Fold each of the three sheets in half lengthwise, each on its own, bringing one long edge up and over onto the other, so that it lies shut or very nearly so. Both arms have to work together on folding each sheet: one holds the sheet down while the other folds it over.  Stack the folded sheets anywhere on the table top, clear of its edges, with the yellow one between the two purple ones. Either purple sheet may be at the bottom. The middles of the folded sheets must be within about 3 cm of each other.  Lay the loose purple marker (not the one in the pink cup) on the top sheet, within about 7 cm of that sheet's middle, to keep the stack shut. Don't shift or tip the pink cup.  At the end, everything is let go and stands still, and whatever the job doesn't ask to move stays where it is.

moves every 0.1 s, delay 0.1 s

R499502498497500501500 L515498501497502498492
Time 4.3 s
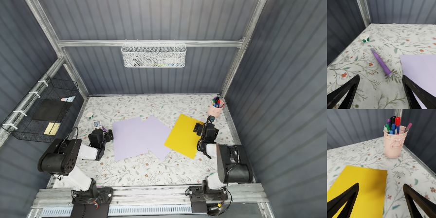C551 R572706378522547585595509470093 L398717370469549582595508531093

R497504497493500503500 L530496503495505496492
R496505496491500504500 L538492505494506495495
R496500498491501505500 L540489506494505494492
R495497499491501505500 L539492503492504494492
R495498499491501505500 L536496500491504494500
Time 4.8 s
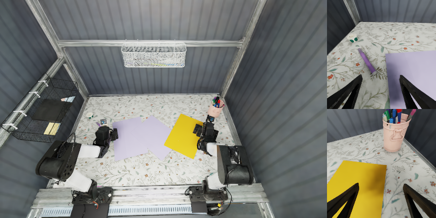C551 R572710376521556580595509469093 L411715373479555581597505522080

R495500497490501505500 L536497499491504494492
R494501496489500506500 L537497500491504494492
R493500496490500506500 L537496501491504494495
R493498496490500506500 L540496502491505493492
R493498495490500505500 L541500501490505493492
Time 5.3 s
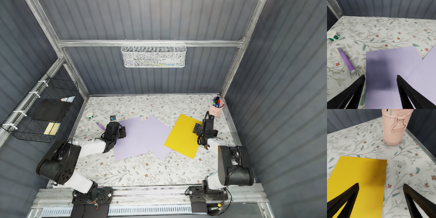C551 R571712374519568571594510466093 L427713374490563577599499513069

R493497496490500505500 L540504499489505494495
R493496496490500505500 L541506499489506494491
R492497495489500506500 L541506499489506493492
R492498495489500505500 L540506500489506493500
R492500493488500506500 L542505500489507493492
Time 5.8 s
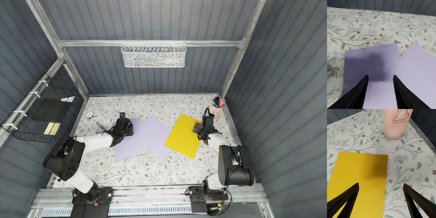C551 R569711373516576563593511464093 L444712376502571571600492505055

R492502492487500506500 L544504500489507493492
R492503492487500505500 L543504499490507494495
R493503492487500505500 L544504499490507494491
R493503492487500505500 L544505499489507494492
R493502492487500505500 L542505500490506494500
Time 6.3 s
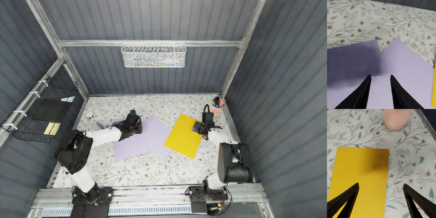C551 R568711372511585552592511462093 L461712378515577562599484496042

R493501492487501506500 L543504499490507493492
R493501491487501506500 L543504498489507493492
R494502491487501506500 L542504498489507494495
R494502490487501505500 L544504499489507494492
R494502490486500505500 L545506497489508494492
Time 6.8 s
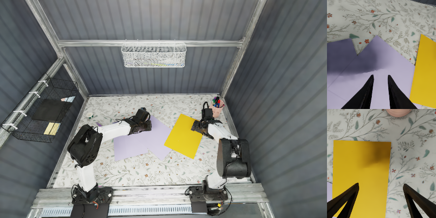C551 R565712370506591540591511460093 L479712380527581552596475489031

R494502490487500505500 L543507497489508494495
R494504490486501506500 L543508496489508494490
R493507489486501506500 L543509497489508494491
R493508489485501506500 L545510497489508494495
R495506490489501504500 L533509495490506496500
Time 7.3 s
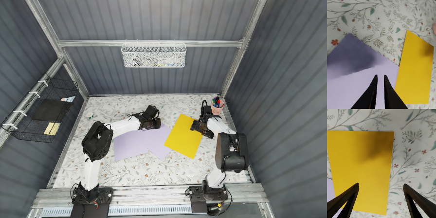C551 R563713368501596527590510458093 L496714382538583542593466483016

R496505491489501504500 L534510494490507496493
R496506491488501505500 L536510495489507496493
R495508492487501505500 L543511498489508494500
R497506492489501504500 L532511495491506496500
R497506490490501504500 L527513491491506497500
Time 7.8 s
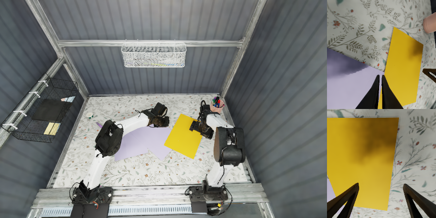C551 R562717367497599515590509457093 L511716385547583531588458479008

R497505491490501504500 L524512492491506497500
R497506492491501504500 L527509496492506497500
R498505493491501504500 L524510495492505497500
R499503493493501503500 L515509492493504499500
R499504495494501502500 L509511491494503500492
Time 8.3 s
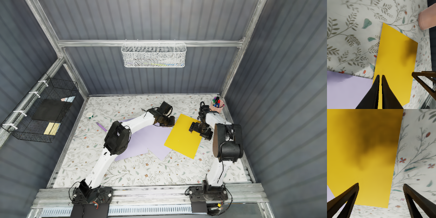C551 R561720366494600507589509456093 L521718385553582523585452476008

R499506495495501502500 L506512492495502500492
R499505495496501501500 L505510495496502500500
R500506496497501501500 L504510495497501500500
R500507496 L504509496
R500509495497500501500 L504508496
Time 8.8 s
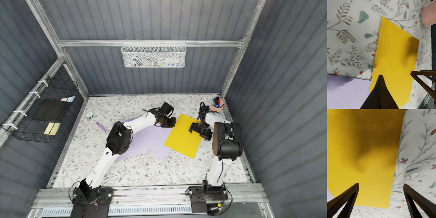C551 R561721366493600506589509455093 L522720384553583520584452477000

R500512493496500501500 L504510496
R500513492495500501500 L504511496
R500512492495500501500 L503512496
R500509492496500501500 L503512496
R500506492496500501500 L503512496
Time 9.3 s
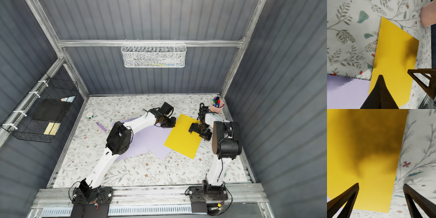C551 R561724366493600506589509455093 L522720384553582520584451477000

R500505492496500501500 L503512496
R500504492496500501500 L503512496
R500504492496500501500 L503512496
R500504492496500501500 L502510496
R500503492496500500500 L502505497
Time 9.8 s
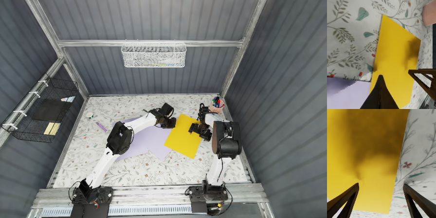C551 R561725366492600506589509455093 L522722384553583519584451477000

R500502493
R499501496
R500500498
hold
hold
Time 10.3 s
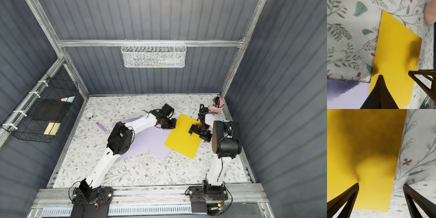C551 R561725364492600502589508455093 L523723383553583518584451477000

R500502501
R500505501
R500504501
R500503502
R500503502
R500503502
R500503502
R500503502
R500503502
R500503502
R500503502 L505504498
R500503502 L510509495500501500500
R500503502 L510515495
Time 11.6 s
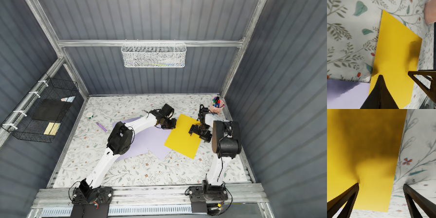C551 R561726364492600502589508455093 L523724383553583517584451477000

R500503502 L508517496
R500503502 L502516499500500500500
R500503502 L494524497499499503500
R500503502 L492523496498499504500
R500503502 L491522494497499505500
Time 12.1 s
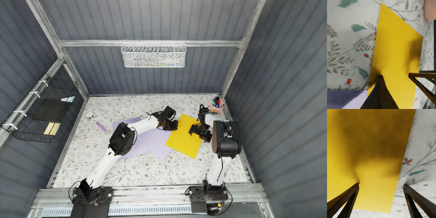C551 R561726364492600502589508455093 L527726382556581518582449475000

R500503502 L489522493496499506500
R500503502 L489522492496499506500
R500503502 L489521492496499506500
R500503502 L488521492495499506500
R495503504 L488521491495499507500
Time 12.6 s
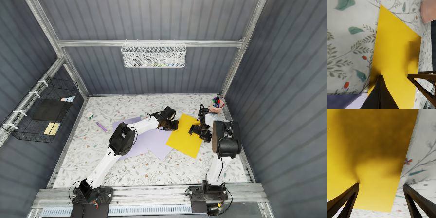C551 R561726364492600502589508455093 L528726383557580519581448474000

R491504506 L487520491495499507500
R486504509 L487520491495499507500
R482504512 L487520491495499507500
R476504515502501502500 L487520491495499507500
R473504517502502503500 L487520491495499507500
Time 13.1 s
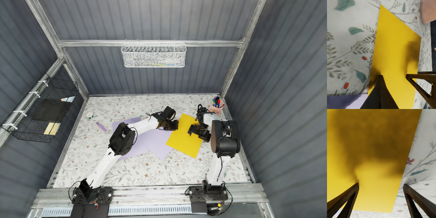C551 R559726364495600500589504455093 L528726383558579519581447474000

R474504516502502503500 L487520491495499507500
R475505516502501503500 L487520491495500507500
R475506516501500501500 L488520489494500507500
R476508515500499499500 L489521487494500507500
R479506513500499499500 L490521486494501507500
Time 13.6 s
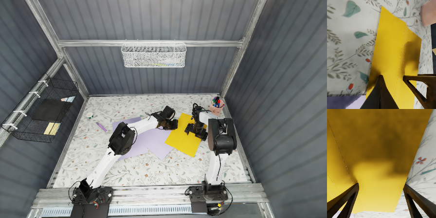C551 R555727367498600499588501453093 L527726384557579522582448475000

R486504508 L491521485494501507500
R490497505 L491520485493501507500
R490490506502500502500 L491520485493501507500
R489482506503500504500 L491520485493501507500
R489474507504500506500 L491520485494501507500
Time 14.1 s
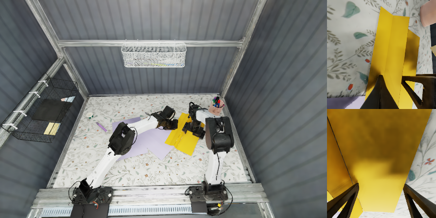C551 R552726368499600498588500453093 L527726384557579522582448475000

R489467508506500507500 L491520486494501507500
R489463510508500508500 L491520486493501507500
R490462511509500508500 L491520486493501507500
R492469511507500507500 L491520486494501507500
R491473511507500506500 L491520486494501506500
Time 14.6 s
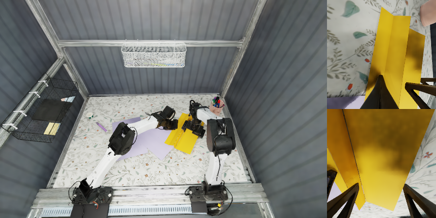C551 R549720368493600499588505453093 L527726384557579521581448475000

R492476511506500505500 L491520486494501506500
R492475511507500505500 L491520486494501506500
R492473512508500505500 L490520486494501507500
R492473512508500506500 L490520486494501507500
R492473512508500506500 L490520486494501507500
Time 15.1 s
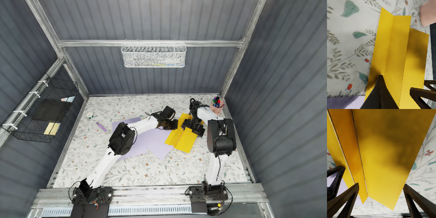C551 R548717369490599500588509453093 L527726384557579521581448474000

R493475512508500505500 L490520486494501507500
R494478511507500504500 L490520486494501507500
R495480511507500503500 L490520486494501507500
R496481511507500503500 L490520486494501507500
R496481511507500503500 L490520486494501507500
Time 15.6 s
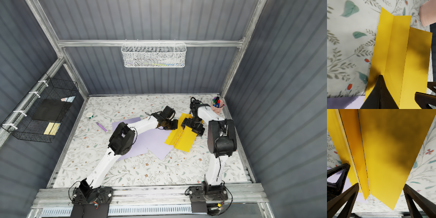C551 R547715369488599500588511453093 L527726384557579521581448474000

R496481511507500503500 L490520486494501507500
R496484510506500502500 L490520486494501507500
R498490507505500501500 L490520486494501507500
R500497503 L490520487494501507500
L490519487494501507500
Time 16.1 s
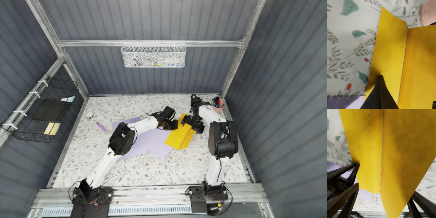C551 R546710372485599506587517454093 L527726384557579521581448474000

R501502500 L490519488494501506500
R501502499 L490519488494501506500
R501502499 L490519488494501507500
R501502499 L490519488494500507500
R501502498 L490519488494500507500
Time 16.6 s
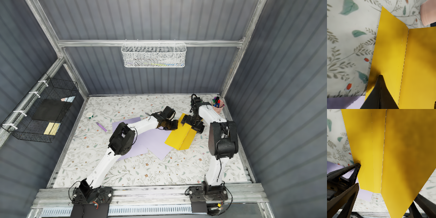C551 R546710372484599507587517454093 L527726384557579521581448474000

R501502498 L490519488494501506500
R501502498 L490519488494501506500
R501502498 L490519488494501506500
R501502498 L490519488494500507500
R500502498 L490519488494500507500
L490519488494500507500
L490519488494501506500
L490519488494501506500
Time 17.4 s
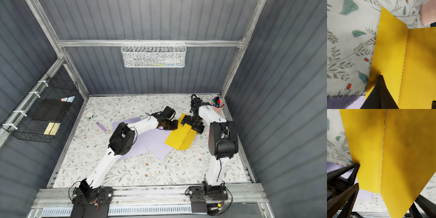C551 R546710372484599507587517454093 L527726384557579521581448474000

L490519488494501506500
R498493502 L490519488493501504500
R495486504 L490519488491501501500
R494483504500500500487 L489520489490501498500
R495481506500500499487 L488520489489500497500
R495486502499500499471 L489520488488500497500
R496490500498500498478 L489520488488500498500
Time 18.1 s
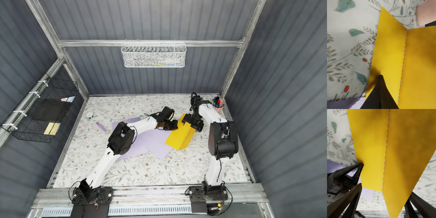C551 R545707373485599507587517454076 L528726383563575518577441475000

R499495499497500498465 L489520488488500498500
R500497499498500498476 L488519489489500499500
R502499499498500498465 L488519489489500499500
R502500499498500499477 L488520489489500500500
R502501499499500499475 L488519489489500500500
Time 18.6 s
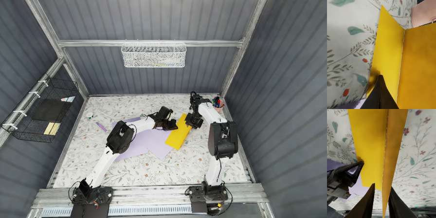C551 R545705372487599506587515454020 L528726383571569513570432477000

R501501500499500499486 L488519489490500501500
R490503506500500501500 L488520489490500502500
R480505511501499502500 L488519490491499503500
R472510515502499504500 L487519491492499504500
R468515519503498506500 L487520492493499505500
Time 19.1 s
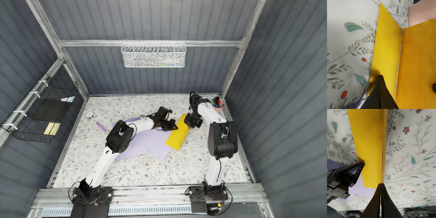C551 R544705373487599506587515452000 L528726382576565509565427479000

R472516517503498507500 L490512491493498506500
R477514516503498507500 L493505490494498507500
R483511512502499506500 L487492494494498507500
R487512509501499504500 L481478498495498507500
R491511507 L481476499495499506500
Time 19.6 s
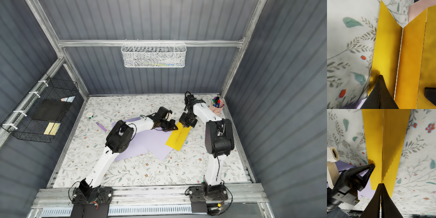C551 R536708376481598509586522454000 L528726381575565507565427482000

R493512506 L477466506498499504500
R494512505 L474456514
R495513505 L468445522503499500500
R495512504 L476445523505499497500
R492517505 L483434523508501495500
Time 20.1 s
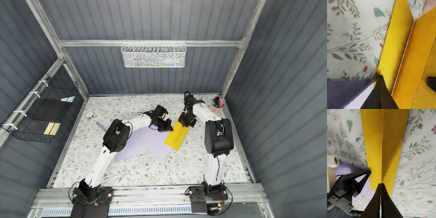C551 R535709378479597511586524454001 L518726380568574501573433491000

R488522505 L489423522510502492500
R489521503497499500500 L497424519511503491500
R492517502 L501430518512503490500
R491517504 L499433517511502490500
R487522506 L497435516510502491500
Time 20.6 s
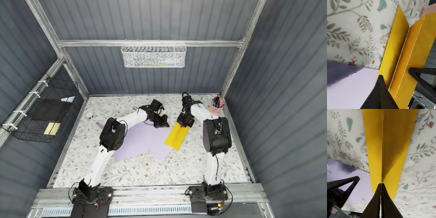C551 R532712379479597511586524455001 L512719382566575500575434493000

R491515495 L493440512510498492500
R499504485498498500500 L491443509510494492500
R508495475499497500500 L490450503509490493500
R512486471500496500500 L491457503509487494500
R513486470501495500500 L493463504509484495500
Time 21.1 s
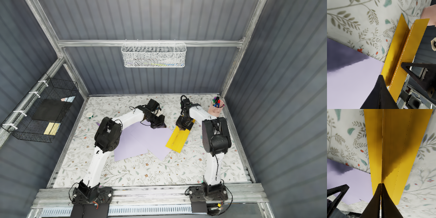C551 R531715374479597508587522455000 L506716378564577500577436499000

R515493469501494501500 L494464505509482495500
R517501467499494500500 L495462506510482495500
R516504467499494501500 L498459507510482495500
R515502470501493501500 L498458508510483494500
R514501470501493501500 L497458508510483494500
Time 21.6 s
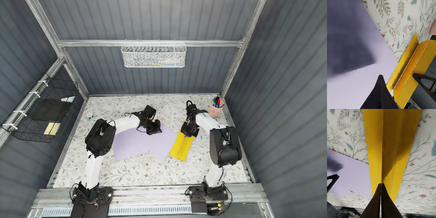C551 R538713360480598507589521459000 L499719371557581509580442517000

R513503470502493502500 L495460507509483495500
R513506470501493502500 L495461506509483495500
R511510473501493502500 L496462506509483495500
R509511478501494502500 L496463505508483495500
R503513489501495502500 L495464505508482495500
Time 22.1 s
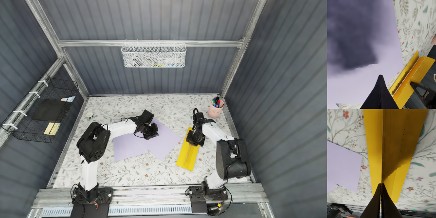C551 R545715347480598506591521464000 L493720365551585516578447533000

R499513497501496502500 L495464505508482496500
R496513503501497503500 L494466504508482496500
R496514503501497503500 L495468504508482496500
R494512502500498502514 L493473503507482496500
R493509502499498502508 L493477503507482496500
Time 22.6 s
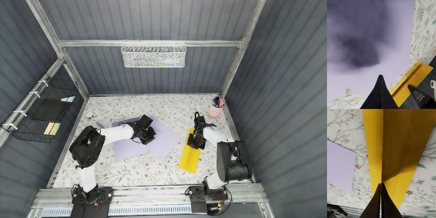C551 R546719345479598508592522467002 L487720358542588523574453549000

R491504503499499502517 L494479505507483495500
R491502503498499502511 L497479507508485495500
R490500503498499502508 L500476510508487494500
R491500503 L505472514509490493500
R491496505499500502522 L506471514509492493500
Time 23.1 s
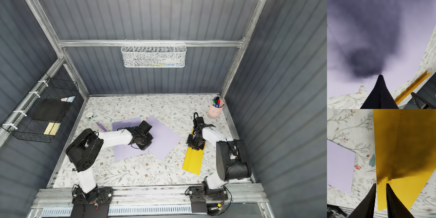C551 R545720345479597508592522468020 L481725352532591525567459562000

R490494506499500502522 L507472514510493493500
R490493506499500502512 L506474512509493493500
R490493505 L506474511509493493500
R491493503 L506474512509493493500
R491493503 L506474512509493493500
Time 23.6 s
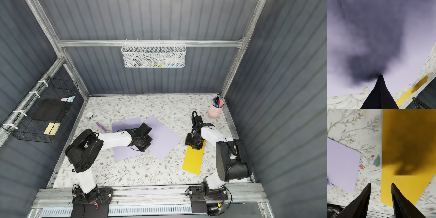C551 R543719346479597508592523468041 L479726351529592527563460567000

R492494503 L508472514509495493500
R494496503 L509472515509496493500
R495497502 L509472516509497493500
R495498503 L509472515509498493500
R495498503 L510472515509498493500
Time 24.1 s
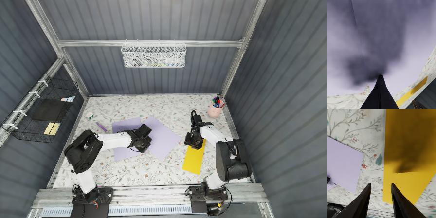C551 R542718346479597508592523467041 L479727350528592528561460569000

R495498503 L510472515509498493500
R496499503 L509474514508499494500
R497500500 L507482511506499495500
R498501499 L505490507503500497500
L504495505
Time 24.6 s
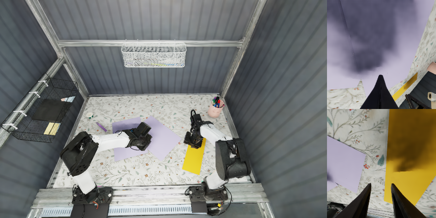C551 R541717347478597507592523467041 L480721353532588535557453567000

L503497503
L502498503
hold
hold
hold
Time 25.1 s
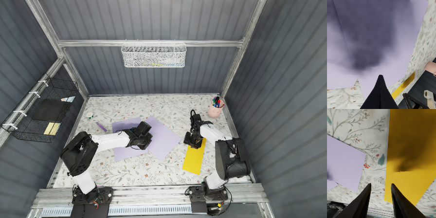C551 R541717347477597507592524467041 L482719354534587536557451566000

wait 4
L500501498
L500501498
hold
hold
hold
R492496509502492499506 L499502499
R483491517503485498506 L498502499
R476489524504478497510 L497503498
R476489524505475497507 L497504498
R479493521504474496509 L497505497
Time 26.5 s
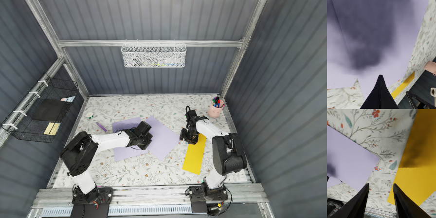C551 R534714354476597507595525481052 L482719354534587536557451566000

R480496519504474495506 L496505497
R480499520504473495510 L495506497
R480502520504473495507 L495507496
R480502521504473495510 L495507497
R480503521504473495506 L495507497
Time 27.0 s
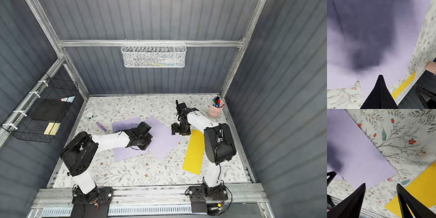C551 R523712364477597506597522513066 L481720353534587536557451566000

R479502521504473495509 L495507497
R479502521504472495507 L495507498
R479507521504472495510 L495507498
R479512522504471495507 L495507498
R479520521504471495510 L495509498
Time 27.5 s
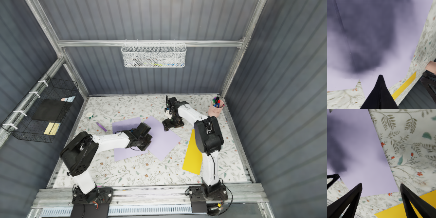C551 R512712375478597505588517545081 L481721353534587536557451566000

R480523520504472495507 L495509498
R487519513503478495500 L495508499
R491517510503482496500 L495511498
R494516509502485497500 L494514498
R497513507502489497500 L494514498
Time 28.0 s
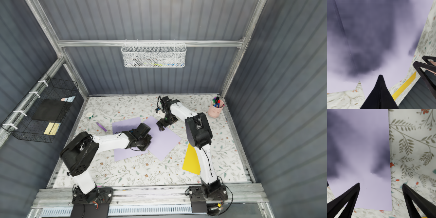C551 R504719382480598504572512568089 L481722353535587536557450566000

R499513503501493498500 L494519498
R501512499500495498500 L494521498
R502511499500497498500 L494523498
R502513498 L493520496499500503500
R502513498 L492516496
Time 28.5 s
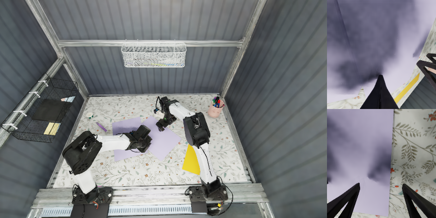C551 R504722383481598504568511573089 L480726352534587536557451566000

R503513498 L491515495498500503500
R503513497 L489517493497500504500
R504514497 L487519491496500505500
R504513496 L487519491496500505500
R504513495 L487519491496500505500
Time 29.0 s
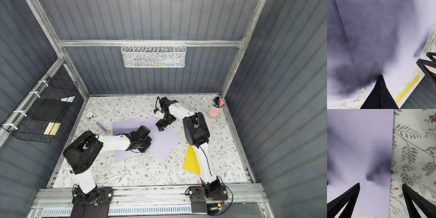C551 R503723384481598504568510573089 L481727353535586537557449565000

R505513495 L487519490496500505500
R505512495 L486519490496499505500
R504512495498498498500 L486519490496499505500
R504510495 L486519490495500506500
R503506497 L486519489495500506500
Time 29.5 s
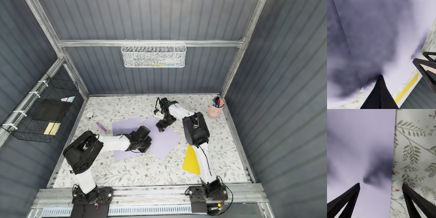C551 R504725383482598503567510574089 L481727353536585538556448564000

R502502499 L485519489494500506500
R502502498 L485519489494499506500
R502502499 L486518489494499506500
R502502499 L486518489494499506500
R497503493 L485519489494499506500
R492503488 L485519489494499507500
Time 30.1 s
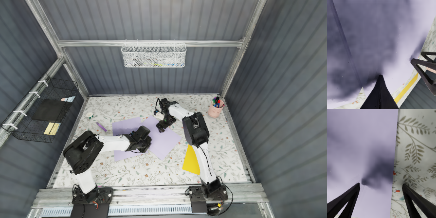C551 R504726383482598503566510574089 L481727353536585538556447564000

R488504483 L485518489494499506500
R483503480499499501500 L485518489494499507500
R479503477497499502500 L486518489494499506500
R478503474496499503500 L486518489494499506500
R480503474495500503500 L486518489494499506500
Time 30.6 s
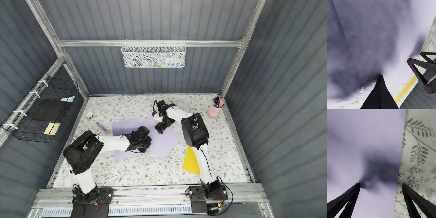C551 R501726381486599508565503576089 L481727353536585538556447564000

R483504475495500503500 L486518489494499506500
R486506477497501500500 L485519489494499507500
R485507476499501498500 L485519489494499507500
R485505476 L485519489494499507500
R485504475497500499500 L486518489494499506500
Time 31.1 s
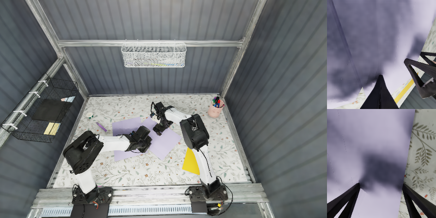C551 R499726380488598514566497575089 L481727353536585538556447564000

R485498475493500502500 L486518489494499506500
R485492475491499504500 L486518489494499506500
R484484475489499505500 L486519489494499507500
R484475475488499507500 L485518489494499507500
R483467474486499509500 L486519489494499507500
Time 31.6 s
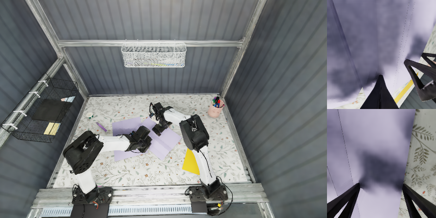C551 R499724379490598515566496575089 L481727353536585538556447564000

R482463473485499511500 L486519489494499506500
R481459473485500512500 L486518489494499506500
R482457474486500512500 L486519489494499507500
R487464482491501509500 L486519489494499507500
R491472488495501507500 L486518489494499506500
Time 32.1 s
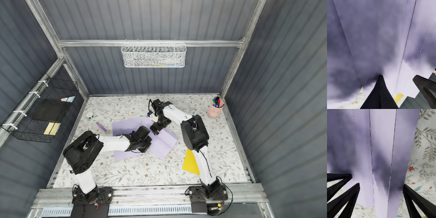C551 R494716373482598500565512575089 L481727353537585538556447564000

R494478492497501505500 L486518489494499506500
R494479496499501504500 L486518489494499506500
R494479498500501504500 L486518489494499506500
R493479500501502504500 L486518489494499507500
R494482501502501504500 L486518489494499507500
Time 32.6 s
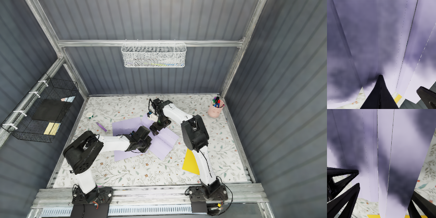C551 R494714371480598495564517575089 L481727353537585538556447564000

R496485500502501503500 L486518489494499507500
R498489501 L486518489494499506500
R499493502 L486518489494499506500
L486518489494499506500
L486518489494499506500
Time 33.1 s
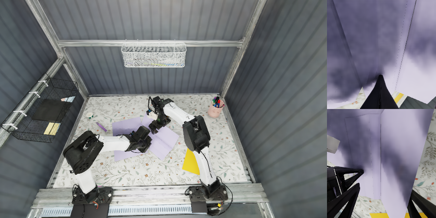C551 R492709371477597497565517574089 L481727353537585538556447564000

R501503500 L486518489494499507500
R501502500 L485518489494499507500
R500502500 L486518489494499507500
R500502500 L486518489494499506500
R500502500 L486518489494499506500
R501502500 L486518489494499506500
R500502500 L486518489494499506500
R500502500 L486518489494499507500
R500502500 L486518489494499507500
R501502500 L486518489494499507500
R501502500 L486518489494499506500
R501502500 L486518489494499506500
R501502500 L486518489494499506500
R499495497 L486518489496499505500
R497488495 L486518489498499503500
R496485495500500499490 L485518488500499501500
R496482496501500499490 L485518488501499501500
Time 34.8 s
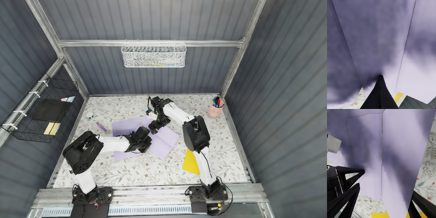C551 R492709370477597497564518574087 L481727353539583541554444562000

R498483499502501499471 L485518488500499501500
R501486500502501499476 L485518488500499502500
R503488502502501499464 L485518488499499502500
R503489503503501499476 L485518488499499503500
R503489505503501500465 L485518488499499503500
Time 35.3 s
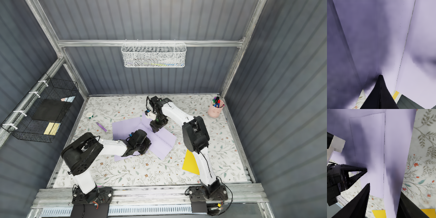C551 R491707369479598497565517574040 L481727353545576547550435557000

R504489506503500500477 L485519488499499503500
R502490505503500500477 L485518488498499504500
R501490503503500501488 L485518488498499504500
R493493494501501502500 L485519489497499505500
R485495485499501503500 L486519489497499505500
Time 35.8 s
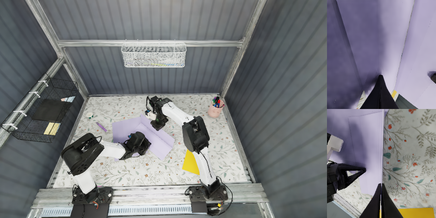C551 R491707369480598497565516575001 L481727353549570552546429554000

R480501478497501505500 L486519489496499506500
R477506475495501506500 L486519489495499507500
R482506482495501507500 L489509492494500507500
R487503488496501506500 L492500495494499508500
R492501493497501505500 L489485491494500507500
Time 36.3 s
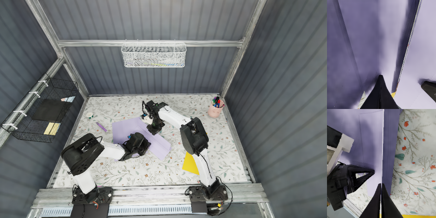C551 R485710362477597494564520574001 L481727353549570552546428553000

R493501494498501504500 L485472487495499506500
R494501494499500503500 L484462485498499503500
R491507491 L485458485
R488512487 L484461483503500498500
R490511487500503502500 L486472483
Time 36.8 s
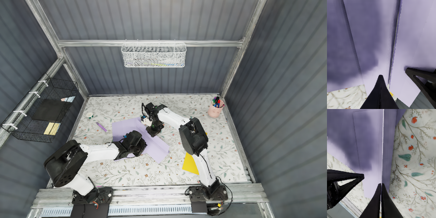C551 R483713359475596492564523573001 L474719346543577547550436558000

R493506489501505503500 L491478488503501499500
R508495497501514503500 L504482496504503498500
R522489501501521502500 L514484502505504497500
R531490506501525502500 L522484506506507496500
R535493510502528501500 L528483508506508495500
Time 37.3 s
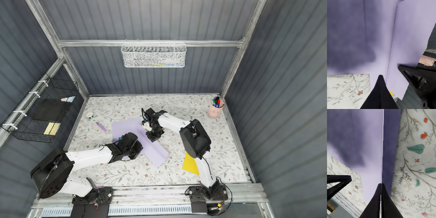C551 R485716353474596493571524566001 L470717341542579544553439559000

R537500513502529501500 L532480511507509495500
R536506513502529501500 L535476512507509493500
R526509511503522501500 L536476511508509492500
R516511511503516501500 L534477510507509492500
R505511510503509501500 L535477510507510492500
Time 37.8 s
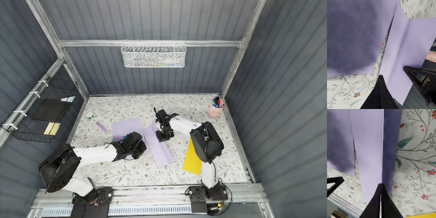C551 R499717355473596501588524540001 L476718341544580540560441554000

R502514508502506500500 L536475512508510492500
R500514506502504499514 L537475512508510492500
R500514505502503499508 L537476511508510492500
R499511503501502498517 L536478510507509492500
R496507501500502498510 L535479510507509491500
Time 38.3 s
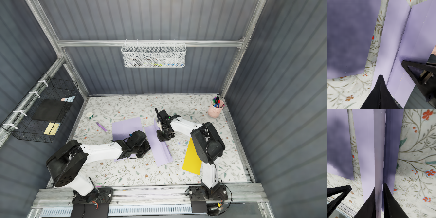C551 R499718356471596506590525535012 L483719342547581536565441547000

R495505500500501498507 L531478510507507491500
R495503500500501498522 L528478510507506491500
R495500502500501499522 L527477510508505491500
R495498502500501499512 L528477511508505491500
R494496503 L528477511507505491500
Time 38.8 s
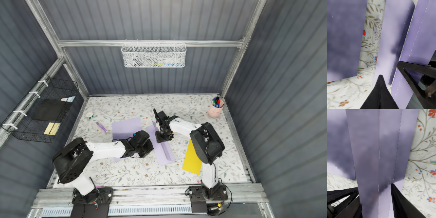C551 R497718355472596505590525535041 L486720342548581534568441544000

R494495502 L528477511507505491500
R495496502 L526476511507505490500
R498498502 L523476510507504491500
R499499503 L521476510507503491500
R499499504 L521475511507502491500
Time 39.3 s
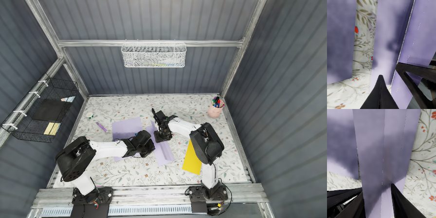C551 R495717354472596505590525535041 L489721342550581532569441542000

R499499505 L521475510507502491500
R499499505 L521475510507502491500
R499501504 L518478509506502492500
R500503501 L512484506504501494500
R501504500 L505491504503501496500
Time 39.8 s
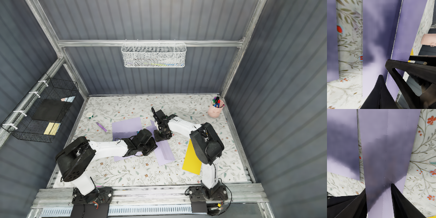C551 R495716355472596506590524535041 L493717344555576535566435538000

R501503499 L502495501
L500497500
L498499499
L498499499
L498500499
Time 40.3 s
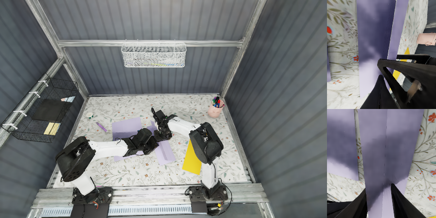C551 R495717355473596506591524535041 L494715345557574536565433536000

L498500499
L497501499
L497502499
L498502499
L499502499
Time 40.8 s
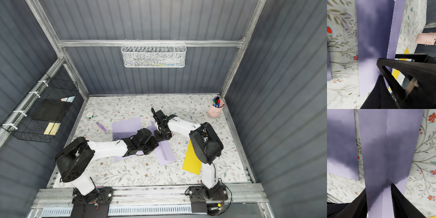C551 R495717355473596506591524535041 L494714345557574536565432535000

L499502499
L499502499
L499502499
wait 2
R495499498500500500523 L493499492
R489497496500500500523 L487497484
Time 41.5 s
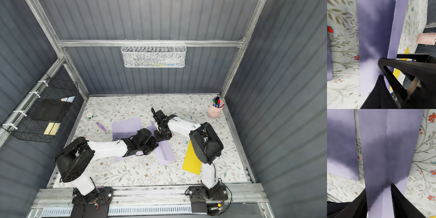C551 R495717355473596506591524535046 L494715344557574536565433536000

R486498495500500500524 L486496482
R485501496500500500512 L490494485
R489510497500501499509 L496497492
R491517497 L498500497
R493514498
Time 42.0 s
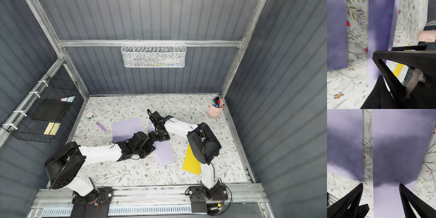C551 R490717353473596506591523536076 L489714339557574535565433535000

R495512498 L502497502
R497511497 L504496503
R501506497499500499488 L504495503
R504502496499500499488 L504495503
R506498497499500498493 L503496503
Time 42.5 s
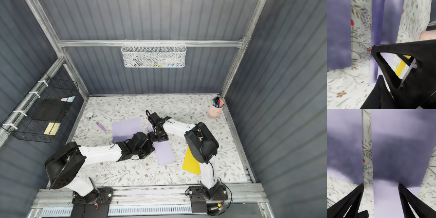C551 R489719354473596508591522535069 L489714338557575534566434536000

R508496498 L501498502
R509493499 L501498502
R508490500500500498500 L501498502
R508487502 L501498502
R506486502 L501498502
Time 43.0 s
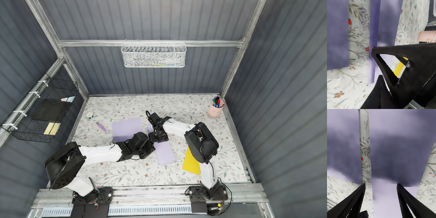C551 R490719353476597506591521535066 L489714338557574535565433536000

R505488502
R504489502
R503489503
R503489503
R502489503
R502489503
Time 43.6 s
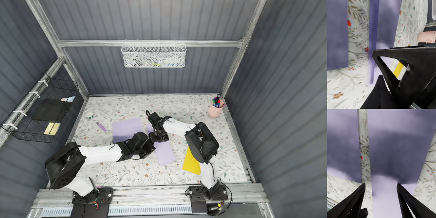C551 R491718353477597505592520535066 L490713339557574536565432536000

R501492503
R500496502 L498502499
L498502499
L498502499
L499502499
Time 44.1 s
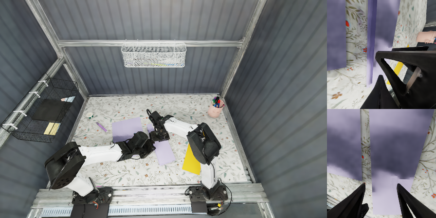C551 R491716353476597507591520536066 L490713339557573536564432536000

L498502499
L499502499
L499502498
L499502498
L499502499
L499502499
L499502498
L499502498
L499502499
L499502499
L499502499
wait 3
R513494498499504499500 L511499501500504501500
R527487496498507499500 L522496502500508501500
R538482493497510499500 L531493505501511501500
R547484489496512498500 L538492505502513500500
R549490484494512497500 L538494504502514501500
R547497482493511496500 L536497502501514502500
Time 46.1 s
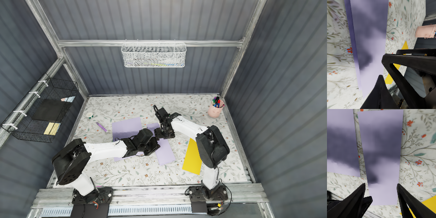C551 R501708355475596511594521527066 L498710341560573532567432529000

R548503481492511496494 L536499502501515502500
R548506481492511497494 L536501502501515502500
R548508481492511497500 L535503502501515502500
R547508481492511497500 L535504501501515501500
R546508481492511498500 L536504501501515501500
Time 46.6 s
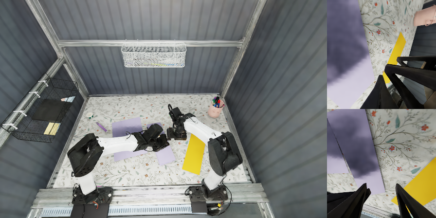C551 R519707352479597510598520510060 L512709344564573523572432516000

R544508481492510498500 L536504501501515501500
R545508480492509499495 L537504501501516501500
R544508479492509499495 L537504501501516502500
R542509479492508499500 L535505500501516502500
R540514479492507499500 L534510499501515502500
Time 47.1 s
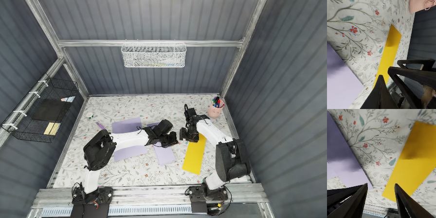C551 R538707351482598510598519491056 L527709347567573514573432502000

R539519479492507499500 L533515498500515502500
R539522478492507500500 L532519498500515503500
R537525480493507500500 L531523498500515503500
R534527483495506500500 L530525498500515502500
R532530485496506501500 L530527497500514502500
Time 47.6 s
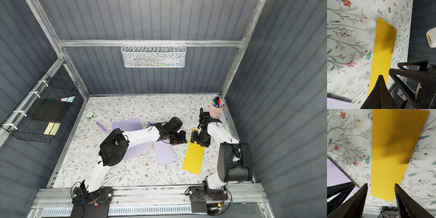C551 R555713346485599507596516475056 L540712349568573504573433489000

R521524488496503501500 L521522496500511502500
R516524489496502501495 L516522495499510502500
R513526490496501501495 L514522495499509501500
R509524488495500501500 L512518497500507500500
R505521488495500501500 L507521496499505501500
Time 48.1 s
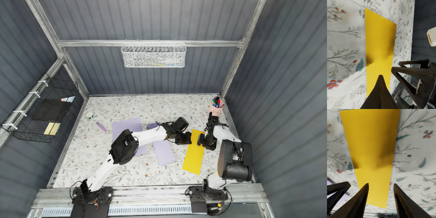C551 R565719345486599508593515468052 L548718350567574498572434480000

R499518490496498501500 L503520495499503501500
R497518489496498501500 L504521496
R497518487495499502500 L504523496
R497517487495499502500 L504525496
R497515488495499502500 L502526495
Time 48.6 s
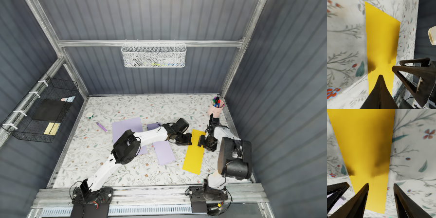C551 R566723346487599508593515468052 L548722350567574496572434479000

R497514487494499502500 L501525495499502501500
R497513487494499502500 L500522496
R497513486494499502500 L500521496499502501500
R497512486494499502500 L499522495
R497512486494499502500 L500521496
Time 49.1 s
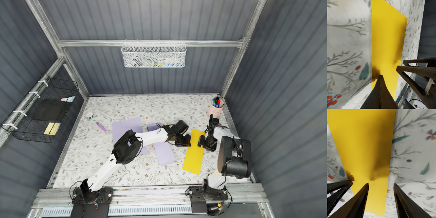C551 R566724346487599509593515468052 L547726349566575496573435479000

R497512485494499502500 L500519496
R497512485494499502500 L501517497
R497509487495499502500 L500517496
R498505493497499501500 L500517496
R498504494 L500517496
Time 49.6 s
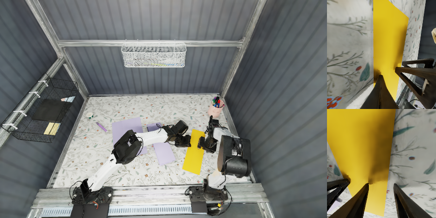C551 R566726344486599506594515468052 L548727349567574496572434479000

R498504494 L499517496498501502500
R498504494 L497516496498500504500
R498504494 L495516496498500505500
R498504494 L494516496498500505500
R498504494 L493515496498500505500
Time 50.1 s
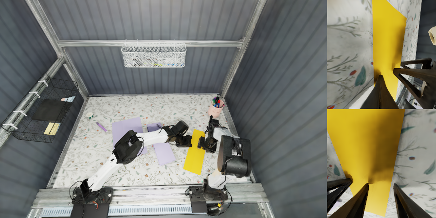C551 R566726344486599506594515468052 L549727349569572495570432478000

R498504494 L493515496498499506500
R498504494 L492515496498499506500
R499501497497502501500 L493515496498499506500
R501498501498504501500 L492515496498499506500
R497499503498504501500 L492515496498499506500
R494499504498503501500 L492515496498499506500
R489499505 L492515496498499506500
R486500506 L492515496498499506500
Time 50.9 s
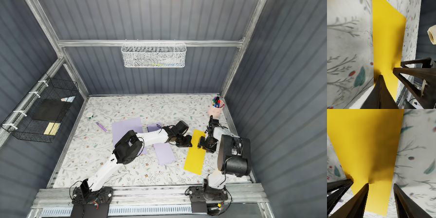C551 R565726344486599505593515466052 L550727349569572495569432477000

R486499506 L492515496498499506500
R488498506 L492515496498499506500
R489492506501501505500 L492515496498499506500
R490485505502501507500 L492515496498499506500
R488481506505500515500 L492515496498499506500
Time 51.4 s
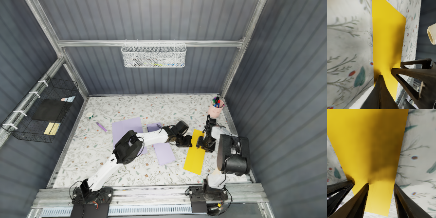C551 R564726345489599504593512465052 L550727349569572495569432477000

R487478506508500522500 L492515496498499506500
R485478506511499528500 L492515496498499506500
R484479506512498530500 L492515496498499506500
R485484505513497530490 L492515496498499506500
R486488504514496530490 L492515496498499506500
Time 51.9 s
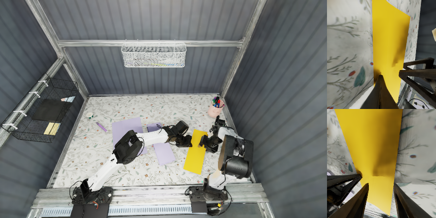C551 R565722345468594510586534462049 L550727349569572495569432477000

R487494504514495529473 L492515496498499506500
R487498504513495526478 L492515497498499506500
R488498503512495522489 L492515496498499506500
R490496502509496515500 L492515496498499506500
R494497502507497511479 L492515496498499506500
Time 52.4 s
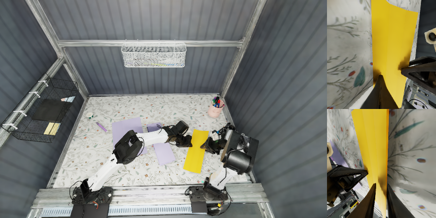C551 R564722345443580520573560468021 L550727349569572495569432477000

R496499501505498508479 L492515496498499506500
R499501499504498508493 L492515496498499506500
R499501499502500507500 L492515496498499506500
R498500499502500505500 L491515496497499506500
R497498499501500503500 L491515497497499506500
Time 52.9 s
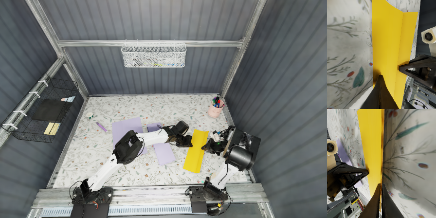C551 R565723345437574522569567473002 L550727349569572495569431477000

R497497500500500503499 L491515497497499506500
R497497499500500503499 L491515497497499506500
R497497500 L491515497497499506500
R497497500 L491515496497499506500
R497497500 L490515497497499507500
R497497500 L490515497497499507500
R497497500 L490515497497499507500
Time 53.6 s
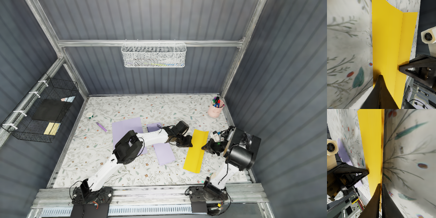C551 R565723345436573523569568474002 L550727349569572495569432477000

R497497500 L491515497498499506500
R497498500 L490515497498499506500
R498498500 L491515497498499506500
L491515497498499506500
L491515497498499506500
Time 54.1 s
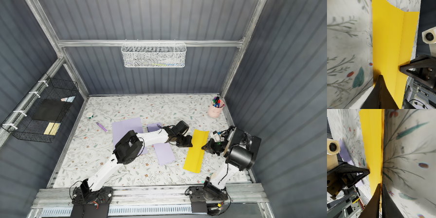C551 R565723345435573523568569474002 L550727349569572494569432477000

L491515497498499506500
L491515497498499506500
L490500497498499506500
L489485497498499506500
L489470498498499506500
L490469498498499505500
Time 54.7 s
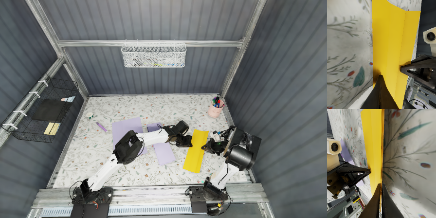C551 R564722345434571524566570474002 L549727348567574493571434478000

R501502499 L491456500499499503500
R502502499 L494441503
R502502499 L497434505502499498500
R499488500 L496430509504499495500
R497473502501498496499 L495427512505499493500
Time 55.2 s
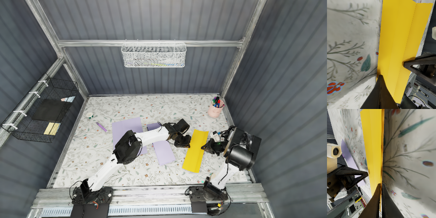C551 R564722345433571523565570472002 L545724346559580489578440481000

R497470503502497496499 L496432512506499492500
R496462505503497495499 L496433515506499490500
R493461503501497495499 L494435518506498490500
R491459501499497496499 L491437519506498490500
R482464503500494496499 L479443515505497491500
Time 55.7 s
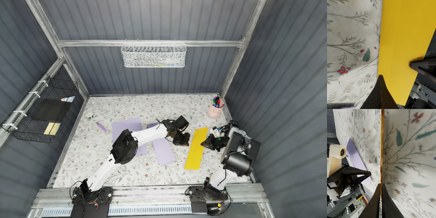C551 R561710347434572521567569474002 L542717347558581489578441481000

R474473505500491497499 L468450510505497492500
R466484506500488498499 L461456508504495492500
R465489508501488498499 L464456511506494490500
R468492511502489498499 L470456513507494489500
R468495513503489498499 L472457513507494489500
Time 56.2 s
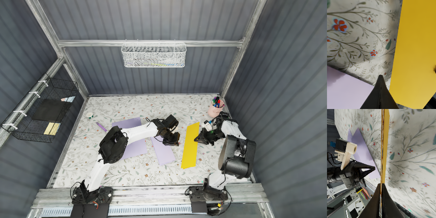C551 R548702348432573510571568483002 L524717346554583489582445487000

R468497516503488499499 L471459513508493489500
R467497517504488499499 L468461512507493490500
R479498516505492499499 L481460513508495490500
R478497516505492499499 L482460515508495490500
R474498517505491500499 L478463514508494491500
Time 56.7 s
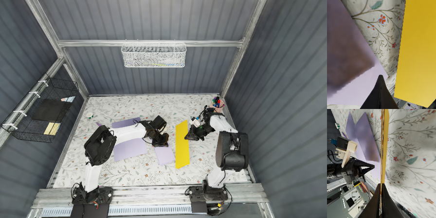C551 R535701351432573498573568493002 L509717345554584492584446494000

R469498518505489500499 L469466511507494492500
R464499517505487501499 L465465512507493493500
R465498518506488501499 L466464512508493492500
R466498518506488501499 L468466511508494493500
R465498517505488502499 L466468511508494493500
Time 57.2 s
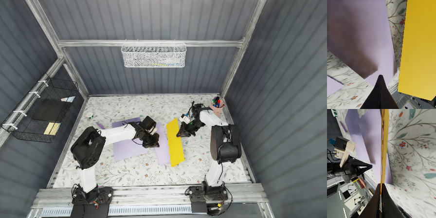C551 R522701355433573487573568504002 L494717344553585496585447501000

R465498516505488502499 L465470511507494494500
R467499514504489502499 L465471509507494494500
R469500512504489502499 L465472508506494495500
R471502511503489502499 L463474506506494495500
R473503511503490503499 L464475505505495495500
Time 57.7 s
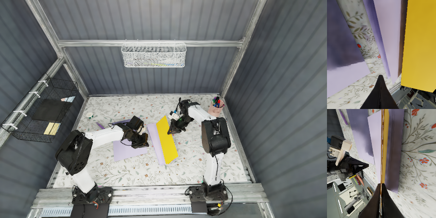C551 R509702360435573479572568515002 L477716344551586501585449508000

R482507508504492503499 L462478503505495496500
R491509506504495503499 L462479503505495496500
R496509505504496503499 L463481502505496497500
R498512507505497503499 L462484502505496497500
R499515507505497503499 L463487502505496497500
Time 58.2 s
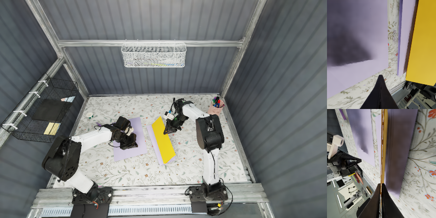C551 R504706361437573473571568519002 L460716343549587504586451516000

R500517507505498504499 L461490501505496497500
R500514506505498503499 L473488503505497497500
R501516505504498503499 L475488504506497497500
R501515506505498503499 L476488504507498497500
R502516505504498503499 L474490504507497497500
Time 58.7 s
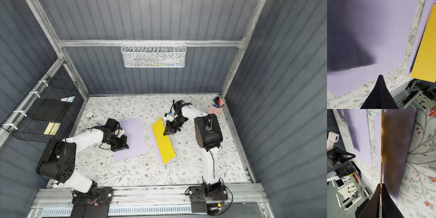C551 R503710361436572473570569520002 L446719342547588504585453522000

R502515505504498503499 L477489505507497497500
R502513506504498503499 L484488506507499497500
R503513505505498503499 L487486506507499497500
R503514505504499503499 L490486506507499497500
R504514504504499503499 L491486505506499497500
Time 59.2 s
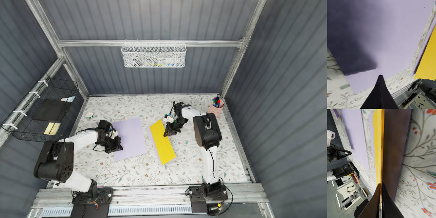C551 R504715362436572473569569520002 L437722341546589506585454525000

R504514505504499503499 L492486506506499497500
R503513505504498503499 L493486507506498497500
R503512505504498503499 L493487506506498497500
R503512504504498503499 L493487506506498497500
R502508504504499503499 L496487506506498497500
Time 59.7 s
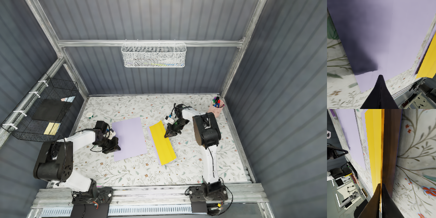C551 R505719362436572472569569520002 L433723341546589506585454526000

R502506504504499503499 L499485507506499497500
R501504504504499503499 L501485506506499497500
R501504503504499503499 L501485507506499497500
R501504503504499502499 L501485507506499497500
R501504503504499502499 L501485507506499497500
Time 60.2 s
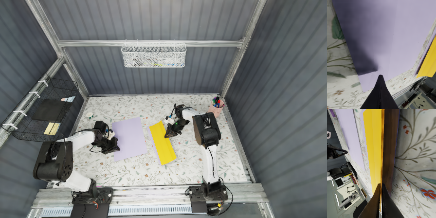C551 R505720362435571473569570520002 L432723340546589506585454526000

R501502504503499502499 L500486507506499497500
R501501503503499502499 L500490505504499498500
L500495503
L501498501
hold
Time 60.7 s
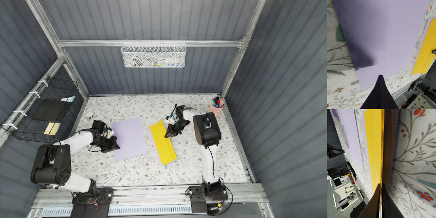C551 R506721363434571475567571523002 L433720342548587511583451525000

hold
hold
R500500499499500499514 L499500501
R499500499499500499513 L498500501
R501499500499500499519 L497501501
R502499500500500499510 L496502500
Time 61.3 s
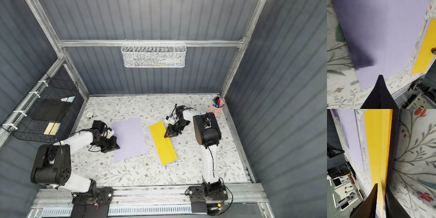C551 R506721363434571475567571524016 L432719342548587511583451525000

R512496504500500497508 L496503500
R521494508501500494500 L496504499
R513489506504501490511 L496505498
R500486504507502486509 L496506498
R481484497509502483519 L497507497
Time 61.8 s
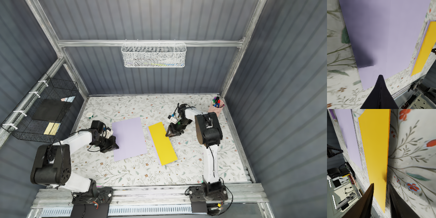C551 R509720364437573475570568522032 L431720342548587512583451525000

R466478494512503483514 L498507497
R461479494513505483508 L498508497
R475485500511507487500 L499507498
R477491503511509487514 L498508499
R474494503511509485514 L498508499
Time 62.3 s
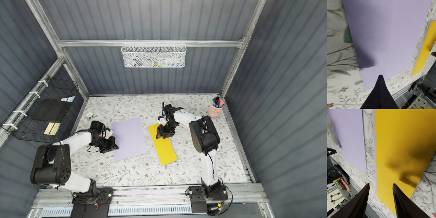C551 R496716358450585481579553530051 L430720342548587512583451525000

R471493503513509485507 L498509499
R463489501515508485513 L498510498
R460487505516509485513 L499511497
R463487510516510486508 L498511498
R465498509515510486514 L499510498
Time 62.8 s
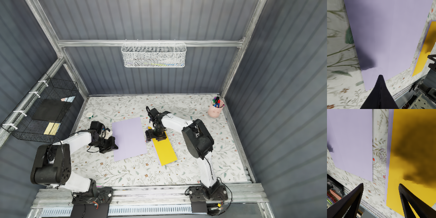C551 R482716354466594492588535532074 L430721342548587512583451525000

R469511505513511484514 L498510498
R471517502512511483508 L499511498
R479511504511510487500 L499510498
R483508507511509490505 L499513498
R488506509511508492505 L499515498
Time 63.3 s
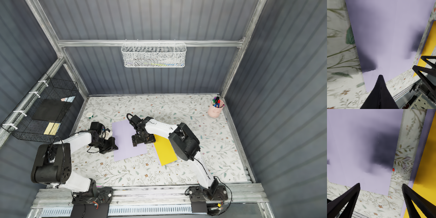C551 R468721350481598503593517532089 L430722342548587512583451525000

R489504511510507494500 L499515498
R494505511508506496500 L498518498
R496502509507504498500 L498519499
R497500511507504499500 L498519498
R497500510507503499500 L497517497499500501500
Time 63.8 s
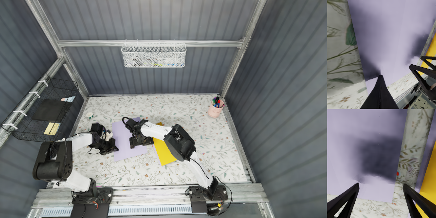C551 R466725350487599507595510528092 L429726341548587512583451525000

R498501509506503499500 L496514496499500502500
R498502508505503499500 L494515494498500503500
R498503508505503499500 L493517492497500504500
R499503507505503499500 L491519490496500505500
R499503507505502499500 L491519490495500505500
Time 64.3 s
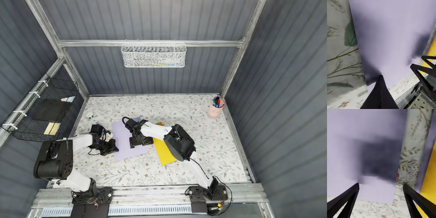C551 R466725351487599508596510528092 L429727341549586513582449525000

R499503507505502499500 L492518490495500505500
R499503507505502499500 L492518490495500506500
R499503507505502499500 L492518490495500506500
R499503507505502499500 L492518490495500506500
R499503506504502499500 L492518490495500506500
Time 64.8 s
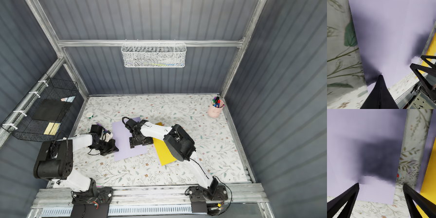C551 R466726351487599509596510527092 L429727341550586513582448525000

R500503505503502499500 L492518490495500506500
R500503504502501499500 L492518490495500506500
R501503503 L492518490495500506500
R501503502 L492518490495500506500
R501503501 L492518490495500506500
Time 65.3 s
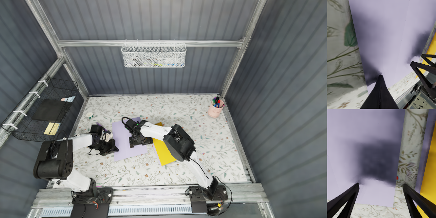C551 R465726353487598513596509527092 L429727341550586513582448525000

R501502500 L492518490495500506500
R501502500 L492519490495500506500
R495503498 L492518490495500506500
R489503497 L492518490495500506500
R484503495500501499500 L492518490495500506500
R479503494 L492519490495500506500
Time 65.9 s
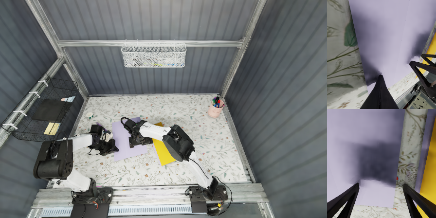C551 R465726353490598514596506526092 L429727341550586513582448525000

R477503492498501502500 L492519490495500506500
R476503491497500504500 L492518490495500506500
R477504490497500503500 L492518490495500506500
R478505489497500503500 L492518490495500506500
R479507488497499500500 L492518490495500506500
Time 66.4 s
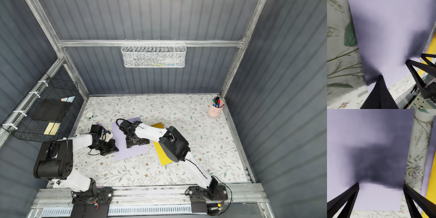C551 R461726353494598517597502525092 L429727341550586513582448525000

R477508487498499498500 L492518490495500506500
R477506487 L492519489495500506500
R477505486 L493518489495501506500
R482499486498499504500 L493519488494501506500
R489492487496499504500 L493519487494501506500
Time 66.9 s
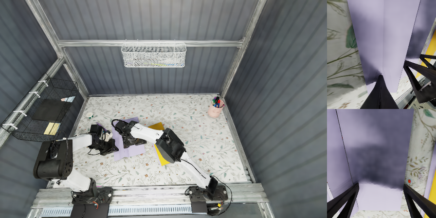C551 R457726353497598518597498524093 L429727342550585514582448525000

R491483488496499505500 L493519487494501507500
R491474488495499507500 L493519487494501507500
R488465488495499510500 L493519487494501507500
R485455488494499513500 L492520487494500507500
R482446488494499515500 L492520488494500507500
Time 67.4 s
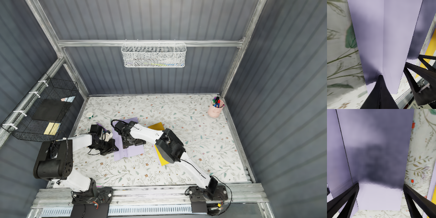C551 R456726352496599517597500525093 L429727342551585514581447525000

R479437490495499517500 L492520488494500507500
R481440493497499516500 L492520488494500507500
R486447494499500513500 L491520487494500507500
R489457495499500511500 L491520487494500507500
R490462495499500510500 L492520487494500507500
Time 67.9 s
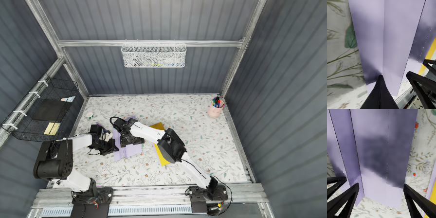C551 R453720350489599512597507525093 L429727342551585514581447524000

R490463495499499509500 L492520487494501507500
R491463497500500509500 L492520487494501507500
R493465498501500508500 L492520487494500507500
R496472499502500506500 L492520487494500507500
R498485500501500503500 L492520487494500507500
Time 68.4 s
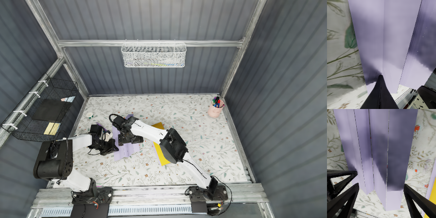C551 R450713349482598511596515524093 L429727342551585514581447524000

L492519487494500507500
R502508499 L492518487494500507500
R502510499 L492518487494500507500
R502509500 L492518487494500507500
R501509500 L492518487494500507500
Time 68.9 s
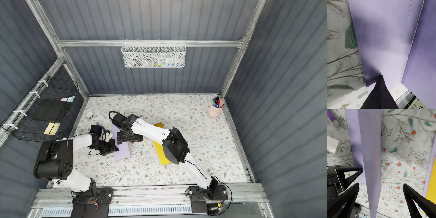C551 R450708349479597511595518525093 L429727342551585514581447524000

R501509500 L492518488494500507500
R501509500 L491518488494500507500
R501508500 L491518488494500507500
R501507500 L491518488494500507500
R501504500 L492518488494500507500
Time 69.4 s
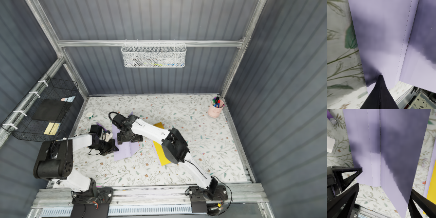C551 R450710349480597511595517524093 L429727342551585514581447524000

L492518488494500507500
L492518487494500507500
L491518488494500507500
L491518488494500507500
R497493500 L491518488494500505500
R494486499 L492518487494500504500
R493483499501500499488 L492518487495501503500
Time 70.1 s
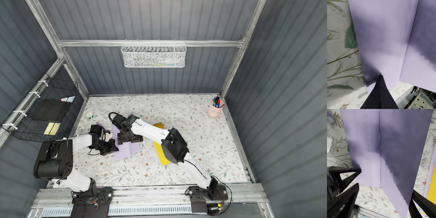C551 R450710349481598511596516524093 L429727342551585514581447524000

R495483498501500499488 L492518487495501502500
R500489497500500497471 L492518487495500502500
R503494498500500496477 L492518487495500502500
R505498499500500496465 L492518487495500503500
R506500499500501497476 L492518487495500503500
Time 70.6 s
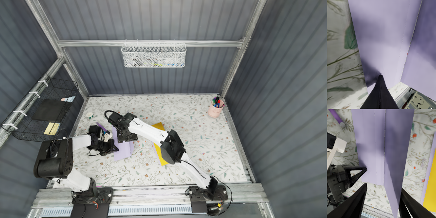C551 R447705349481598512595515525054 L429727342555582515578443523000

R506499500500500498466 L492519487495501503500
R505499501500500499478 L492518487495501503500
R506499501500500499474 L492518487495501503500
R506499501500500499485 L492519487495500504500
R493498499499500505500 L492519487494500505500
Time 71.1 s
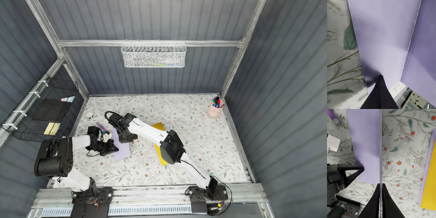C551 R449707348484598511596513526002 L429727342559579516576439522000

R480496496497501512500 L492518487494500505500
R472497494496501519500 L492518487494500506500
R467495493494502524500 L492519487494500506500
R472492495495502524500 L495511488494500506500
R476488498495502523500 L499503489493500506500
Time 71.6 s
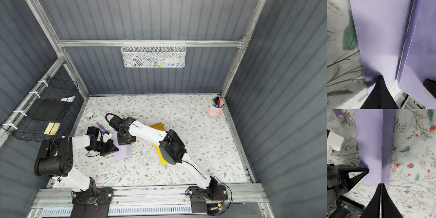C551 R443712347474596508594524525000 L429727342561578516575437522000

R479482499496501520500 L493492481494500507500
R481478498496501517500 L486481474494499507500
R483475498498500515500 L487481475495499504500
R487480499499500511500 L484481471496500502500
R489483500500500509500 L482482467496501501500
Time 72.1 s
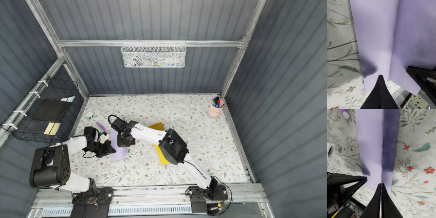C551 R439716345462593505591536522001 L426722337556582515578442524000

R490485501500500508500 L483482467497502500500
R487494500500500507500 L486483467498503500500
R483504498500500506500 L489486468497504499500
R490500499500499505500 L492490474497503499500
R498498500499499503500 L495493480498503499500
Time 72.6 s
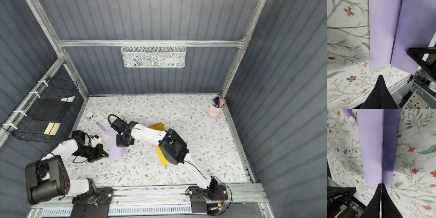C551 R436716345458591506589540522001 L419716328554582515578444526000

R514495504 L498495487499504499500
R527492509 L499496492
R537493510 L499496495
R543494514 L498496497
R542499515 L497496498
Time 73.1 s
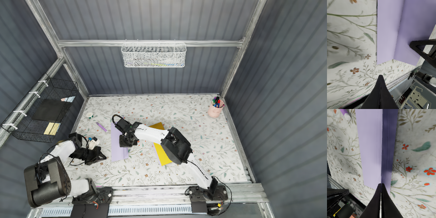C551 R443717346457590504588541522000 L417715324556582512578443525000

R539504513 L497496499
R526508508 L498496500
R516513504 L498496500
R509517501501497499500 L497496501
R510521500501498497500 L497496501
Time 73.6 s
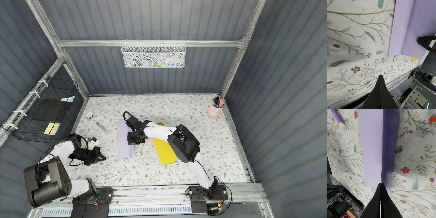C551 R451717349453588504586546521000 L417715323556582512578443525000

R509520500501498496514 L497496501
R507519500501498495509 L498496501
R505516500500499495519 L498496501
R498505500500499498512 L498496502
R492493500501499500529 L497497502
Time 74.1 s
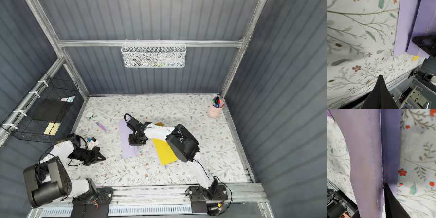C551 R453722349456590504588543521018 L416714322556582512578443525000

R487487500501499501521 L497497502
R486487500501499501511 L498497501
R490487500501500501521 L499497501
R494489500500500501521 L499497502
R496489501500500501511 L499497502
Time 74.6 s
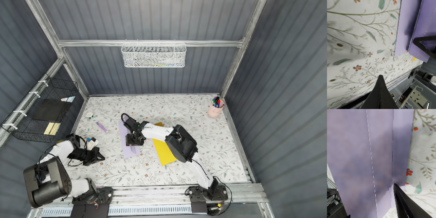C551 R450719349456590504588542523057 L416714322556582512579443525000

R494486501 L499498502
R493484502 L499499500
R493485501
R494488501
R495491501
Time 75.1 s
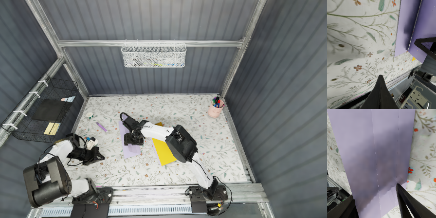C551 R449717348457590504588541522063 L416713323556582512579443524000

R496491502
R495491502
R496492502
R497495501
R498497500
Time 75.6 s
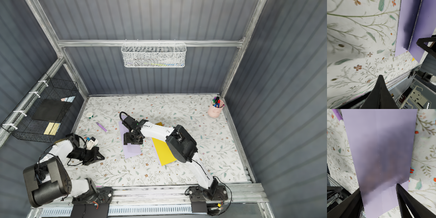C551 R449716349456590504588542522063 L416713323556582512579443524000

R498497500
R499497500
R499498500
hold
hold
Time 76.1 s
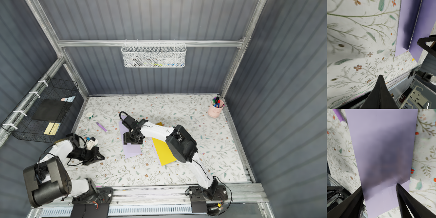C551 R449715349456590504588542523063 L416713323556582512579443524000

R495497498501500499522
R490496497501500498522
R486499496501500496520
R487508496500500494509
R492522495499501492505
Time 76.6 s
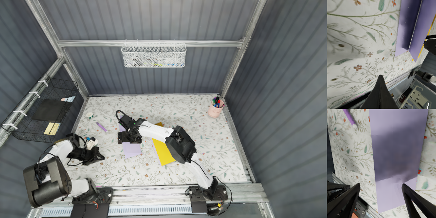C551 R443711348454589506587543525090 L416713323556582512579443524000

R496529496499502491500
R497531496500502492500
R495528498501502493500
R497521499501501494500
R500514502501501494500
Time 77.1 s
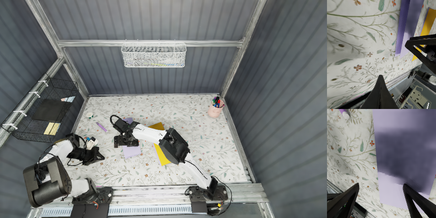C551 R439718346460592505589537525092 L416713323556582512579443524000

R504510503502502492500
R513499505503502489477
R521490505503501485477
R521494503502501487488
R518502502501500489500
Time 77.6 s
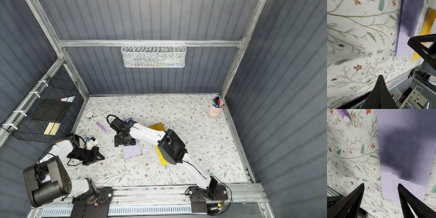C551 R439713348466594510592530525070 L416713323556582512579443524000

R517513498499500490500
R513513499499499492500
R508511501500499495500
R506511501501499496500
R505510501500500497500
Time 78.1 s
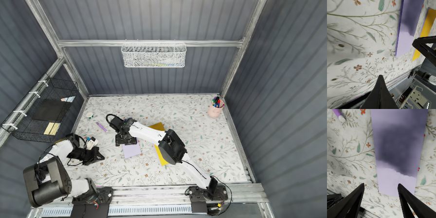C551 R442714347472596509594525524070 L416713323556582512579443524000

R504508501
R504507500
R503505500
R502502500
R502501500
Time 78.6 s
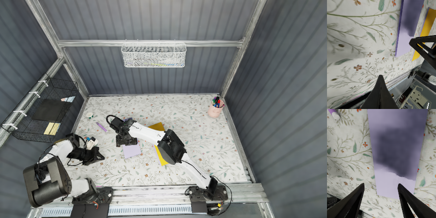C551 R443716347474596509594523525070 L416713323556582512579443524000

R502501500
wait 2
R499498500
R499498501
R499498500
R499497501
R499498500
R499498501
R499498500
R499497500
R499498500
R499497500
R505495506501499500495 L509497512500499499500
R511492512501498499495 L519495523501498498500
R515490515501496498500 L525493531502497497500
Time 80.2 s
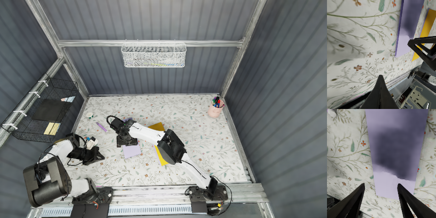C551 R444717347475596509594522525067 L416713324556582512579443524000

R520490519501496497494 L528493537503494496500
R521489521502495497494 L528495540502492495500
R518488519502495498500 L528496540502492494500
R516489518502494499495 L529497542503492494500
R516490517502494499495 L530496543504492494500
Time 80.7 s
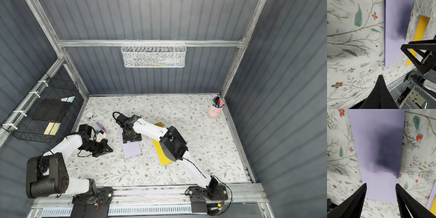C551 R451718355479597508594518528059 L427713335557581513577441525000

R514490516502495499500 L529496542504493494500
R513497514502495499500 L527504541504493494500
R512504512502495499500 L526513539504493494500
R512511511501495499500 L526520537504494494500
R508508508501496499500 L520513529505495495500
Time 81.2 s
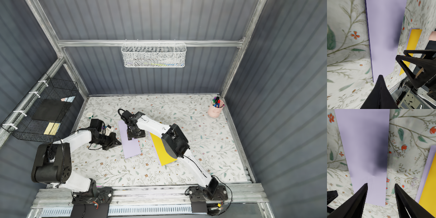C551 R457720360481598508593515532056 L436717348560578517573438529000

R504506508502497501495 L515511523505496496500
R501507506502498501495 L512511519505497496500
R501510503 L510515512503498497500
R500507504 L508517506502499498500
R500506504 L506516502
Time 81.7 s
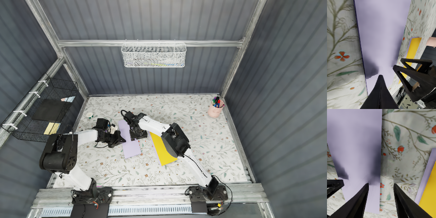C551 R459724362482598508593514535052 L440723355561577521570436531000

R501506503 L505515501
R501506503 L505514500
R501504502 L503512498
R501504503 L502510496500500500500
R502504502 L501512493
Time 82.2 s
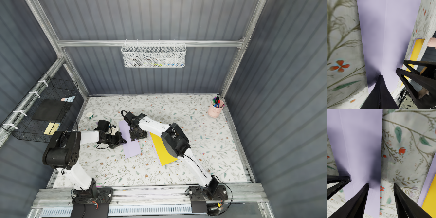C551 R458725362481598509593515535052 L440727356561576523570435529000

R503505501 L500514491497500501500
R503506501 L498516489496499502500
R503505501 L498516488496499502500
R502504501 L498516488496499503500
R502504501 L498516487495500503500
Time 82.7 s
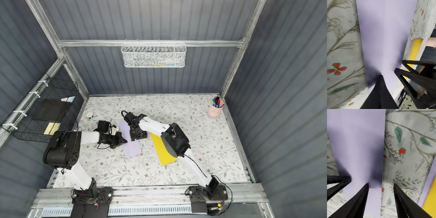C551 R458726362480598509592515535052 L441727356563574524569433528000

R502504501 L498516487495499503500
R502504501 L498516487495499503500
R502504501 L498516487495499503500
R502504501 L498516487494499503500
R502504501 L498516487494499503500
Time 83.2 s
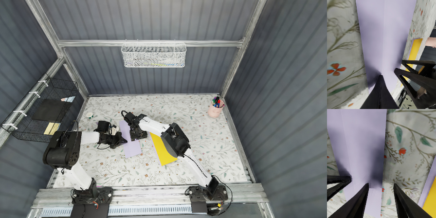C551 R458726362480598509592515535052 L441727357563574524569433527000

R502504501 L498516487494499504500
R502504501 L497516487494499504500
R502504501 L497516487494499503500
R502504501 L497515488494499503500
R499501500499502499500 L497515487494499503500
R496498499499504499500 L497515487494499503500
R490499497499504499500 L497515487494499503500
R484499495500504499500 L497515487494499503500
R479499492 L497515487494499503500
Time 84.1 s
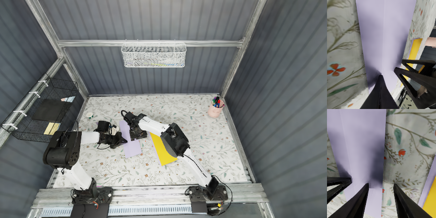C551 R458726363481598510593515534051 L441727357563574524568432527000

R477500489 L497515487494499503500
R478499486 L497515487494499503500
R482498485498500500500 L497515487494499503500
R489492488497500502500 L497515487494499503500
R494486490496501504500 L498515487494499503500
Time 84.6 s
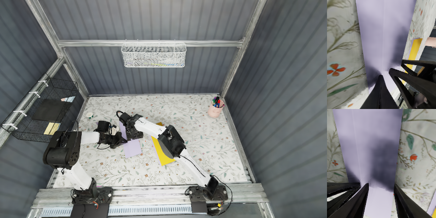C551 R452726363481598512594514532051 L441727357563574524568432527000

R493482490494500512500 L498515487494499503500
R492478490491500519500 L497515487494499503500
R489476487489500525500 L497515487494499503500
R486475490489499528500 L497515487494499503500
R487477493490499530490 L497515487494499503500
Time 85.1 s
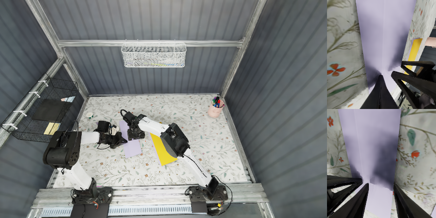C551 R453725362469595506591528530051 L441727357563574524568432527000

R487480493490499531490 L497515487494499503500
R488484493491498529474 L497515487494499503500
R487486493492498526479 L497515487494499503500
R487487494494497523488 L497515487494499503500
R484485494497497518500 L498515487494499503500
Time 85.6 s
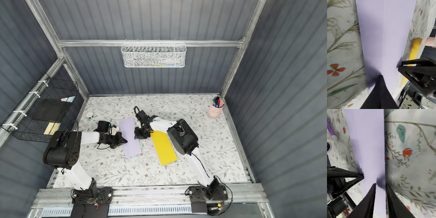C551 R456725363444583497580555522021 L441727357563574524568432527000

R486488494498497513479 L498515487494499503500
R490490494498497510479 L497515487494499503500
R492491495498498509492 L497515487494499504500
R499501495497500504500 L497515486493499504500
R498500494498500503500 L496515486493499504500
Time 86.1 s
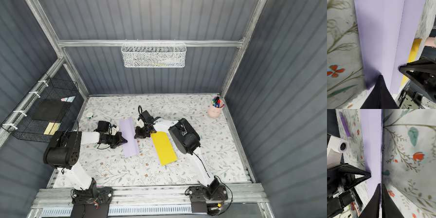C551 R454723363432573494570567523002 L441727357563573525568432527000

R498500494 L495515487493499504500
R498499494 L495515487494499504500
R498499495 L496515487494499504500
R499499495 L496515487494499504500
R499499495 L496515487494499504500
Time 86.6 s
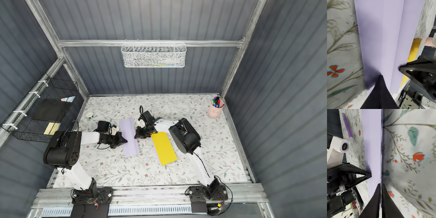C551 R454723363430571493568570522002 L441727357563573525568432527000

R498499495 L495515486493499504500
R498499495 L495515486493499504500
R498499495 L495500486493499504500
R498499495 L494485486494499504500
R499499495 L493470486494499504500
R499499495 L495469491496500503500
R500492495 L496463499
R501485496499499498499 L494460502503501499500
R502470496499499498499 L491465501504501499500
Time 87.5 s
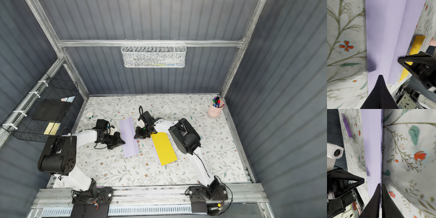C551 R454723362430572494569569522002 L439721351559579518571439534000

R502455497 L490469502505501499500
R501443498500499500499 L491475501505501498500
R499434499 L491478502505502498500
R497428501503498503499 L491477503506502498500
R497430501503498504499 L492476505507502497500
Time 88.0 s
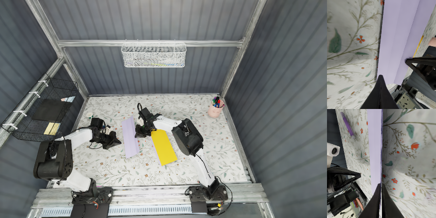C551 R456713361436577493574564520002 L434717349558580516571441537000

R510440498502498505499 L491476510507501499514
R524451494502498505499 L489477515507499501506
R526461494501497505499 L491479517507499502500
R531468495501497506499 L489483519506498504500
R534472497502497507499 L488486520504497506506
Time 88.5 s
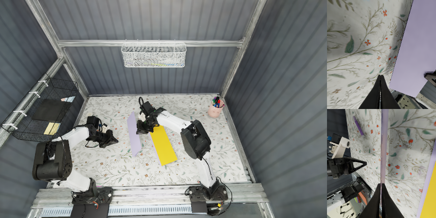C551 R463699358437578494575563520002 L430714350556581518572442538003

R539474493501496507499 L486487522503496507506
R528472495502496508499 L488489519502496505500
R526472496503495509499 L487490519501494506505
R529477494503495510499 L486491520500493507505
R536480491502495509499 L484490523500492508500
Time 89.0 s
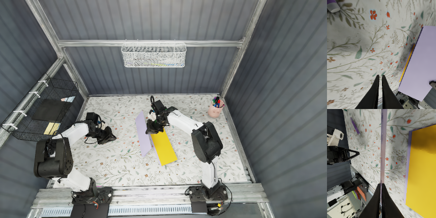C551 R478697356438578494576562518002 L425713355548586518575449541010

R525479496503495509499 L488490519502494506500
R523480496504495509499 L488490517501494506500
R525485494503494510499 L487491517501494506500
R534489490502495509499 L485490522501493507500
R525486496503496509499 L488490519502494505500
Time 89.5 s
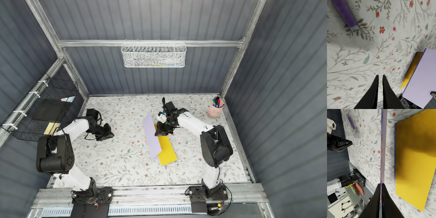C551 R492697353437577493575563518002 L420713360539590518577457547011

R520486497504495509499 L485490520501493507508
R518489496504494510499 L481491522500492509508
R517493494503495510499 L477491528500490511509
R515495497503496509499 L475491529500489512505
R509494499504496509499 L474491527499489512507
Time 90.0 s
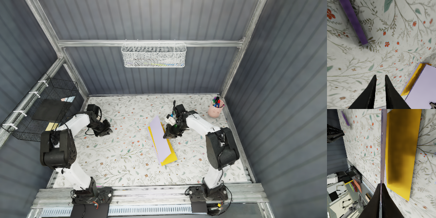C551 R504701351437577491575564517002 L415713366527595518578468554022

R505494500505496509499 L473491526498489513505
R504498502505496510499 L473492526498488513507
R503501505505497510499 L472493525498488513500
R501506507506497510499 L471497525498487514507
R500511508505497510499 L470499526498487515505
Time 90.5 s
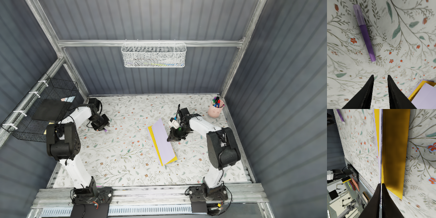C551 R509706349436576490574564518002 L406713376510598514575483564032

R497506508504498509499 L477498519499490511500
R496509510503498509499 L479497517499491510500
R496509510504498509499 L481496515500491509500
R497511510503498509499 L481496518500492509500
R497509509503498509499 L484496515501493507506
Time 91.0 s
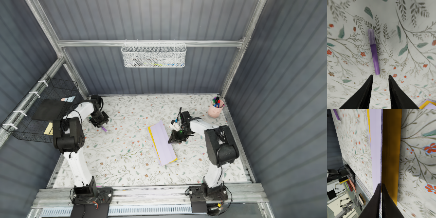C551 R511715350435576491573565520002 L398716383495599509569497572036

R496505509503498509499 L488495511502494505506
R495502509503498509499 L490493507502495504500
R495501508503499509499 L492492508503496503500
R495501507502499509499 L492492509503497503500
R496501506502499508499 L493492509503497503500
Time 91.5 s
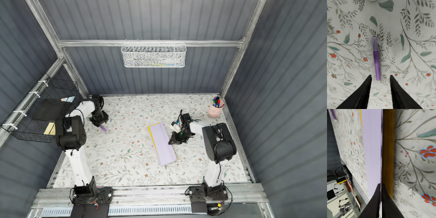C551 R511719351434575492572566521002 L396717384490599507567501574041

R496502506501499508499 L493492510503497502500
R497500505500499507499 L494492509503497502500
R497499503499500506499 L495492509503497501500
R498498502499500506499 L495492507503497501500
R498497502499500505499 L495492507503497501500
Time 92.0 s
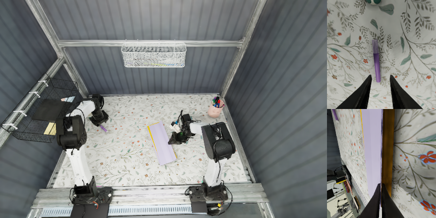C551 R511721352432573493570567524002 L395717385489599507566502575041

R498497502498500505499 L495492507504498501500
R498497502498500505499 L495492507504498501500
R498497502499500504499 L496492506503498501500
R498497502499500503499 L498493506503499501500
R498497502 L499494504
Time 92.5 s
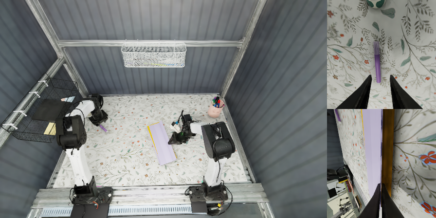C551 R511721352430571492568570522002 L394716385488599508565502576041

R498497502 L500498501
R499497502
R499497502
R499498502
R499498502
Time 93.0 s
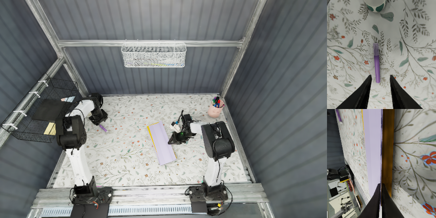C551 R511720352429570491568570522002 L394716386488599509565501576041

R500499501
R499499501
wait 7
L501498500
L501498500
hold
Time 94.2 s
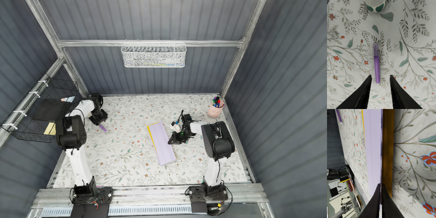C551 R511720352429570491568571522002 L394716386488599509565501576041

hold
hold
hold
hold
R501499500500500500514 L498515495499498500492
R501499500500500500511 L496526492500496500491
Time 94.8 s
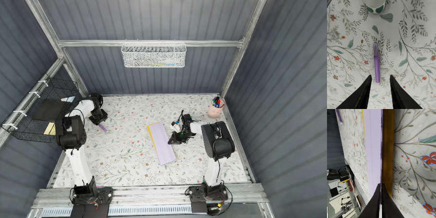C551 R511720352429570491567571522003 L394715386488599510565501576040

R500499500500500500508 L496527492500496500495
R500499500501500500509 L496524499501497500500
R500499500501500500509 L495519507504497500500
R500499500500500500505 L495515508503498500500
R505498502501500499500 L495513504
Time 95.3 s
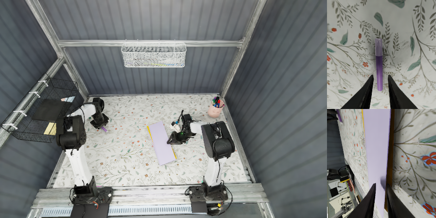C551 R511720352429570491567571522021 L394724383488599508563501577033

R510497503501500497500 L496511503
R510496504502500497500 L496511502
R511495505502499497506 L496510500
R511495505503499496506 L497511499
R512495506504499495500 L497510499
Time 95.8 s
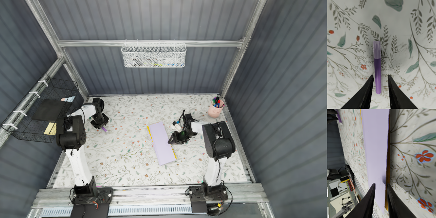C551 R513720353430571491568570521025 L394724384488599511563500577033

R512496506504499495500 L497510499
R512495506504499495500 L497510498
R513495506503499495500 L498508499
R511496505503499495500 L499505500
R508496503503499496500 L500501500500500500483
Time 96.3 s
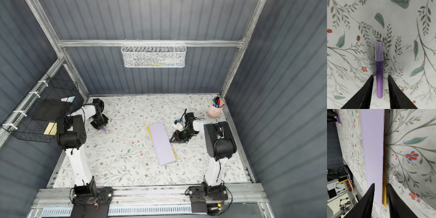C551 R516719354431572492570568522027 L393726383488599509562501578033

R505497502503499497500 L500499501501500500483
R504497502502499497500 L500499501501500500491
R504498502502499497500
R504499502502499497500
R503498503502499498500
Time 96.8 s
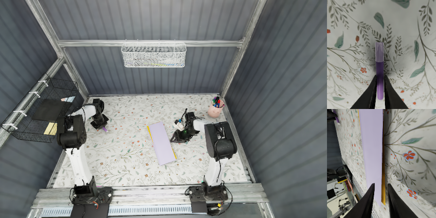C551 R517718354433574492571567522027 L393727384488599509562501578017

R502498502 L501499499500500500483
R502499502 L501499499500500500483
L501499499500500500487
L500499499500500500487
L500499499500500500487
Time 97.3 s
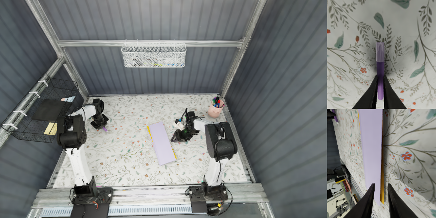C551 R518718355434575493572565524027 L393727384488599509562501578014

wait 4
R507494499 L500488499
R514488499499500501500 L500478499
R521486498499500502500 L514473497500504500490
R523487497499499503500 L527468497501508500490
R514492493499498503500 L526471500502508500490
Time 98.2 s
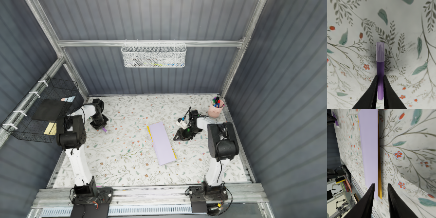C551 R523715356434575495572565523027 L394725382488599507562502578014

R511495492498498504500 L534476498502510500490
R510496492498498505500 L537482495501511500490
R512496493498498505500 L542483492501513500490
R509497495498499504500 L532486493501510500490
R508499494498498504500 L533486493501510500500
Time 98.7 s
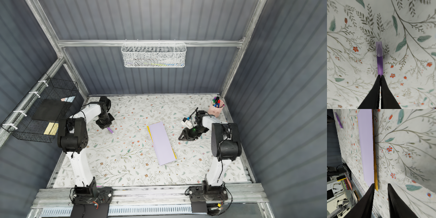C551 R530714356433574495571566523027 L407718380489599510572501569002

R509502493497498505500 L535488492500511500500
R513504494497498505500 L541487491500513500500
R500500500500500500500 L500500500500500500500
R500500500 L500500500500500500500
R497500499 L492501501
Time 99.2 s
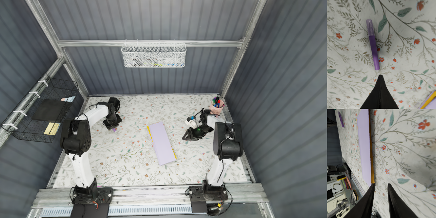C551 R535713356432573496570567524027 L418716378490599511579501561000

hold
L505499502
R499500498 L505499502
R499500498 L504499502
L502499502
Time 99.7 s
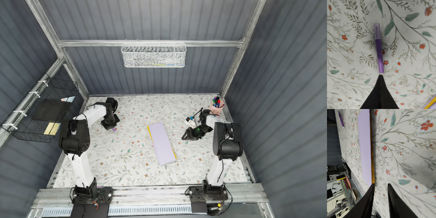C551 R535713356432573496570567524027 L416717378490599510578502563000

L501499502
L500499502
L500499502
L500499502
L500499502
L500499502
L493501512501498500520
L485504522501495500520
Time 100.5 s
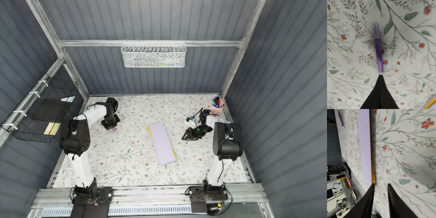C551 R535713356432573495571567524027 L416717378490599511578501563003

L481509526501494500529
L478515520499494500515
L483514509497495500508
L490516504498497500500
L494517501
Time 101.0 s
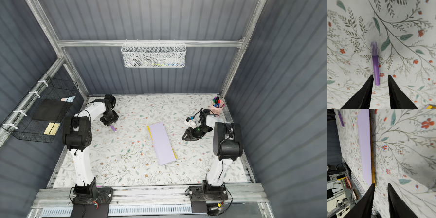C551 R535713356432573495571567524027 L412718387489599513575499567034

L495516499
L495519498
L495521495497499500500
L495523494496499500500
L495523493496499500500
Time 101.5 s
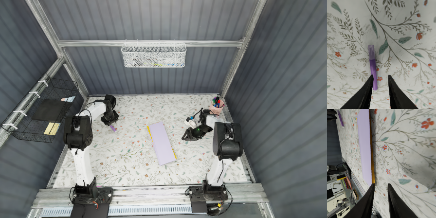C551 R535713356432573495571567524027 L412720389490598515574498567034

L495520494497499500500
L495518494497499500500
L495517494497499500500
L495514494497499500500
L495513493496499500500
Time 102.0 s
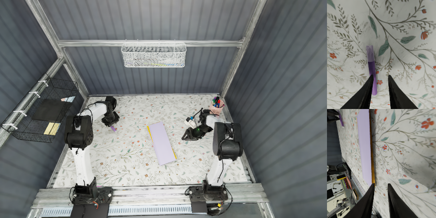C551 R535713356432573495571567524027 L412723389490598515574498567034

L495512493496499500484
L495512493496499500484
L495512493496499500491
L495511493496499500500
L495511493496499500500
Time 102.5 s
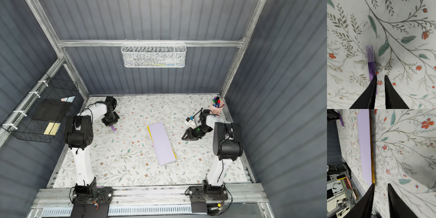C551 R535713356432573495571567524027 L412724389490598514574498567019

L495510494497499500500
L497507494498499500482
L499504496498500500482
L500501499500500500494
hold
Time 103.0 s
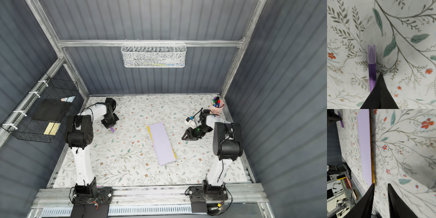C551 R535713356432573495571567524027 L410727387489599511574501568000

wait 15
L501490500
L501480500
L500477500500500500514
L499473501501500500508
L497475501502501500521
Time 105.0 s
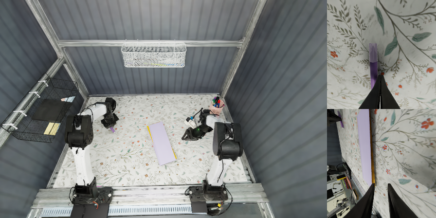C551 R535713356432573495571567524027 L410725386489599510574502568006

L495480498501501500513
L494484498501501500509
L493487497501501500522
L493489496501501500522
L493490495500501500512
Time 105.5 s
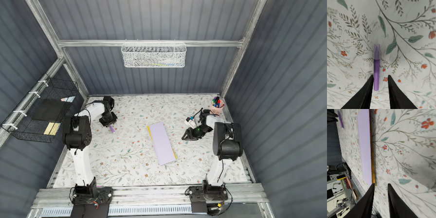C551 R535713356432573495571567524027 L409721386489599511574501567038

L495492496
L497493497
L499493498
L499494498
L499493498
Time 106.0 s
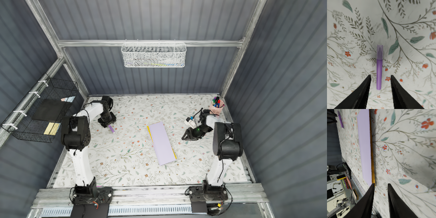C551 R535713356432573495571567524027 L407720385489599510574501567044

L499493498
L499494499
L500495500
hold
hold
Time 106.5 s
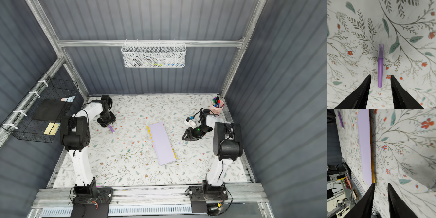C551 R535713356432573495571567524027 L407719384489599510575501567044

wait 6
L500507501
L500513501501501500500
L500516501
L500520499500501500496
L500520498
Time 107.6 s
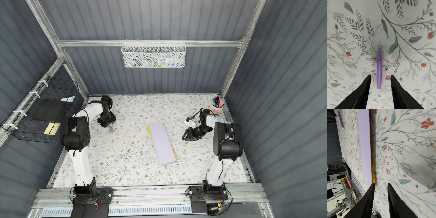C551 R535713356432573495571567524027 L407720385489599512575500566044

L500520498
L500521497
L500521497
L500523496
L499520496497501500500
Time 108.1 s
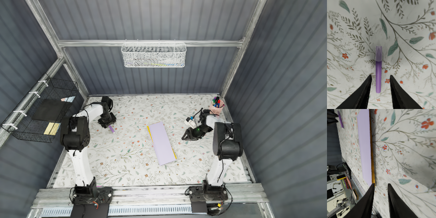C551 R535713356432573495571567524027 L407722386489598514575499566041

L500518495497501500500
L499517495496501500479
L499518494496501500479
L499518494496500500488
L499518494496500500500
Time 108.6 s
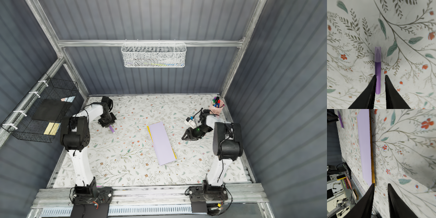C551 R535713356432573495571567524027 L407722386490598515576498565021

L499518494496500500500
L499516494496500500500
L500512496497500500480
L501507498499500500480
L501504499499500500487
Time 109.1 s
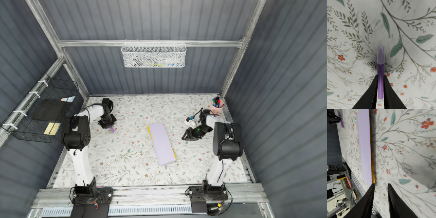C551 R535713356432573495571567524027 L407725385490599512576500565014

L501504499499500500487
L501504499499500500487
L501504499
L501504499
L501504499
L501504499
L501504499
L501504499
L501504499
L501504499
L501505499499500500514
L501505499499500500507
L501506499499500500510
hold
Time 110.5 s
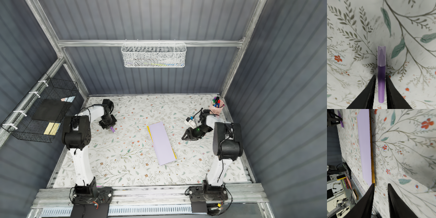C551 R535713356432573495571567524027 L407727384490599511576501565023

hold
L501498500
L501498500
L501498500
L501498500
L501498500
L501498500501500500489
L501497500501500500489
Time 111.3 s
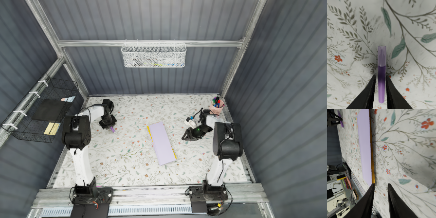C551 R535713356432573495571567524027 L407727384490599511576501565022

L500497499500500501480
L500496499500500501486
L500496499500500501487
L500496499500500501487
L500496499500500501487
L499496499
L499496499
L499496499
L499496499
L498496499
L498496500
L499496500
L499496500
L499497500
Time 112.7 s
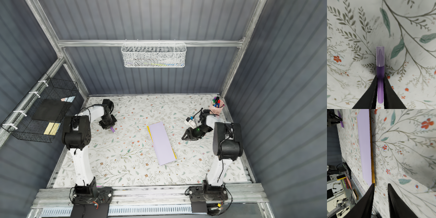C551 R535713356432573495571567524027 L407727385490599511576500565014

L499497501
L500497501
L500497501
L501497502
L501497502
L501497502
L500497502
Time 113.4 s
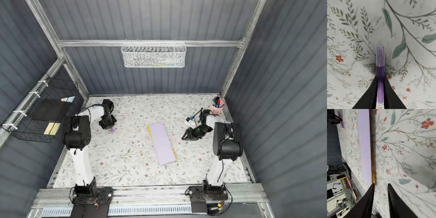C551 R535713356432573495571567524027 L406727384489599510576502565014

L501497502
L501498502
L501499501
hold
hold
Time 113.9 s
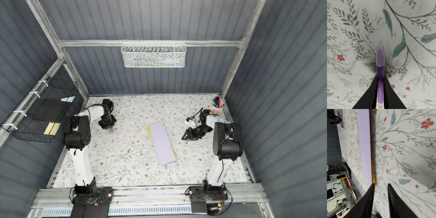C551 R535713356432573495571567524027 L406727384489599511576502565014

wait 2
L500490501
L500479501
L513473498500503499490
L525470497501506499490
L537475493500510499490
L544482489499512499490
L544487488499512500490
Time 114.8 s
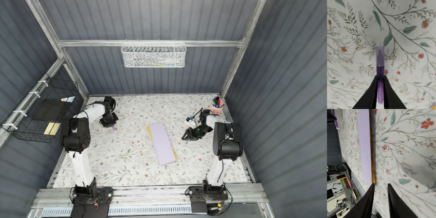C551 R535713356432573495571567524027 L414718383490599513580501560014

L543490487499511500490
L542491486498511500490
L541493484498511500490
L527496488498507500490
L528498489498507500490
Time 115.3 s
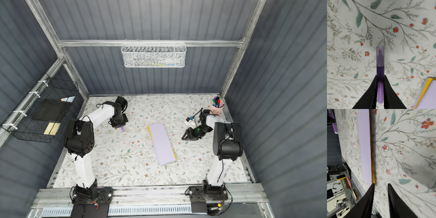C551 R535713356432573495571567524027 L432714379492599515589500545014

L532499489498508500490
L535500488498509500490
L541500488499510500490
L543500489499510500490
L540500491500509500490
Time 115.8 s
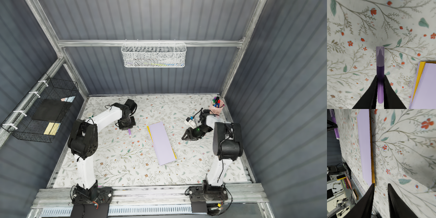C551 R535713356432573495571567524027 L445713374494599515595501532014

L541501492500509500490
L541504491499510500490
L539506492498509501490
L540509491497510502490
L540512489496510502490
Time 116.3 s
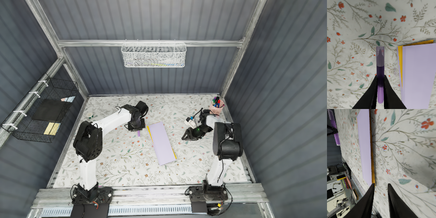C551 R535713356432573495571567524027 L463710370498598518598498517014

L538512488496510502490
L539513488497510502490
L540515488497511502490
L542517488497511503490
L530516491497508503490
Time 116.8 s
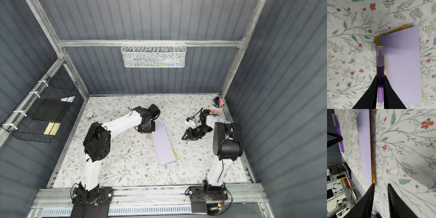C551 R535713356432573495571567524027 L479711366501598518600498503014

L529517491497509503490
L530518490497510503490
L534518491497511503490
L528518491497509503490
L523520490497508503490
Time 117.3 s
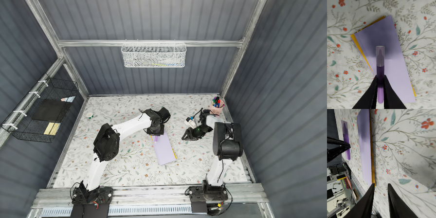C551 R535713356432573495571567524027 L493713363503598518600499491014

L518520492497507503490
L517520494497506503490
L513519496497505503490
L508521496497504503490
L503522497497502503490
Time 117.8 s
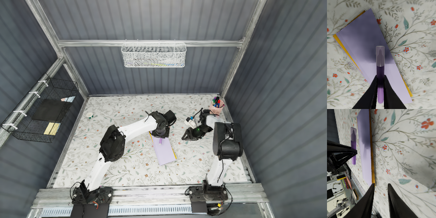C551 R535713356432573495571567524027 L500715361504598518599499485014

L501523498497502502490
L502525498497502502490
L501528498497502502490
L501528498497501502490
L501527498497501502490
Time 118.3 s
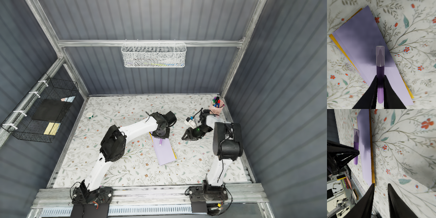C551 R535713356432573495571567524027 L500717361504598518599499484014

L501524498497501502490
L501522498497501502490
L501521498497501502490
L500521497497501503490
L500521497497501503490
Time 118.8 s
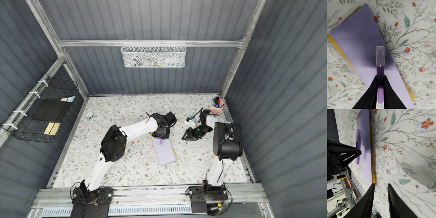C551 R535713356432573495571567524027 L500719361504598518599499484014

L500518497497501503490
L501510498
L502502499
L502497500
L502497500
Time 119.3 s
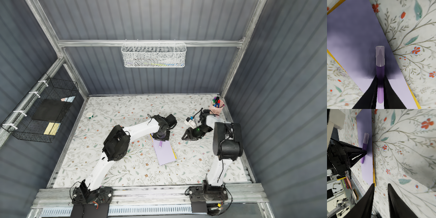C551 R535713356432573495571567524027 L500724360501599515599502483014

L502497500
L502497500
L501498500
hold
hold
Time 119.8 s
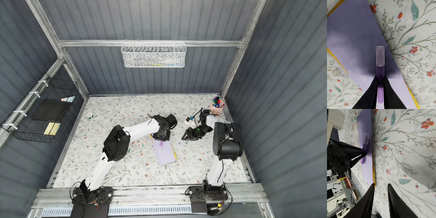C551 R535713356432573495571567524027 L500724360502599515598501483014

hold
hold
L499499501500500500514
hold
hold
L499500501500500500491
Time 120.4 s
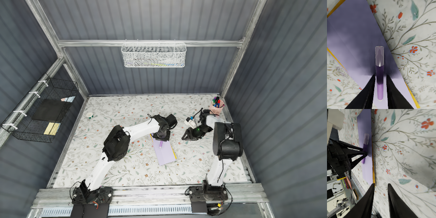C551 R535713356432573495571567524027 L500724360502599515598501483026

L499500500500500500490
L500500500500500500494
hold
hold
hold
L500500500500500500516
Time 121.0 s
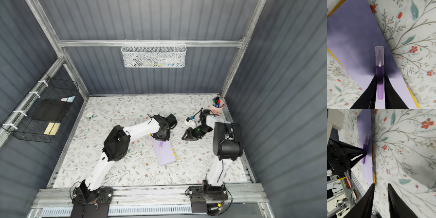C551 R535713356432573495571567524027 L500724360502599515598501482017

L500500500500500500516
L500500500500500500510
hold
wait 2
L500489500
L500479500
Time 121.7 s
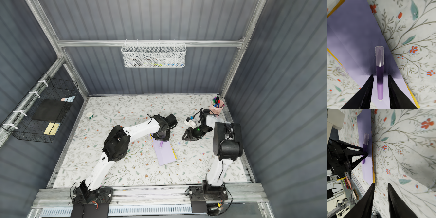C551 R535713356432573495571567524027 L500724360502599515598501482033

L496469496
L491464492
L479461481
L471453475
L476461479
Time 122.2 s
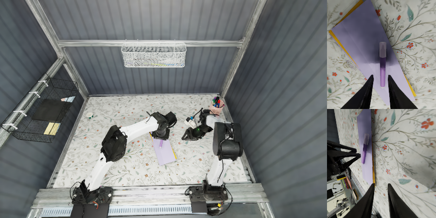C551 R535713356432573495571567524027 L497716358500599514598502483033

L487474489
L497490496
L497500496
L497500496
L497500496
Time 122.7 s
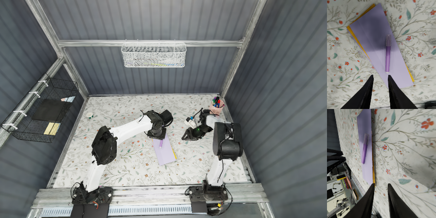C551 R535713356432573495571567524027 L493708354502599515598501483033

L498499497
L500497499
L501495500
L501494500
L501495501
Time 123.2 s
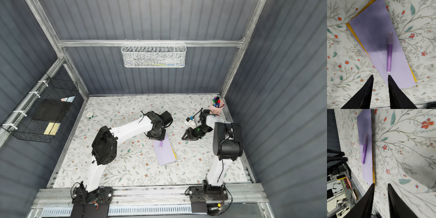C551 R535713356432573495571567524027 L493709353501599514598502482033

L501496501
hold
hold
hold
hold
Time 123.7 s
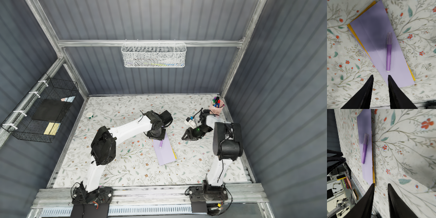C551 R535713356432573495571567524027 L493707354502599515598501482033

hold
hold
hold
hold
hold
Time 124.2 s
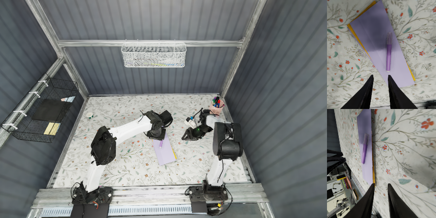C551 R535713356432573495571567524027 L493707354502599515598501482033

hold
hold
hold
hold
hold
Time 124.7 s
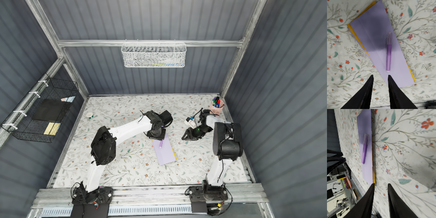C551 R535713356432573495571567524027 L493707354502599515598501482033

done
